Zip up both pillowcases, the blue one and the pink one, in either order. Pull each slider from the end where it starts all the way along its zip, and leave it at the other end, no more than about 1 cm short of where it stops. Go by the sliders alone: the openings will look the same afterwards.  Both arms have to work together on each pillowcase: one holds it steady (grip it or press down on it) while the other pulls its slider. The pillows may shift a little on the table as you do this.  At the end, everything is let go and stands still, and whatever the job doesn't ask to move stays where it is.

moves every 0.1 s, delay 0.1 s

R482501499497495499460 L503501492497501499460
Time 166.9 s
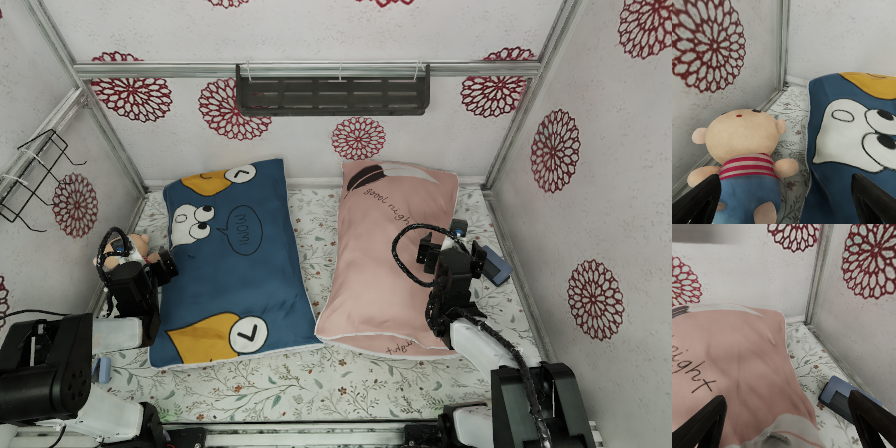C551 R567674378529520594596494472093 L380690375458526587590496544093

R464501499493491498460 L506502484493502498460
R445502498490486498460 L509502474489503497471
R436497498489484497476 L512503470487504496492
R435494498488485497484 L513510466484505495500
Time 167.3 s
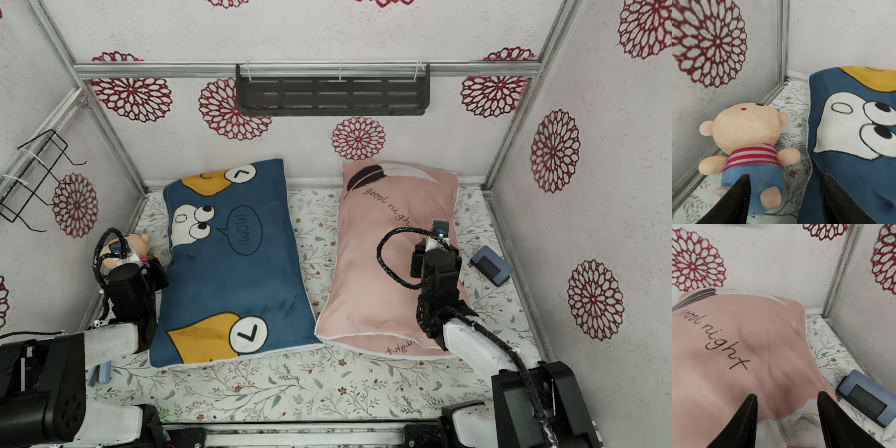C551 R552676377515528595599490487033 L381687370460531586590498543046

R436496497487485497500 L515518463480505495500
R438500496486486496500 L515523461478505494500
R438507495484486496500 L516523460477505494500
R438511495483486495500 L516522460477505494500
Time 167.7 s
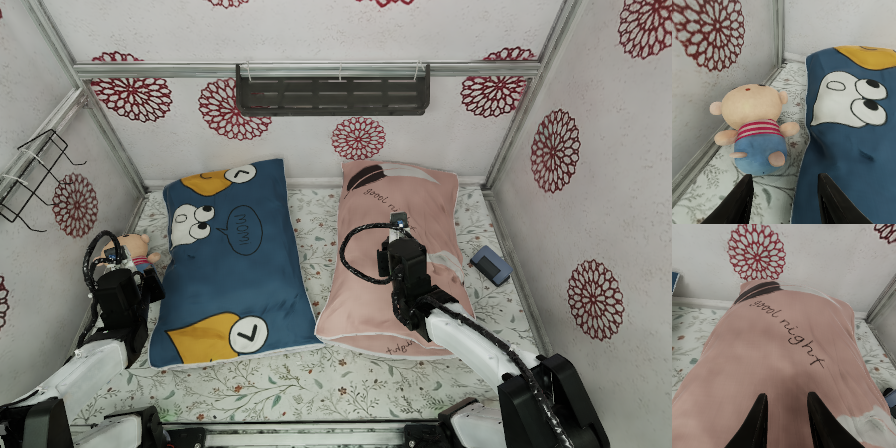C551 R532673377499536593599487506030 L384688361464543583592500540046

R437509494483485495500 L516519461478505493500
R436509494484484496500 L516514462480505493500
R435510493484484496500 L517509464481505494500
R434514493484483496500 L516508463482505494500
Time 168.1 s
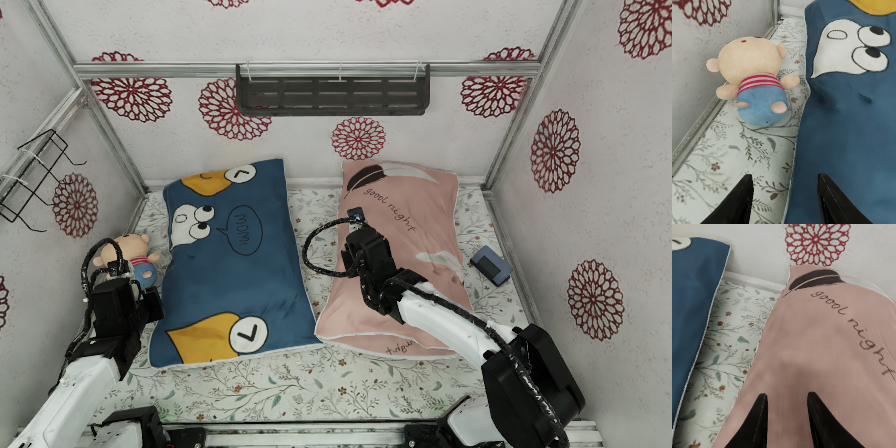C551 R510675376486550586596484525030 L388692349470560574593502536046

R434516492483483496500 L517508463481505494500
R434519492483482497500 L516509462481505494500
R434520491483482497500 L516509462481505494500
R434521490483482497500 L516509462482505494500
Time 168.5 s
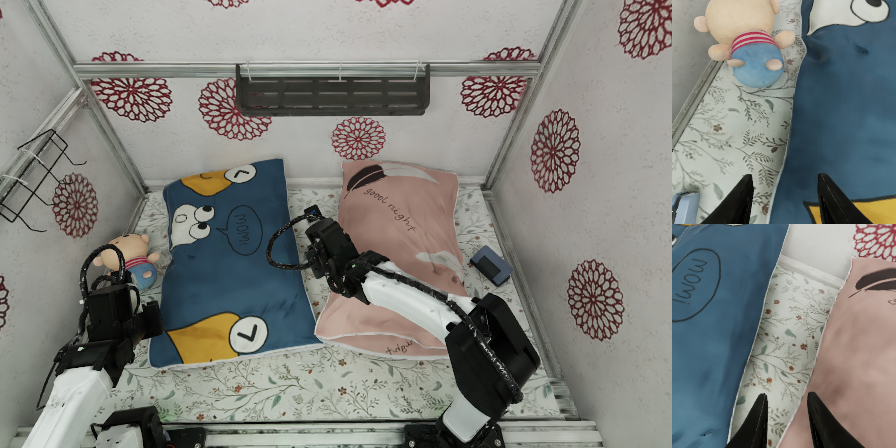C551 R488679376473562573588486545030 L392695339476573565595503532046

R434522489484481496500 L516509462482506494500
R434521489484481496500 L516509463483506494500
R435522488484480495500 L516510464483506495500
R437525487483480495500 L515510465484506495500
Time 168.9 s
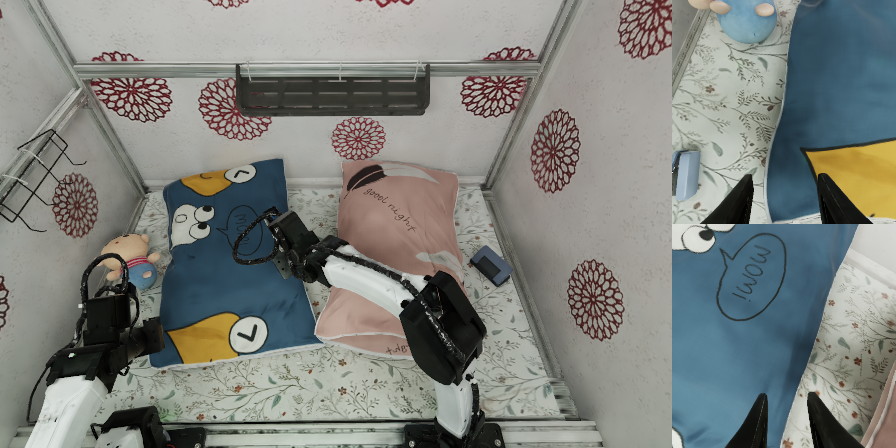C551 R466685375462572558578492561030 L396698328483583553596502528046

R440528486483479494500 L514509468485506496500
R457541485485484494500 L512508471487505496500
R472552484489488495500 L511507474488505496500
R492556482492493495500 L510505478490504497500
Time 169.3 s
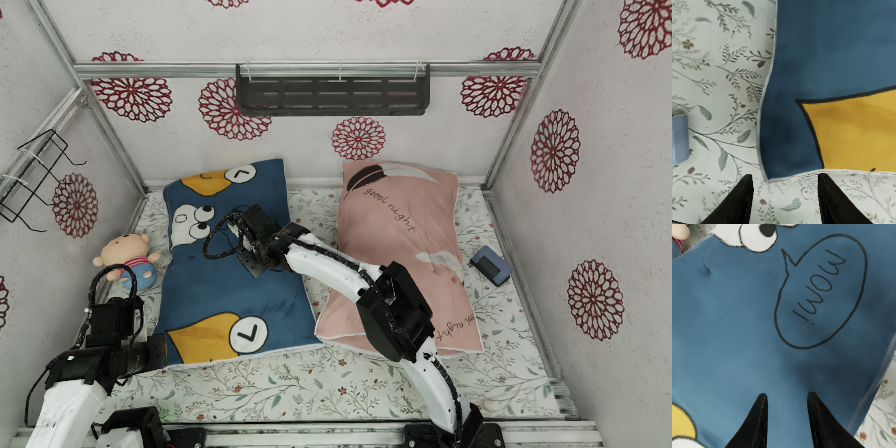C551 R447693375455579542567498575030 L400702319489591541597501524046

R500552486495496497500 L509505480491504497500
R502541490497497499500 L508504484493503498500
R499530494 L506503486494503498500
R502526492498498499500 L505502489495502498500
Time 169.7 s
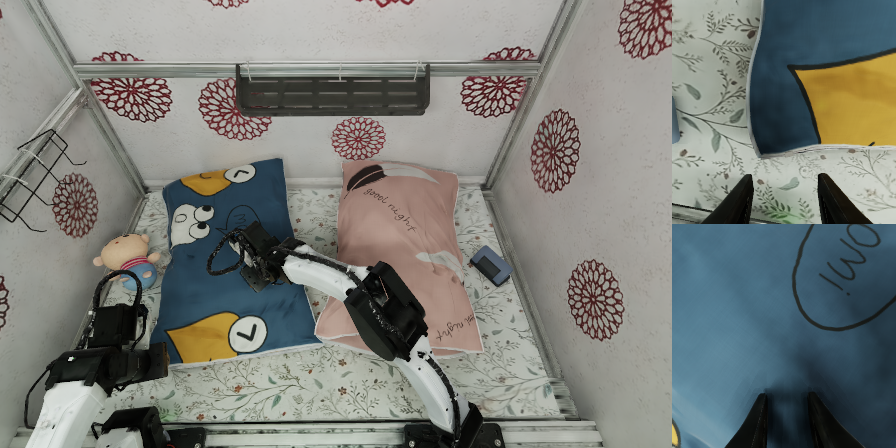C551 R447704372455581538564499577030 L402704314492594534598501521046

R504526490496498497500 L503501492497501499500
R506526489495498495500 L503500494
R507527488494498494500 L502500495
R507527488493499494500 L502500496
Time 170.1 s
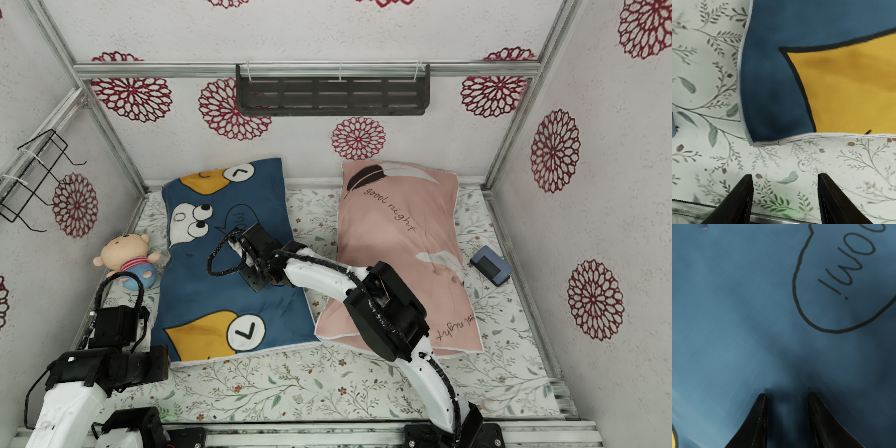C551 R446704373452578541564499577030 L403705313493594532598500520046

R507527488493499494500 L501500496
R507527487493499494500 L501500496
R507527487493498494500 L501500498
R507527487494498494500
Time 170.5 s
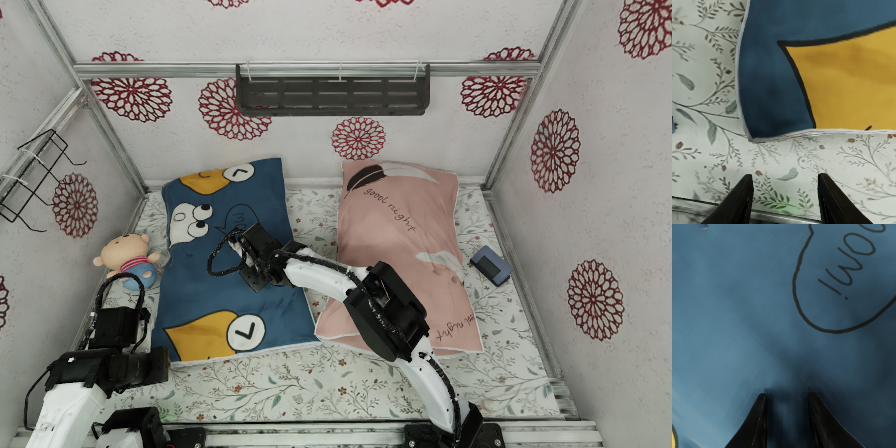C551 R446704373452578541564499577030 L403705312493595531598500520046

R507527488494498494500
R508527488493499494500
R508527487493499493500
R508527487493499493500
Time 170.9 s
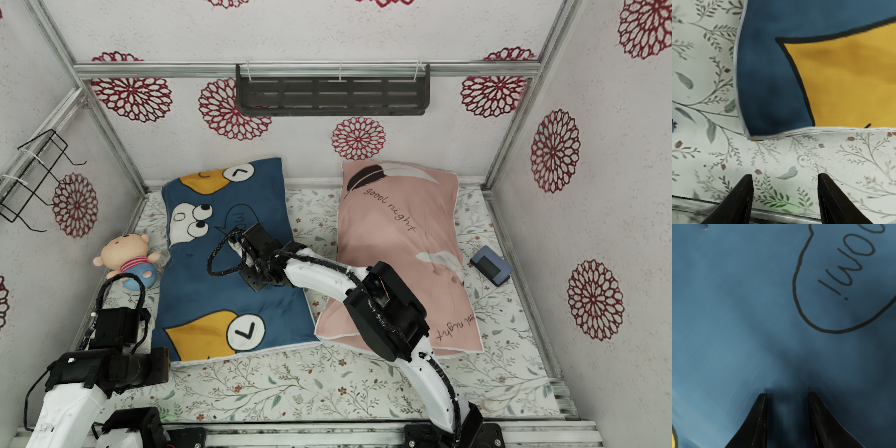C551 R446704373452578541564499577030 L403705312494595531598500519046

R508527487493499493500 L497507504500501500500
R508527487493499493500 L496513507
R508527487493498493500 L495518509
R508527487493498493500 L495518509500503500500
R508527487493499493500 L495514511502503500500
R508527487493499493500 L495510511503503500500
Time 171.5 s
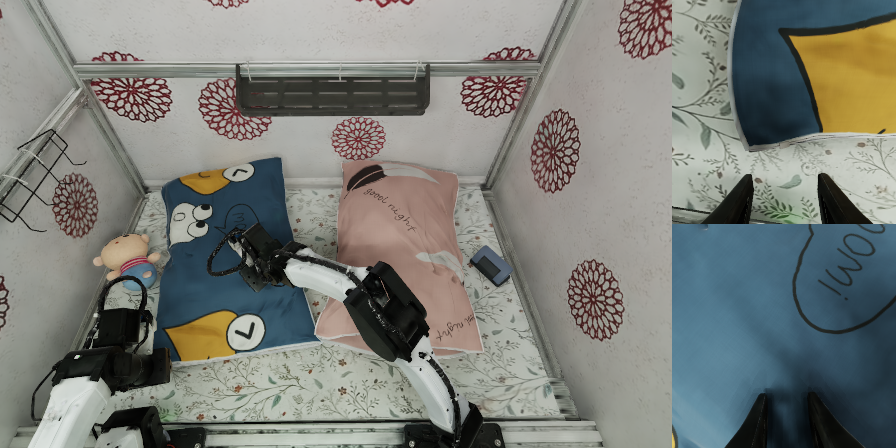C551 R446704373452578541564499577030 L402710313494596528598500519046

R508527487493499493500 L496510510503503500500
R508527487493499493500 L496510509502503500500
R508527487493499493500 L497510508501503500500
R508527487493499493500 L497510508
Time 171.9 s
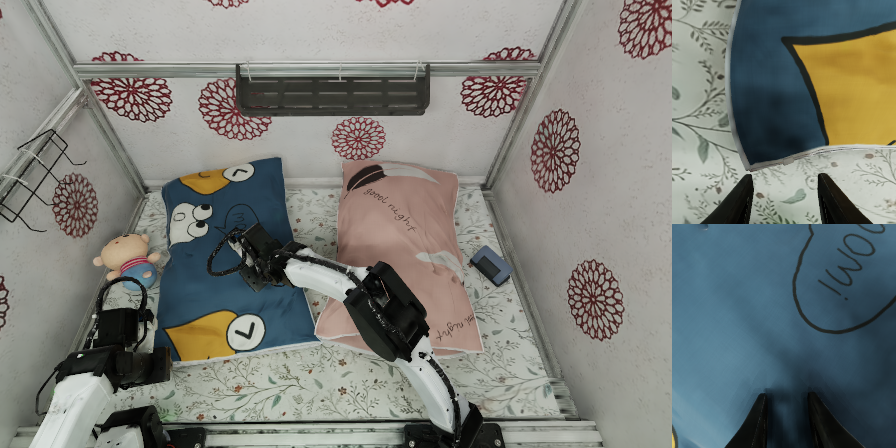C551 R446704373452578541564499577030 L401712315495595529598500518046

R508527487493499493500 L498507506
R508527487493499493500 L498505505
R508527487493498493500 L498503504
R508527487493499493500 L498503503
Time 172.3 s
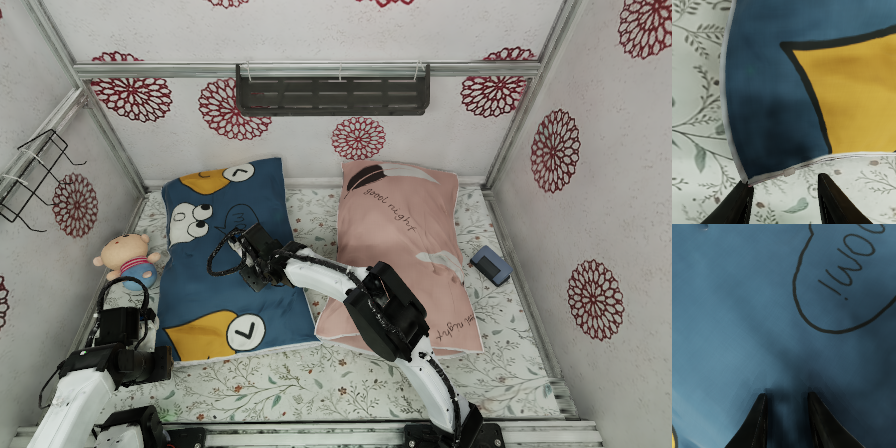C551 R446704373452578541564499577030 L401713316495595529599500517046

R508527487493499493500 L499503501
R508527487493499493500 L499503501
R508527487493499493500 L500503500
R508527487493498493500 L500502501
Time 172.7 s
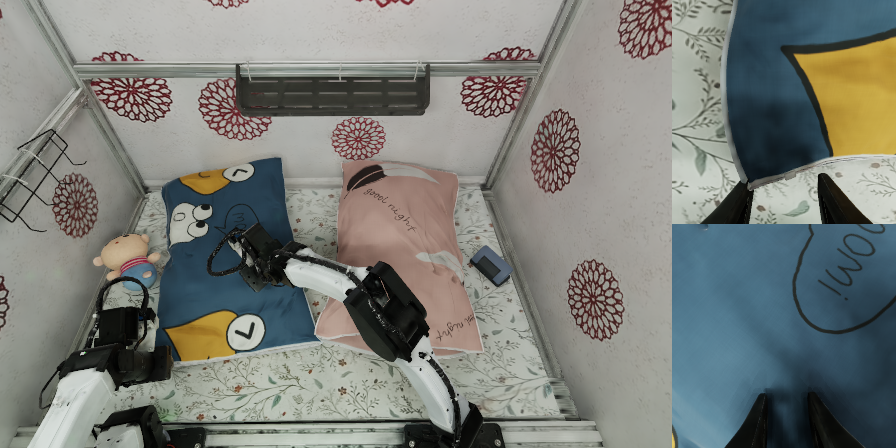C551 R446704373452578541564499577030 L400714316495595530599500516046

R508527487493499493500
R508527487493499493500
R508527487493499493500
R508527487493499493500
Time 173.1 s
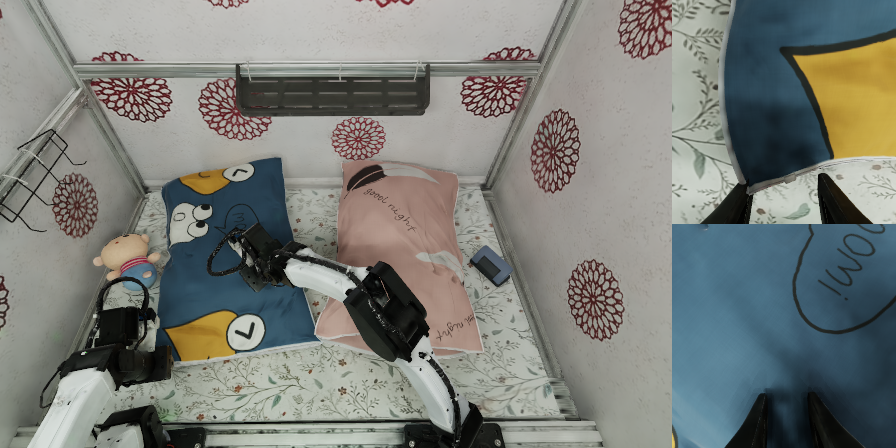C551 R446704373452578541564499577030 L400714317495595530599500516046

R508527487493499493500
R508527487493499493500 L497500500501495500470
R508527487493499493500 L495499500501490500470
R508527487493498493500 L502498505504484501484
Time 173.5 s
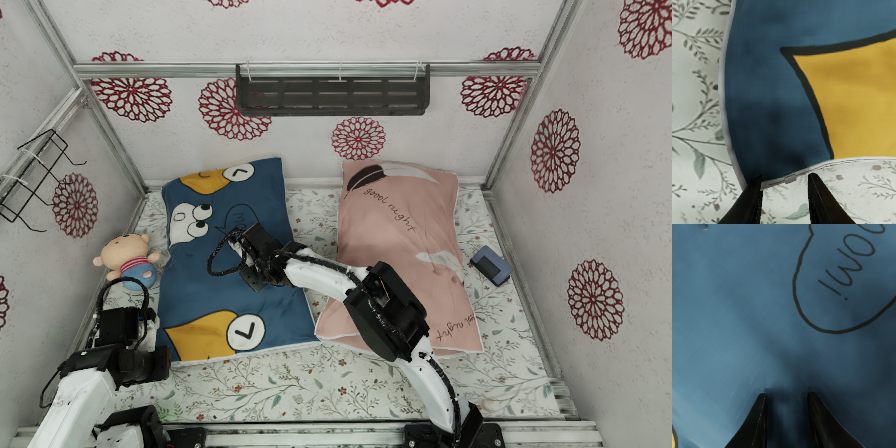C551 R446704373452578541564499577030 L400714316495595530599500517023

R508527487493499493500 L510497510508477501494
R508526487493499493500 L527495519516475500494
R508526488493499494500 L536492527523474499494
R507524489494499494500 L547489532529477496504
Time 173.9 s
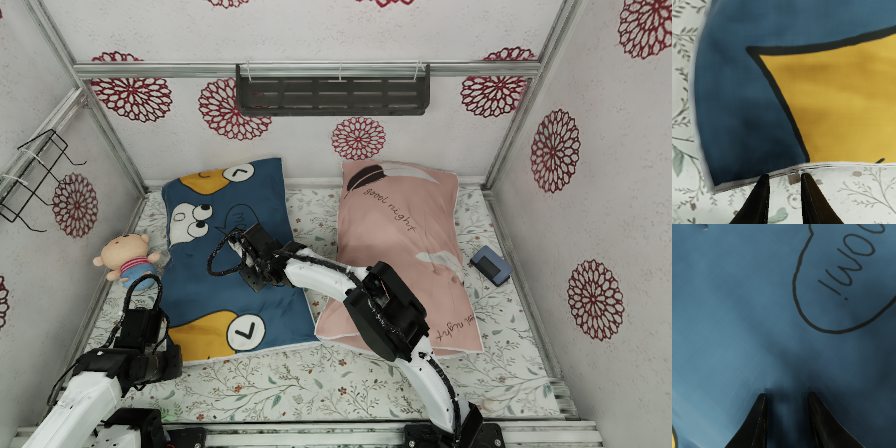C551 R446704373452578541564499577030 L407715318491594534598502521023

R507524489494499494500 L555486536534480493500
R507524489494499494500 L562486535536485491500
R507524489494499494500 L570485534537490489500
R507523489494499494500 L571487530535494490500
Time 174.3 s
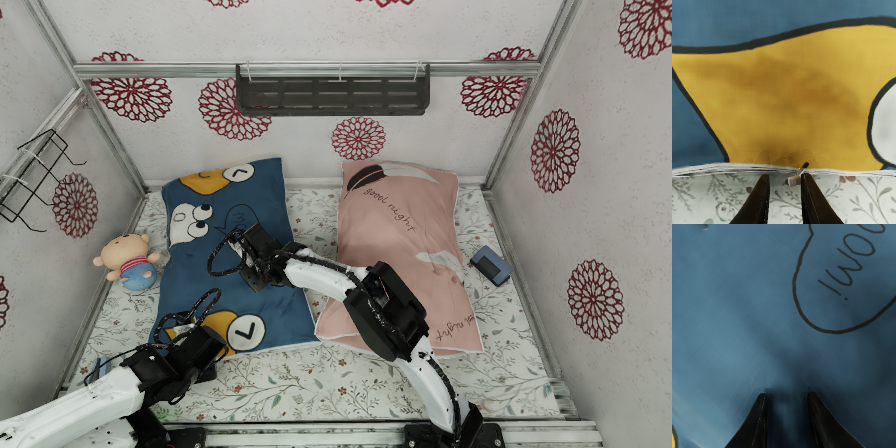C551 R446704373452578541564499577030 L425716321484583553597504523023

R507522489494499494500 L573488526532496491500
R507522488494499495500 L572491522526498493500
R507522488494498495500 L570494518522500494500
R507522488494498495500 L565499513515500497500
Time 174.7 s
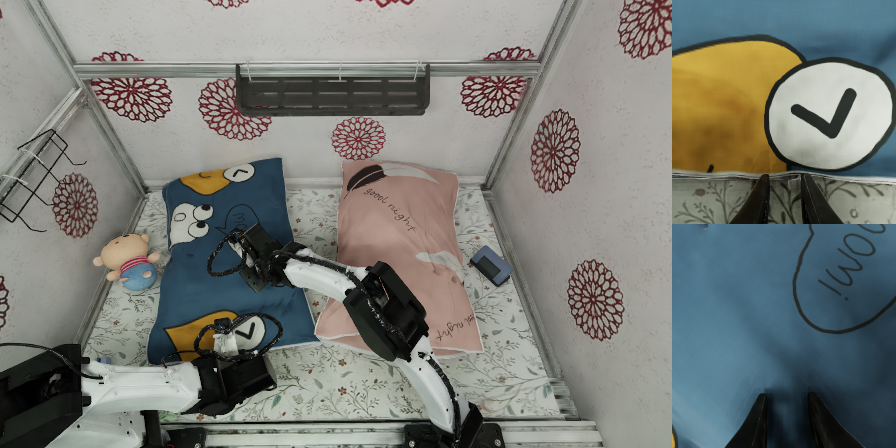C551 R446705373452578541564499577030 L442718325483571568598504520023

R507522488494498494500 L561502510510501499500
R506522488494499495500 L561503509505501499500
R507522488494499495500 L558504507501501500500
R507522488494499495500 L557504506
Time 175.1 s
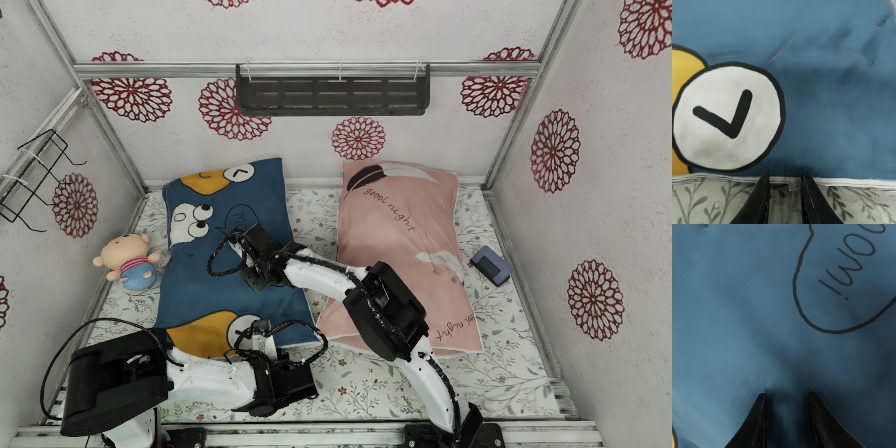C551 R446705373452578541564499577030 L461719329483565574598505518023

R507522488494498494500 L557503506
R507522488494498494500 L552502505
R507522488494498494500 L547502504
R507523488494499494500 L540501503501501498500
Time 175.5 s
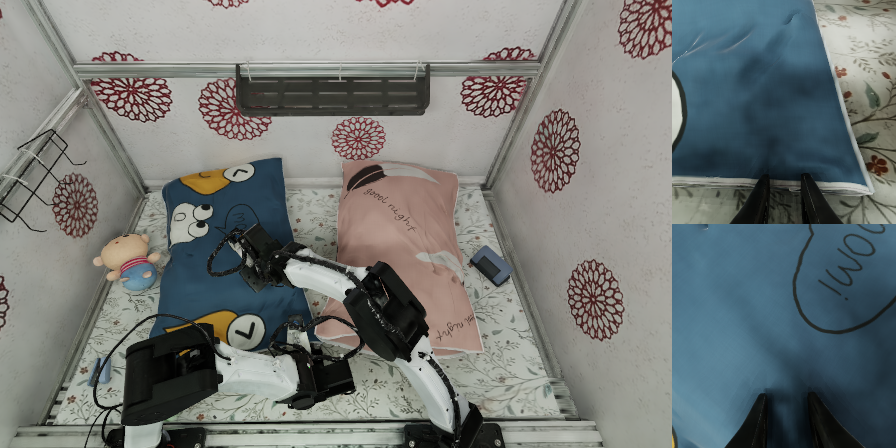C551 R446704373452578541564499577030 L478720332483565574598505518023

R507523488494499494500 L536500503501501497500
R507523488493499494500 L524499501501501497500
R507523488494499494500 L517499500501501497500
R507523488494499494500 L512498499501501497500
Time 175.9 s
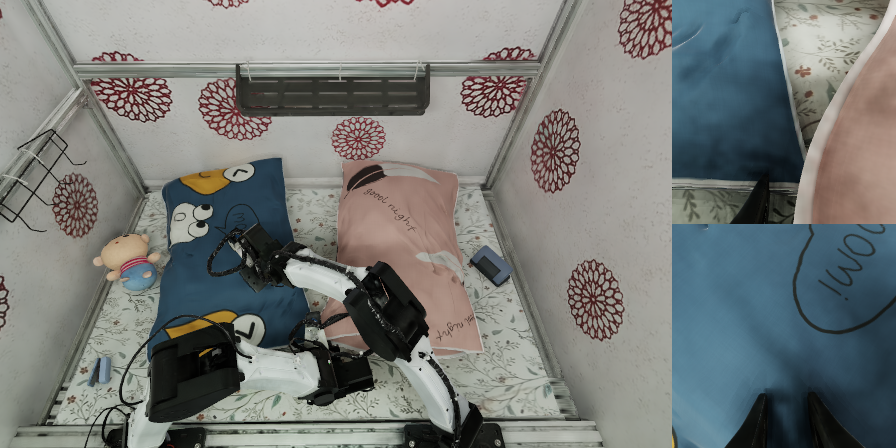C551 R446704373452578541564499577030 L486721333484565574598505517023

R507523488494499494500 L511498499501501497500
R507523488494499494500 L511498499501501497500
R507523488494499494500 L511498499501501497500
R507523488494499494500 L510498499501501497500
R507523488494499494500 L509499499501501497500
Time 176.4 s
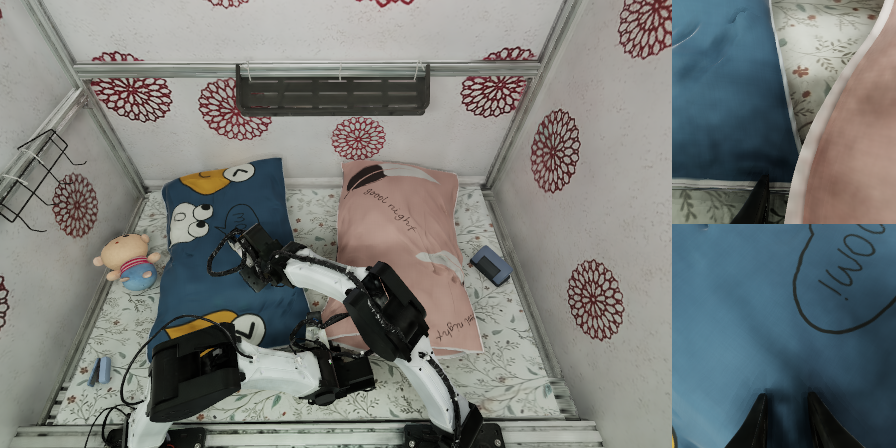C551 R446704373452578541564499577030 L487721333484565574598504517023

R507523488494499494500 L508498499501501497500
R507523488494499494500 L508498499501501497500
R510503492493502494516 L509492492501501497517
R514483496493506495516 L510486485501501497517
R537470499493511494510 L504476480501502498512
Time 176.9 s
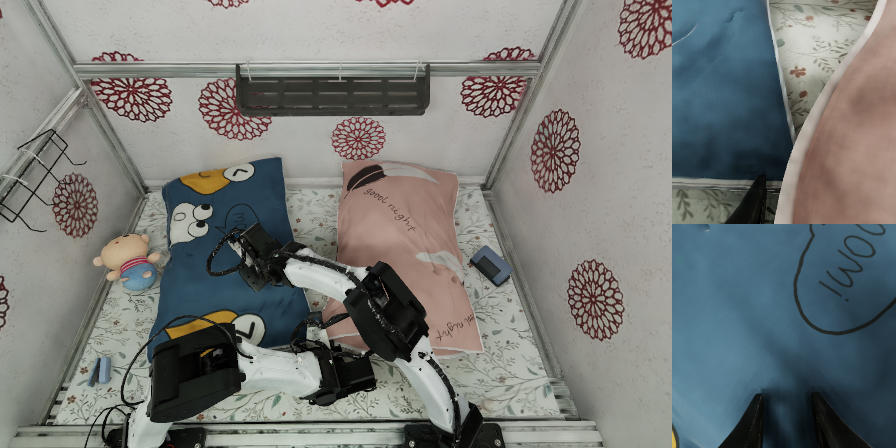C551 R446704373453579540564499577040 L489720332486565574599502516033

R557460504495515496500 L487470481500503502500
R572449508498517499500 L469462488500505505500
R586441514501519501500 L457456493500507507500
R584435519505519504500 L451458496500510509500
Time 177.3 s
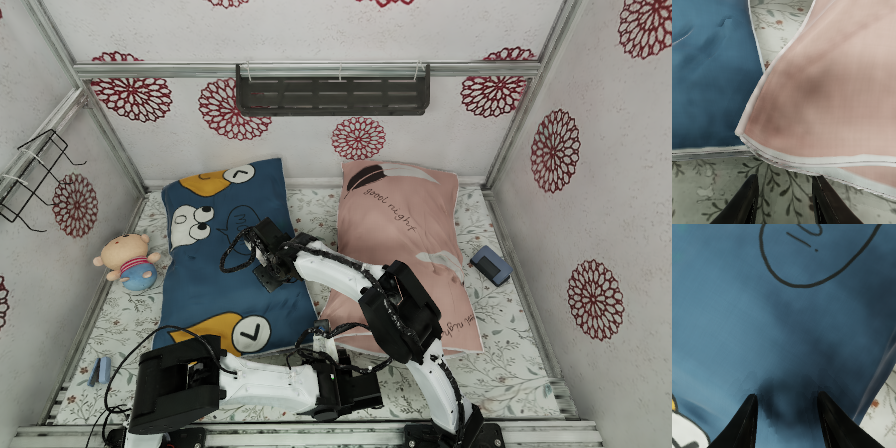C551 R465700370466587535573501568045 L493709325499566576599492509039

R578433517508518505500 L451463498499512511500
R575439509509517505500 L454468501499513512500
R576447502508516505500 L459471503499514512500
R578458493508516504500 L467474510499514512500
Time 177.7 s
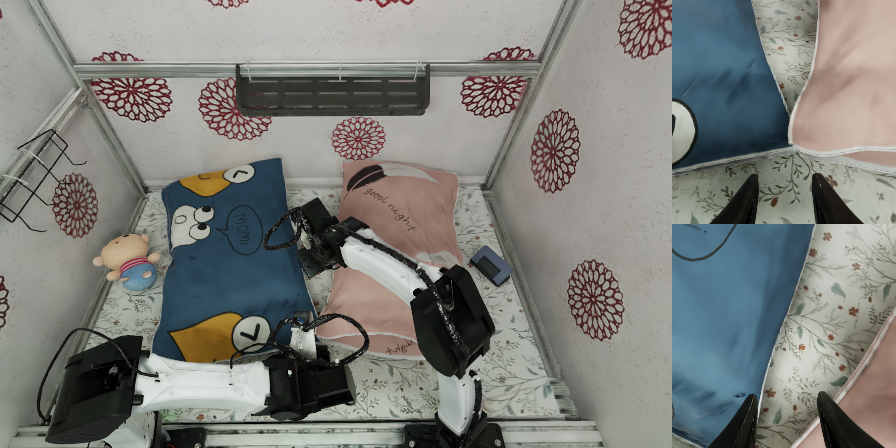C551 R491689371473587540584501554045 L485696323509566575600492495039

R578464488508517504500 L474477514499514512500
R575470481509516504500 L486481521499515511500
R573474478509516503500 L495484524499516511500
R573477476510516503500 L506485529499517510500
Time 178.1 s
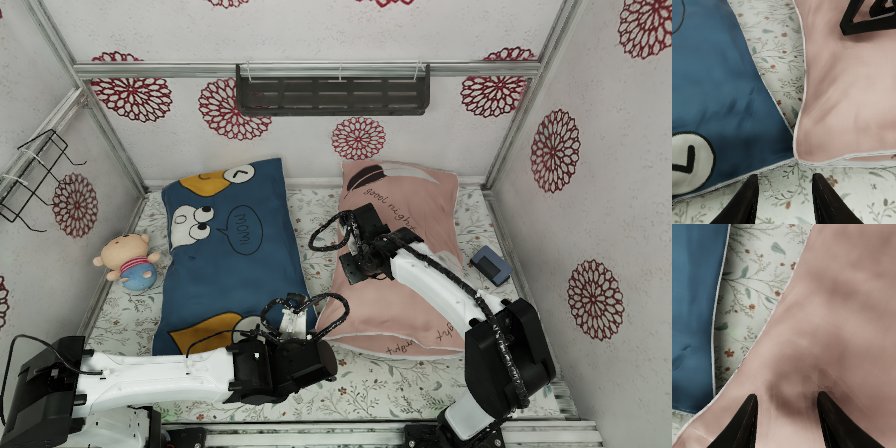C551 R517687363480588543592501540045 L483688329516567573598496482039

R572478476510515503500 L516481532500517507500
R573481474510515502500 L524480535500518506500
R571483473509514501500 L527485537499519507500
R566489467509513501500 L529490539498520507500
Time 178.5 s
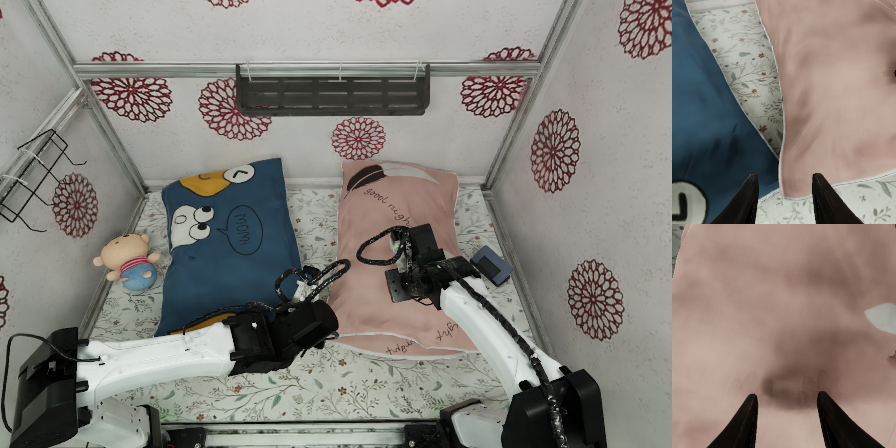C551 R539687353488587548597501524045 L491681338526567570595497468039

R562494462508512500500 L531492541498521507500
R554502454507511500500 L533494543498522506500
R548507450507510499500 L536497544498523506500
R539513449507508499500 L537500545498524506500
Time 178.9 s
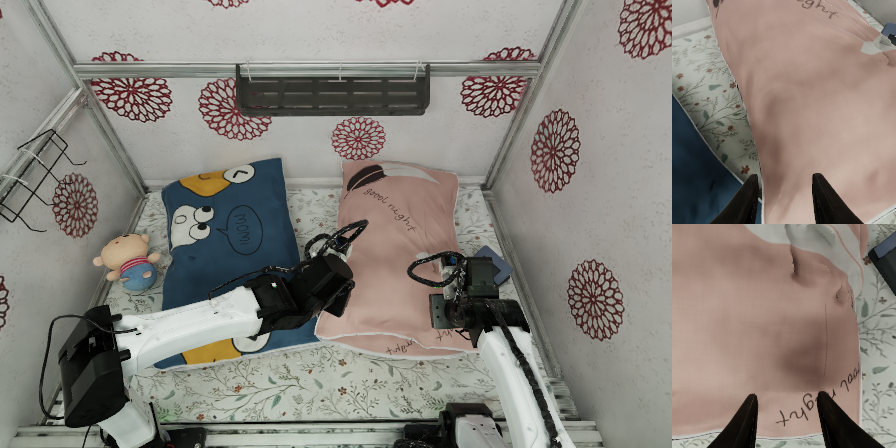C551 R563691336497586550600501503045 L506676354538568562586498449039

R532516450507507498500 L537502545498524505500
R522518460506503498500 L535509543497525506500
R516518470506500497500 L532515541496526507500
R507517486506496497500 L517537526496519508500
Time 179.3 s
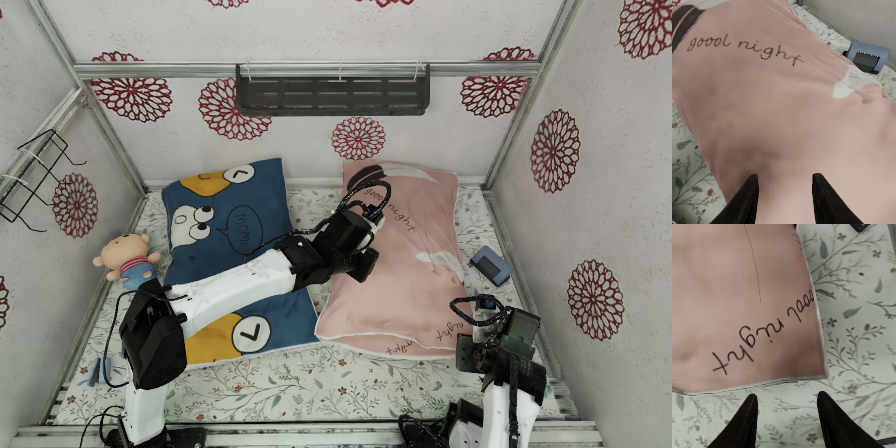C551 R573701319504586550599503488045 L523674371552566554572499431039

R502513499507494496500 L502556511495512508500
R500502508508493495500 L486564495495507508500
R504492512509495494500 L482558494496503505500
R507485514511497493500 L483544495498502502500
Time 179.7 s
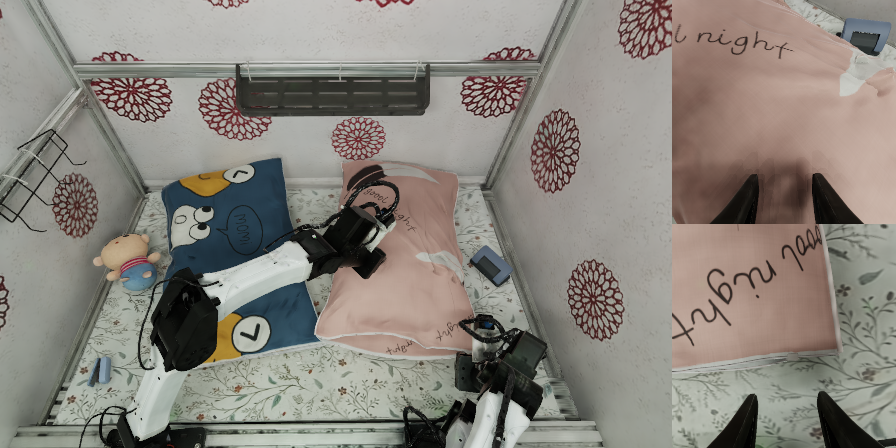C551 R572708315500588548599505490045 L525686373554570546565500424039

R508484514510498493500 L481536495498501503500
R508485512510498493500 L480537495496500505500
R508485512509498493500 L480536495494500507500
R507487510508499494500 L479536494493500509500
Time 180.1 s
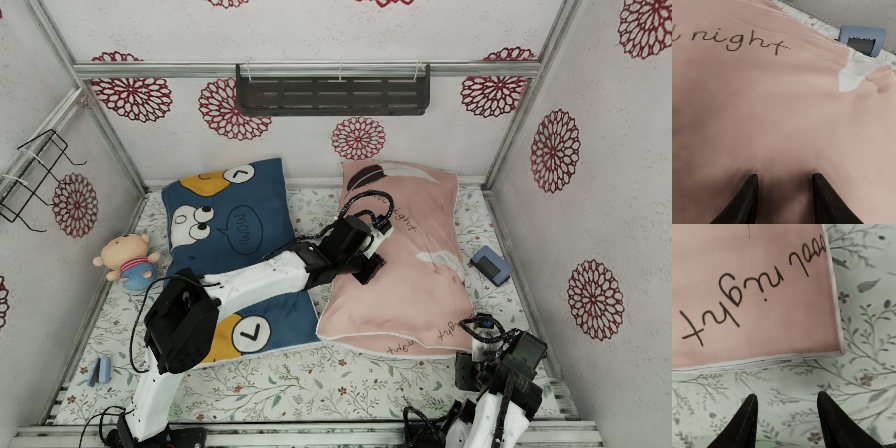C551 R573707317502586552600503493045 L526688373559564549564500423039

R505490507505499496500 L478537494492500510500
R504493505503500498500 L477537494492499511500
R502495503 L477537494492499511500
R501495502 L477537494492499511500
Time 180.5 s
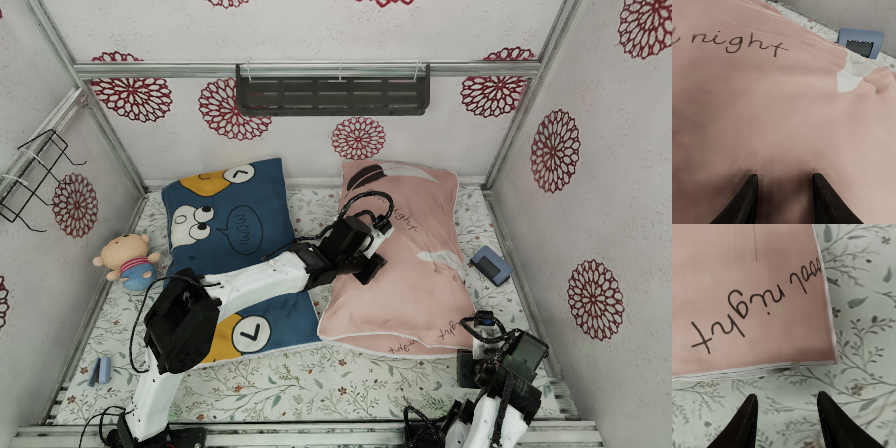C551 R573705318503583555600500494045 L526688373560563549564500423039

R501496501 L477536494492500511500
R501498500 L477536494492499511500
L477536493492499511500
L477536493492499511500
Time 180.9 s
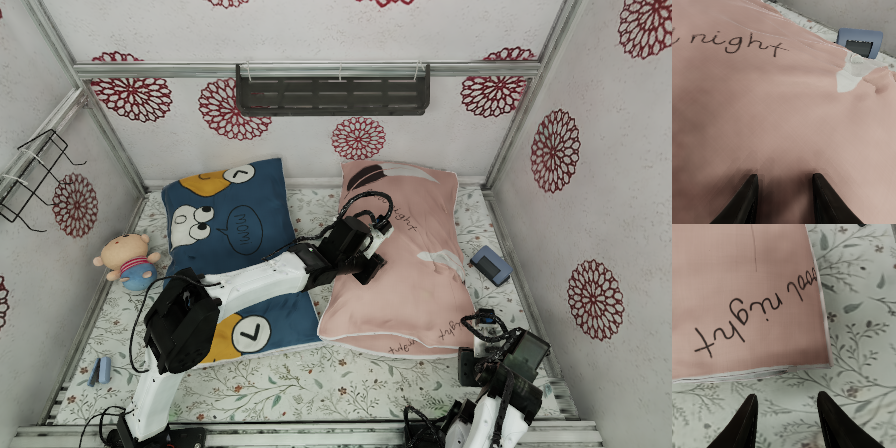C551 R574704319504583556600499494045 L526688373560563549564499423039

R499502499 L477536494492499511500
L477536493492499511500
L477536493492499511500
L477536494492499511500
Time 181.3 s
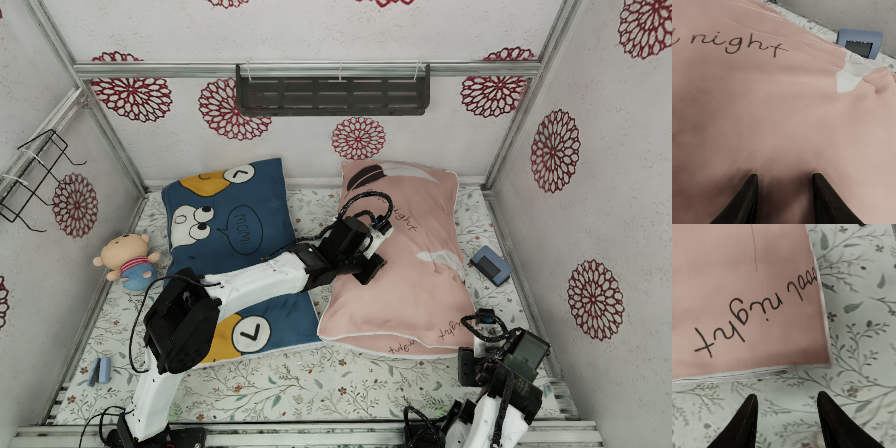C551 R574704319504583556600499494045 L526688373560563549564499423039

R501507503 L477536494492499511500
R502511506 L477536493492499511500
R503514508 L477536493492499511500
R502516508 L477536494492499512500
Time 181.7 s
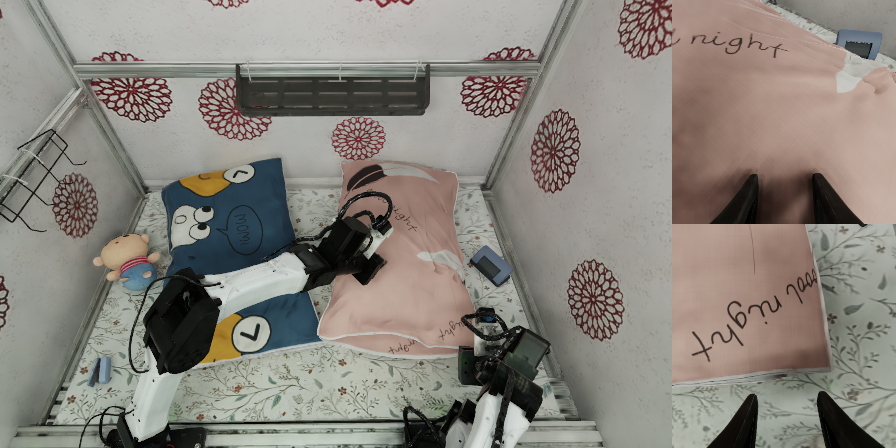C551 R574705320503583556600500494045 L526688373560563549564499423039

R503514507 L477536494491499512500
R505513506 L477536493491499512500
R505512505 L477536493492499512500
R505513505 L477536494492499512500
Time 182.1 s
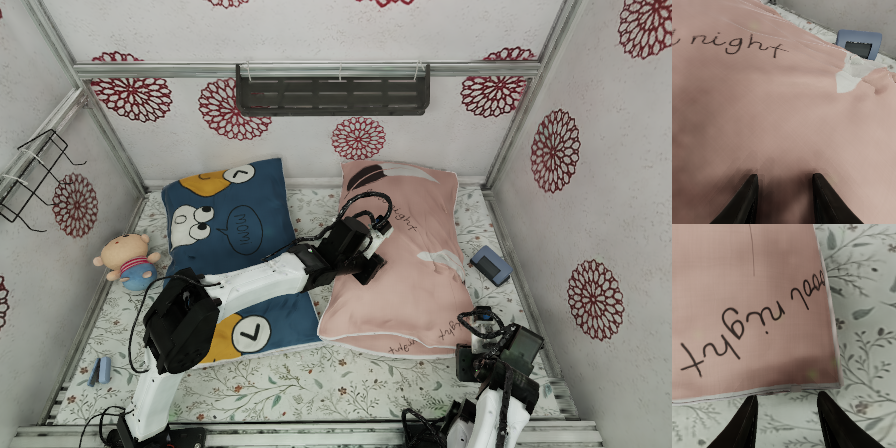C551 R574708323502583556600501495045 L526688373560562549564499423039

R504512504 L477536494491499512500
R504510502 L477536493491499512500
R503508500 L477536494492499512500
R502506499 L477536493492499512500
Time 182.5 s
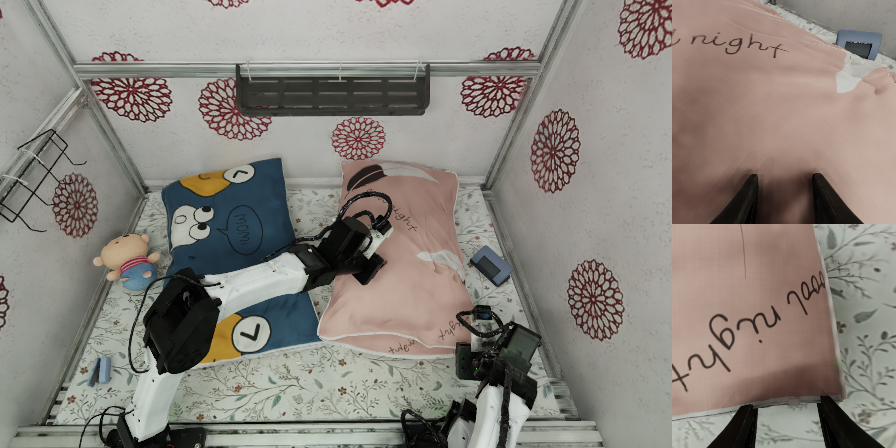C551 R575709324502583556600501494045 L526688373560562549564499423039

R501507498 L477536493492499512500
R501507498 L477536494491499512500
R501507498 L477536493491499512500
R501505498 L477536493492499512500
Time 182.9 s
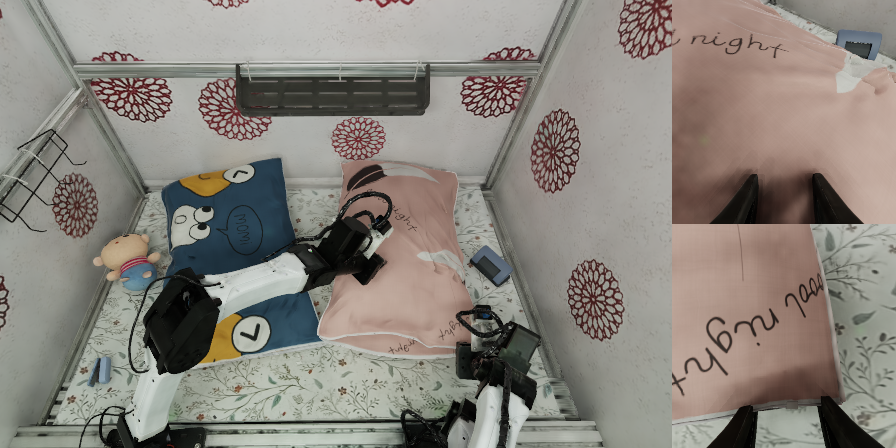C551 R575710324503583556600500494045 L526688373560562549564499423039

R501503499 L477536494492499512500
L477536494491499512500
L477536493491499512500
L477536493492499512500
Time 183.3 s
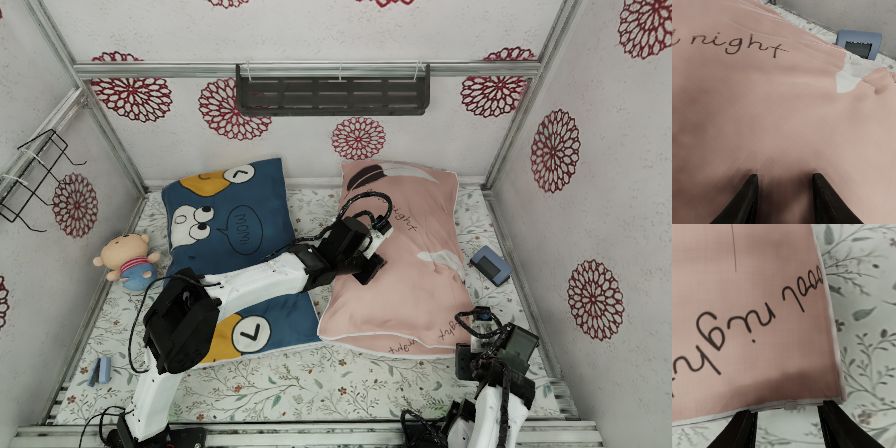C551 R575711324504583555600500493045 L526688373560562549564499423039

L477536494491499512500
R502502497499504501471 L477536494491499512500
R505503494497509502471 L477536493492499512500
R501503493497518502484 L477536493492499512500
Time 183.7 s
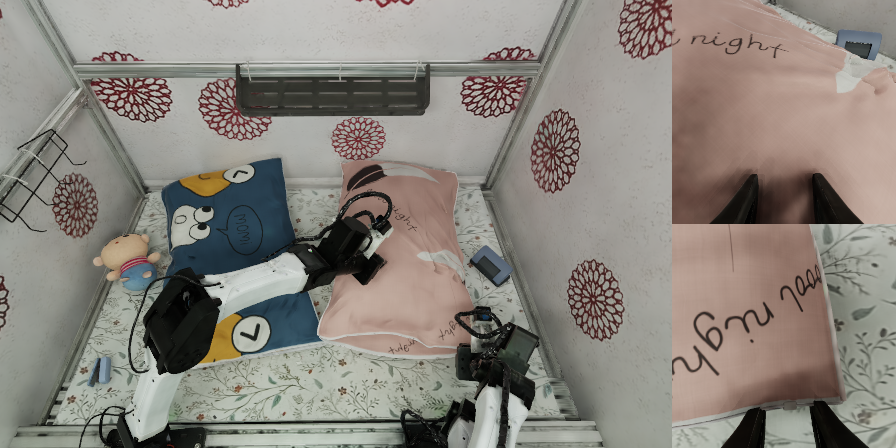C551 R575711324504583556600501492023 L526688373561562549564499423039

R498503491497527501494 L477536494492499512500
R487497498503530500494 L477535494491498512500
R482492505509532500494 L478535493491498512500
R469487513514526503504 L479535491491499512500
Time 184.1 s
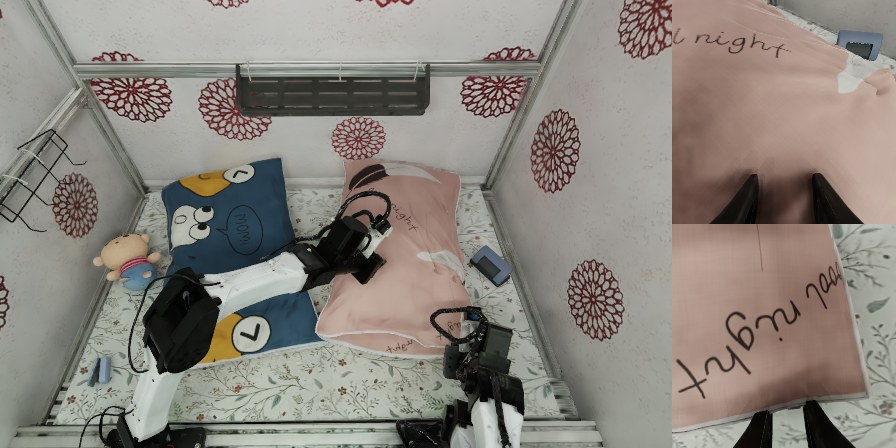C551 R566711324508583555599500486023 L525688374560562550564500423039

R460483520518521505500 L480535490491499512500
R451483520517515507500 L480535490491499512500
R442484521515510509500 L480535489491499512500
R438485518513507509500 L481535489491499512500
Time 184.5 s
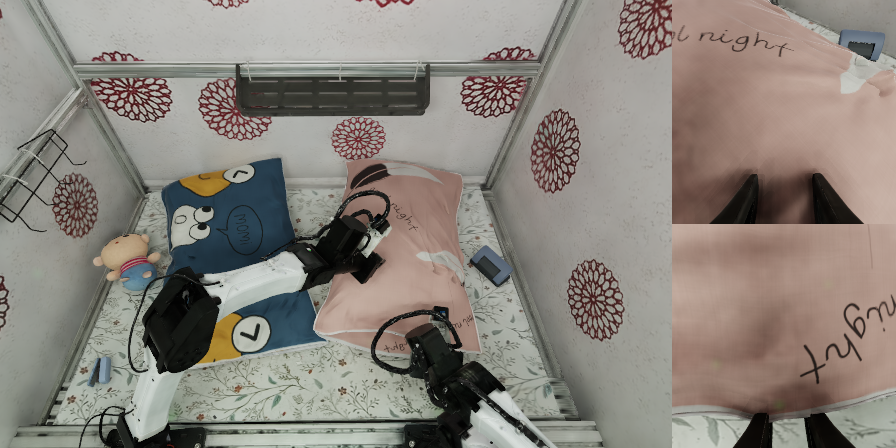C551 R548710325508579560599500486023 L525688374560562550564500423039

R435487515511504508500 L482534490491499511500
R435488512509502507500 L482533490491499511500
R436490509507500505500 L482533490492499511500
R437492507505499504500 L482533490492499511500
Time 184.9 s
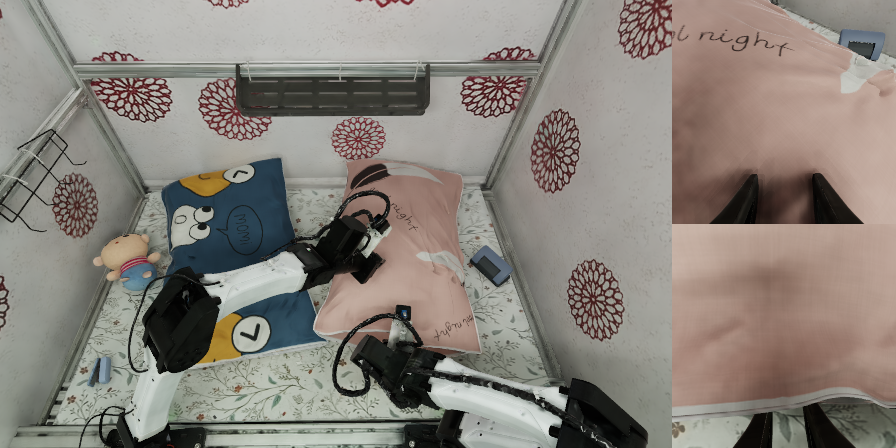C551 R531710327508576564599500488023 L525688374560562550564500423039

R439494504503499502500 L482533490491499511500
R440495503502498500500 L482533490491499511500
R441496501500498499500 L482533490491499511500
R443496500499497499500 L482533490492499511500
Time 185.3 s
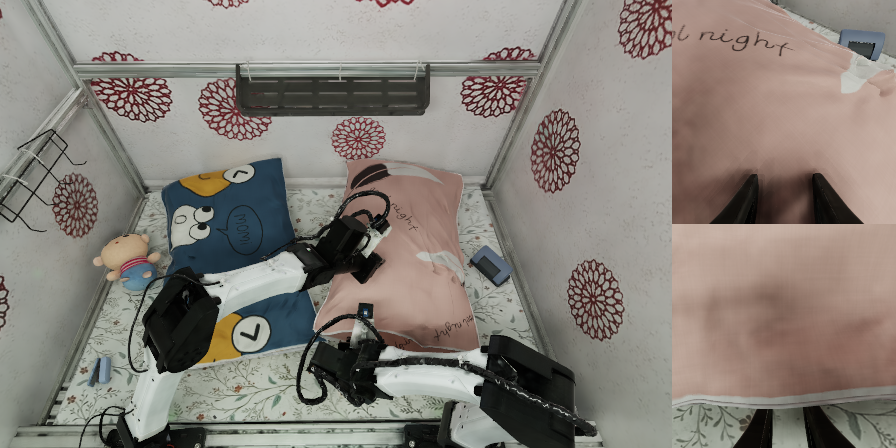C551 R510709329507573567599500489023 L525688374560562550564500423039

R445497498498497498500 L482533490492499511500
R450498497498497498500 L482533490492499511500
R454498497497496498500 L482533490491499511500
R462498496497496499500 L482534490491499511500
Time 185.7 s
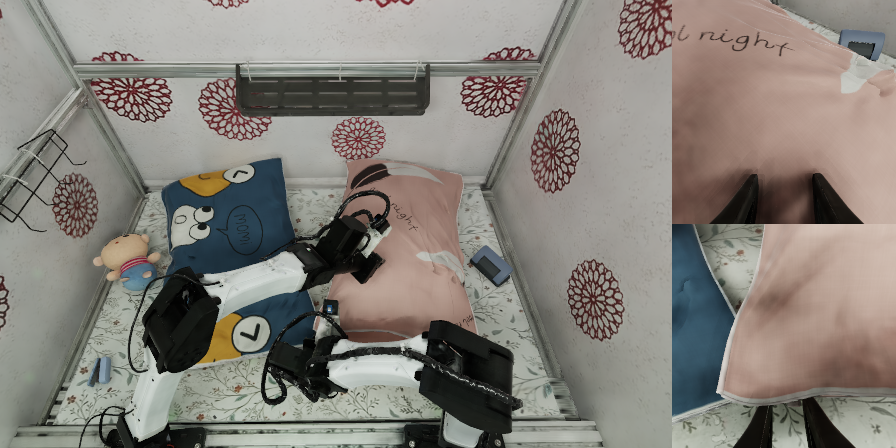C551 R493708331507573568599500490023 L525688374560562550564500423039

R466498495498495499500 L482533490491499511500
R477499494498496499500 L482534490491499511500
R485499494498496499500 L482534490492499511500
R492500494497496499500 L482534490492499511500
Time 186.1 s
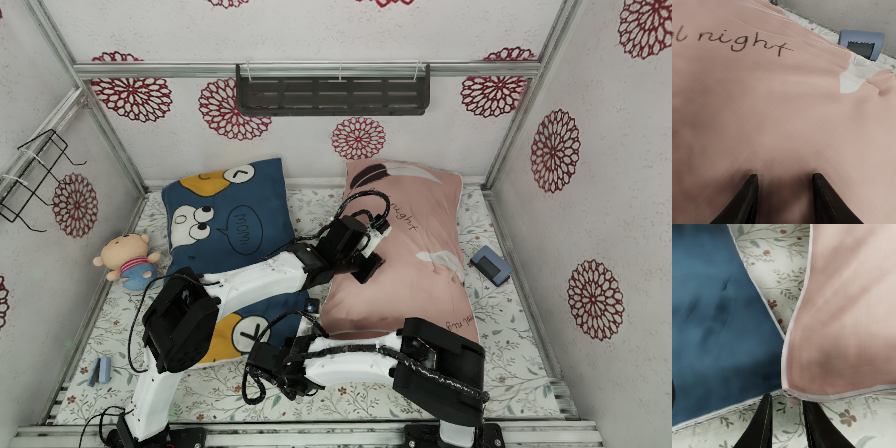C551 R487708331506573568600500491023 L525688374560562550564500423039

R493500494497497499500 L482533490492499511500
R493500494497497499500 L482534490491499511500
R493500494497497499500 L482534490491499511500
R492500494497497499500 L482534490491499511500
R492500495498497499500 L482534490492499511500
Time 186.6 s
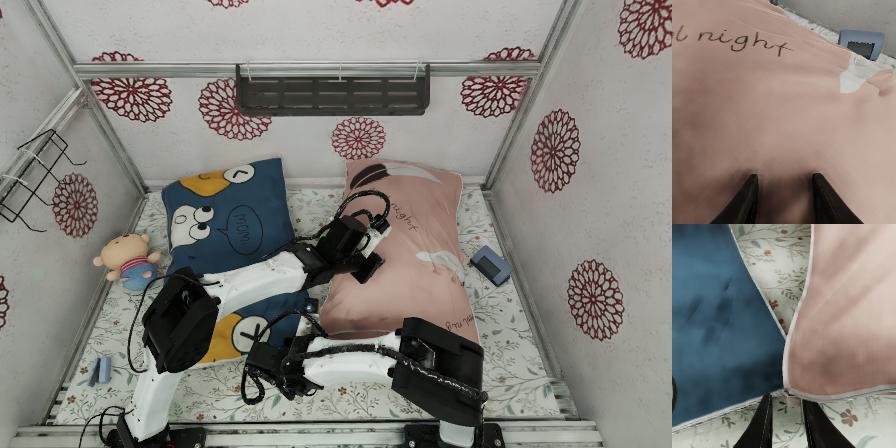C551 R487708331506573568600500490023 L525688374560562550564500423039

R493500495498496500500 L482534490492499511500
R493500495498496500500 L483534490492499511500
R494500495498496499500 L483534490492499511500
R494496486498496499532 L486518493492499511500
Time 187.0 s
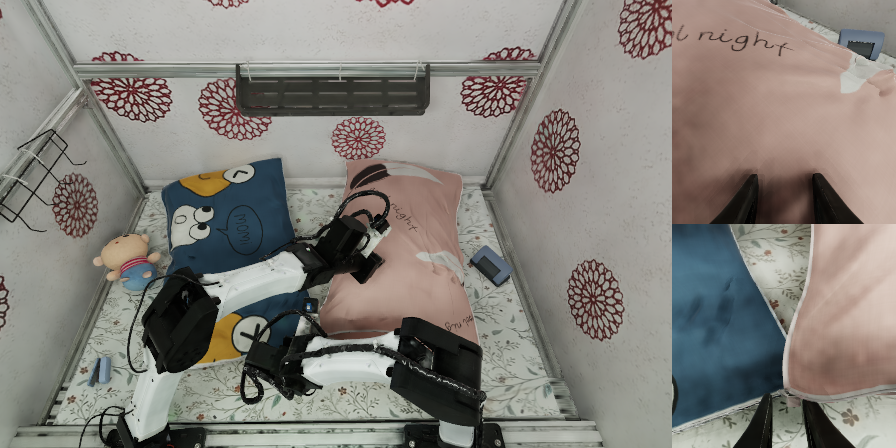C551 R486708331507573568600500490023 L525688374560563550564500423039

R493491477498496499532 L490503496492499511500
R498483472500498499521 L491485497492499511500
R514478477501503498500 L493470499493499509500
R526475485502506498500 L492458498496499505500
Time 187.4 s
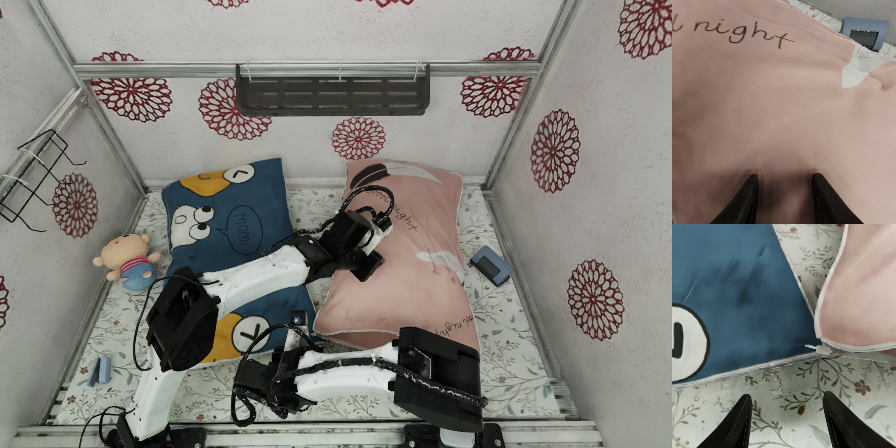C551 R481707321500576565600501499054 L524687373555570545564500423039

R530472491503506499500 L493449499
R526477499504506499500 L494460499
R522485504504506498500 L495472501
R520493508504506496500 L497479502502499498500
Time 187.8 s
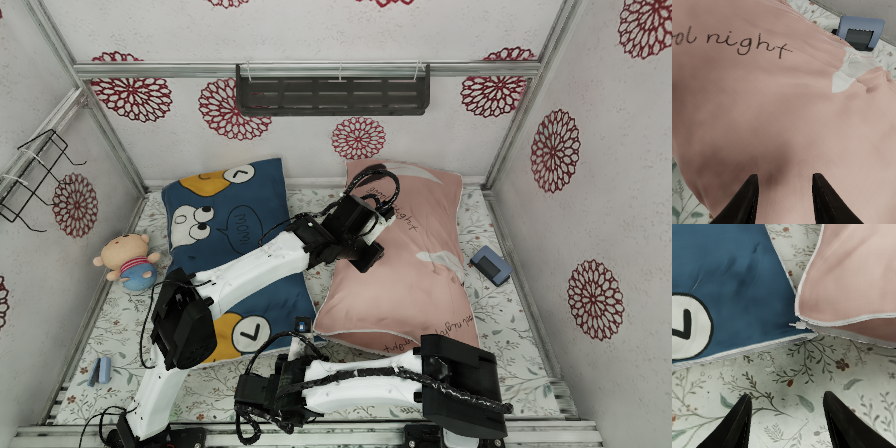C551 R484701315499577564600503498054 L522680372551575542564500423039

R517495509504505497500 L499479504503499497500
R515495509504505497500 L501476506504499496500
R514494509504504498500 L502475507505499495500
R513495509504504498500 L502476507505499495500
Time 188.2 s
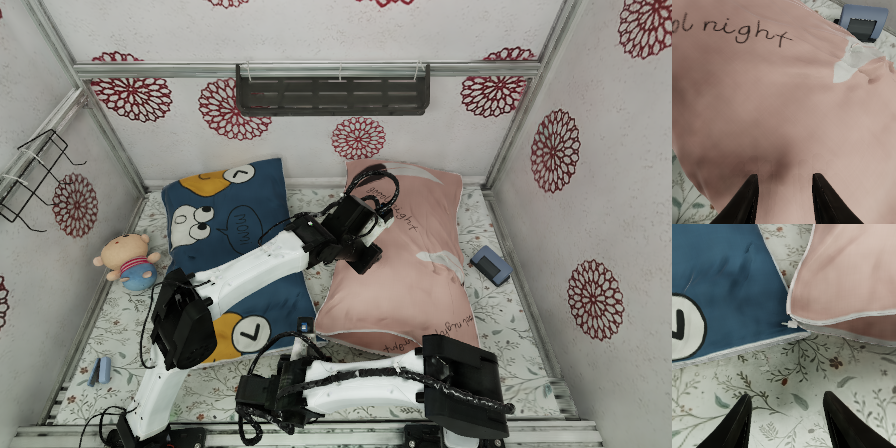C551 R485701315501577564600501497054 L522680371550576541564500423039

R510495507504502499500 L501481505504499496500
R507496507503502499500 L501483505503499496500
R504497505 L501483504503500496500
R502499503 L501485503503500496500
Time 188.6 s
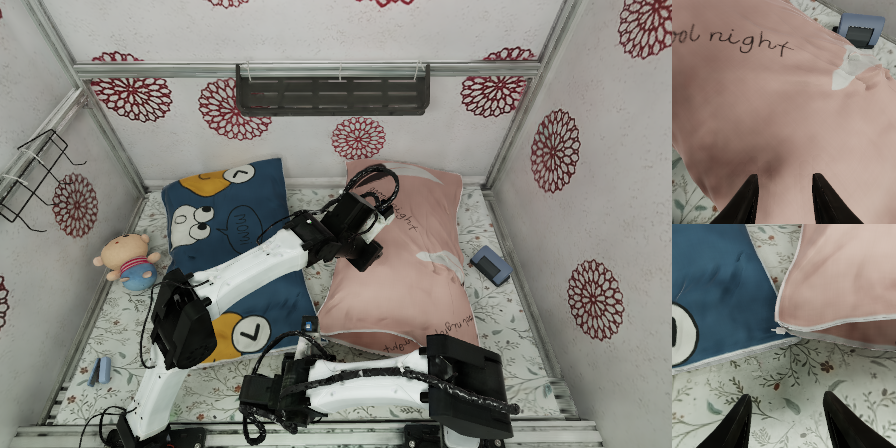C551 R488700317503575566600500495054 L522678372551575542564500423039

L501489501502500497500
L501492499
L500497498
L500502498
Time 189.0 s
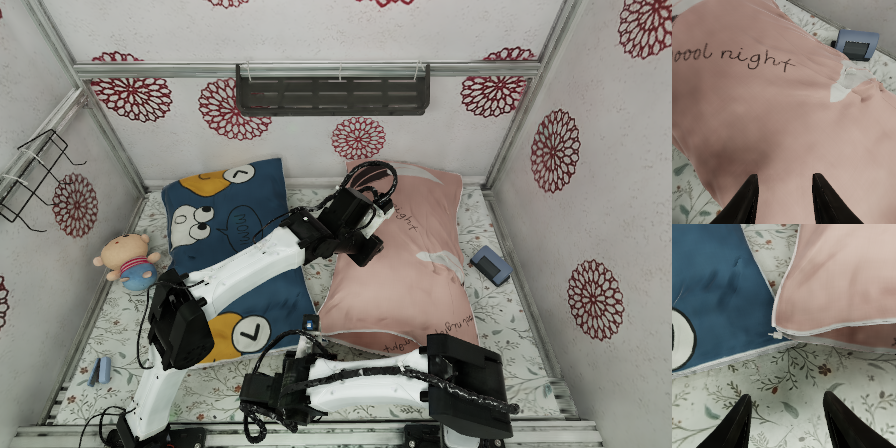C551 R488699317504574567600500495054 L522673374554571545564500424039

L500505498
L500506498
L499506498
L499506499
L499505499
L500503499
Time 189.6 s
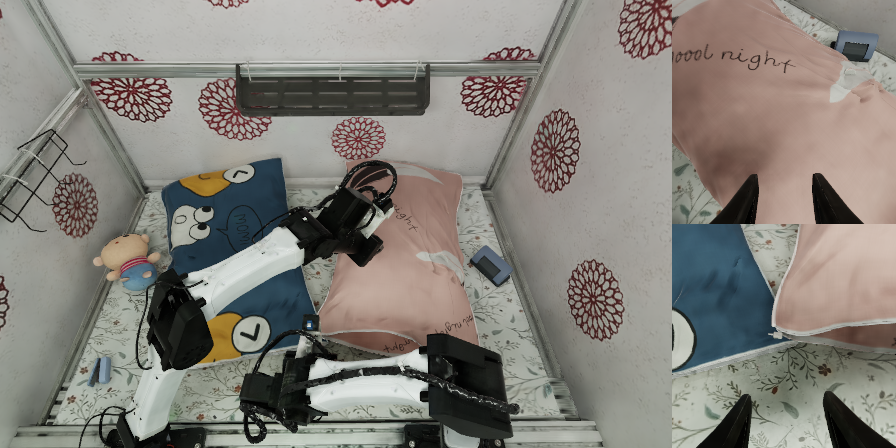C551 R488699317504574567600500495054 L522674373554572545564500424039

L500503499
L500503499
L500502499
hold
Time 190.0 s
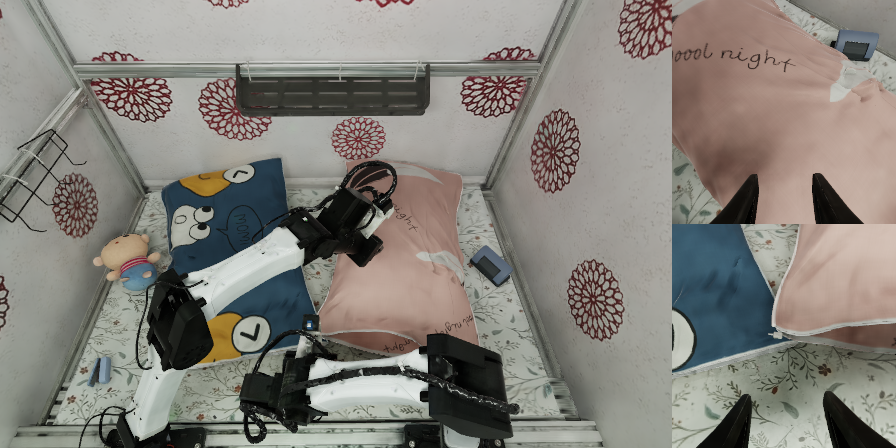C551 R488699317504574567600500495054 L522674373553572545564500424039

hold
hold
hold
hold
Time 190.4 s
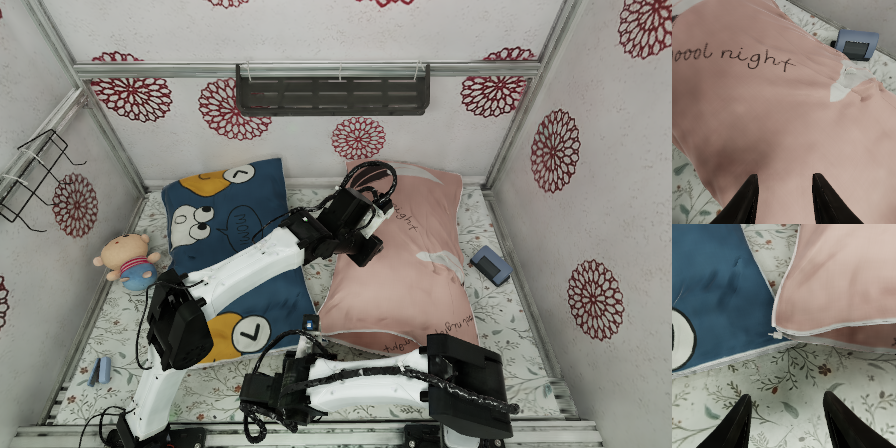C551 R488699317504574567600500495054 L522674373553572545564500424039

hold
hold
hold
hold
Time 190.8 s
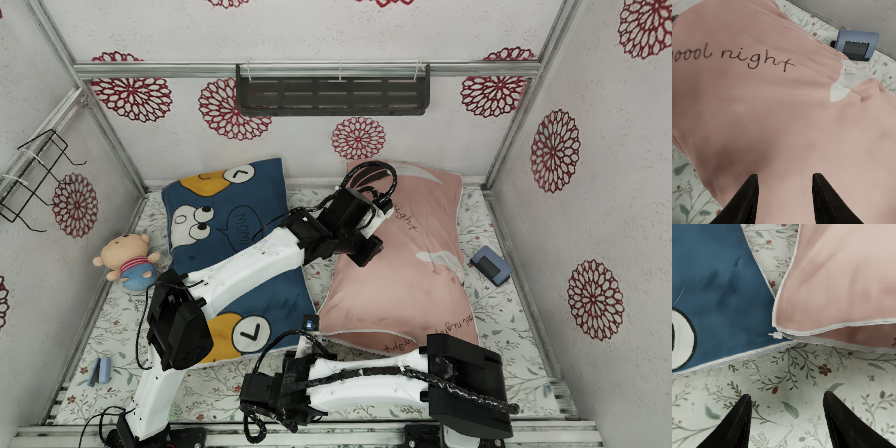C551 R488699317504574567600500495054 L522674373553572545564500424039

done
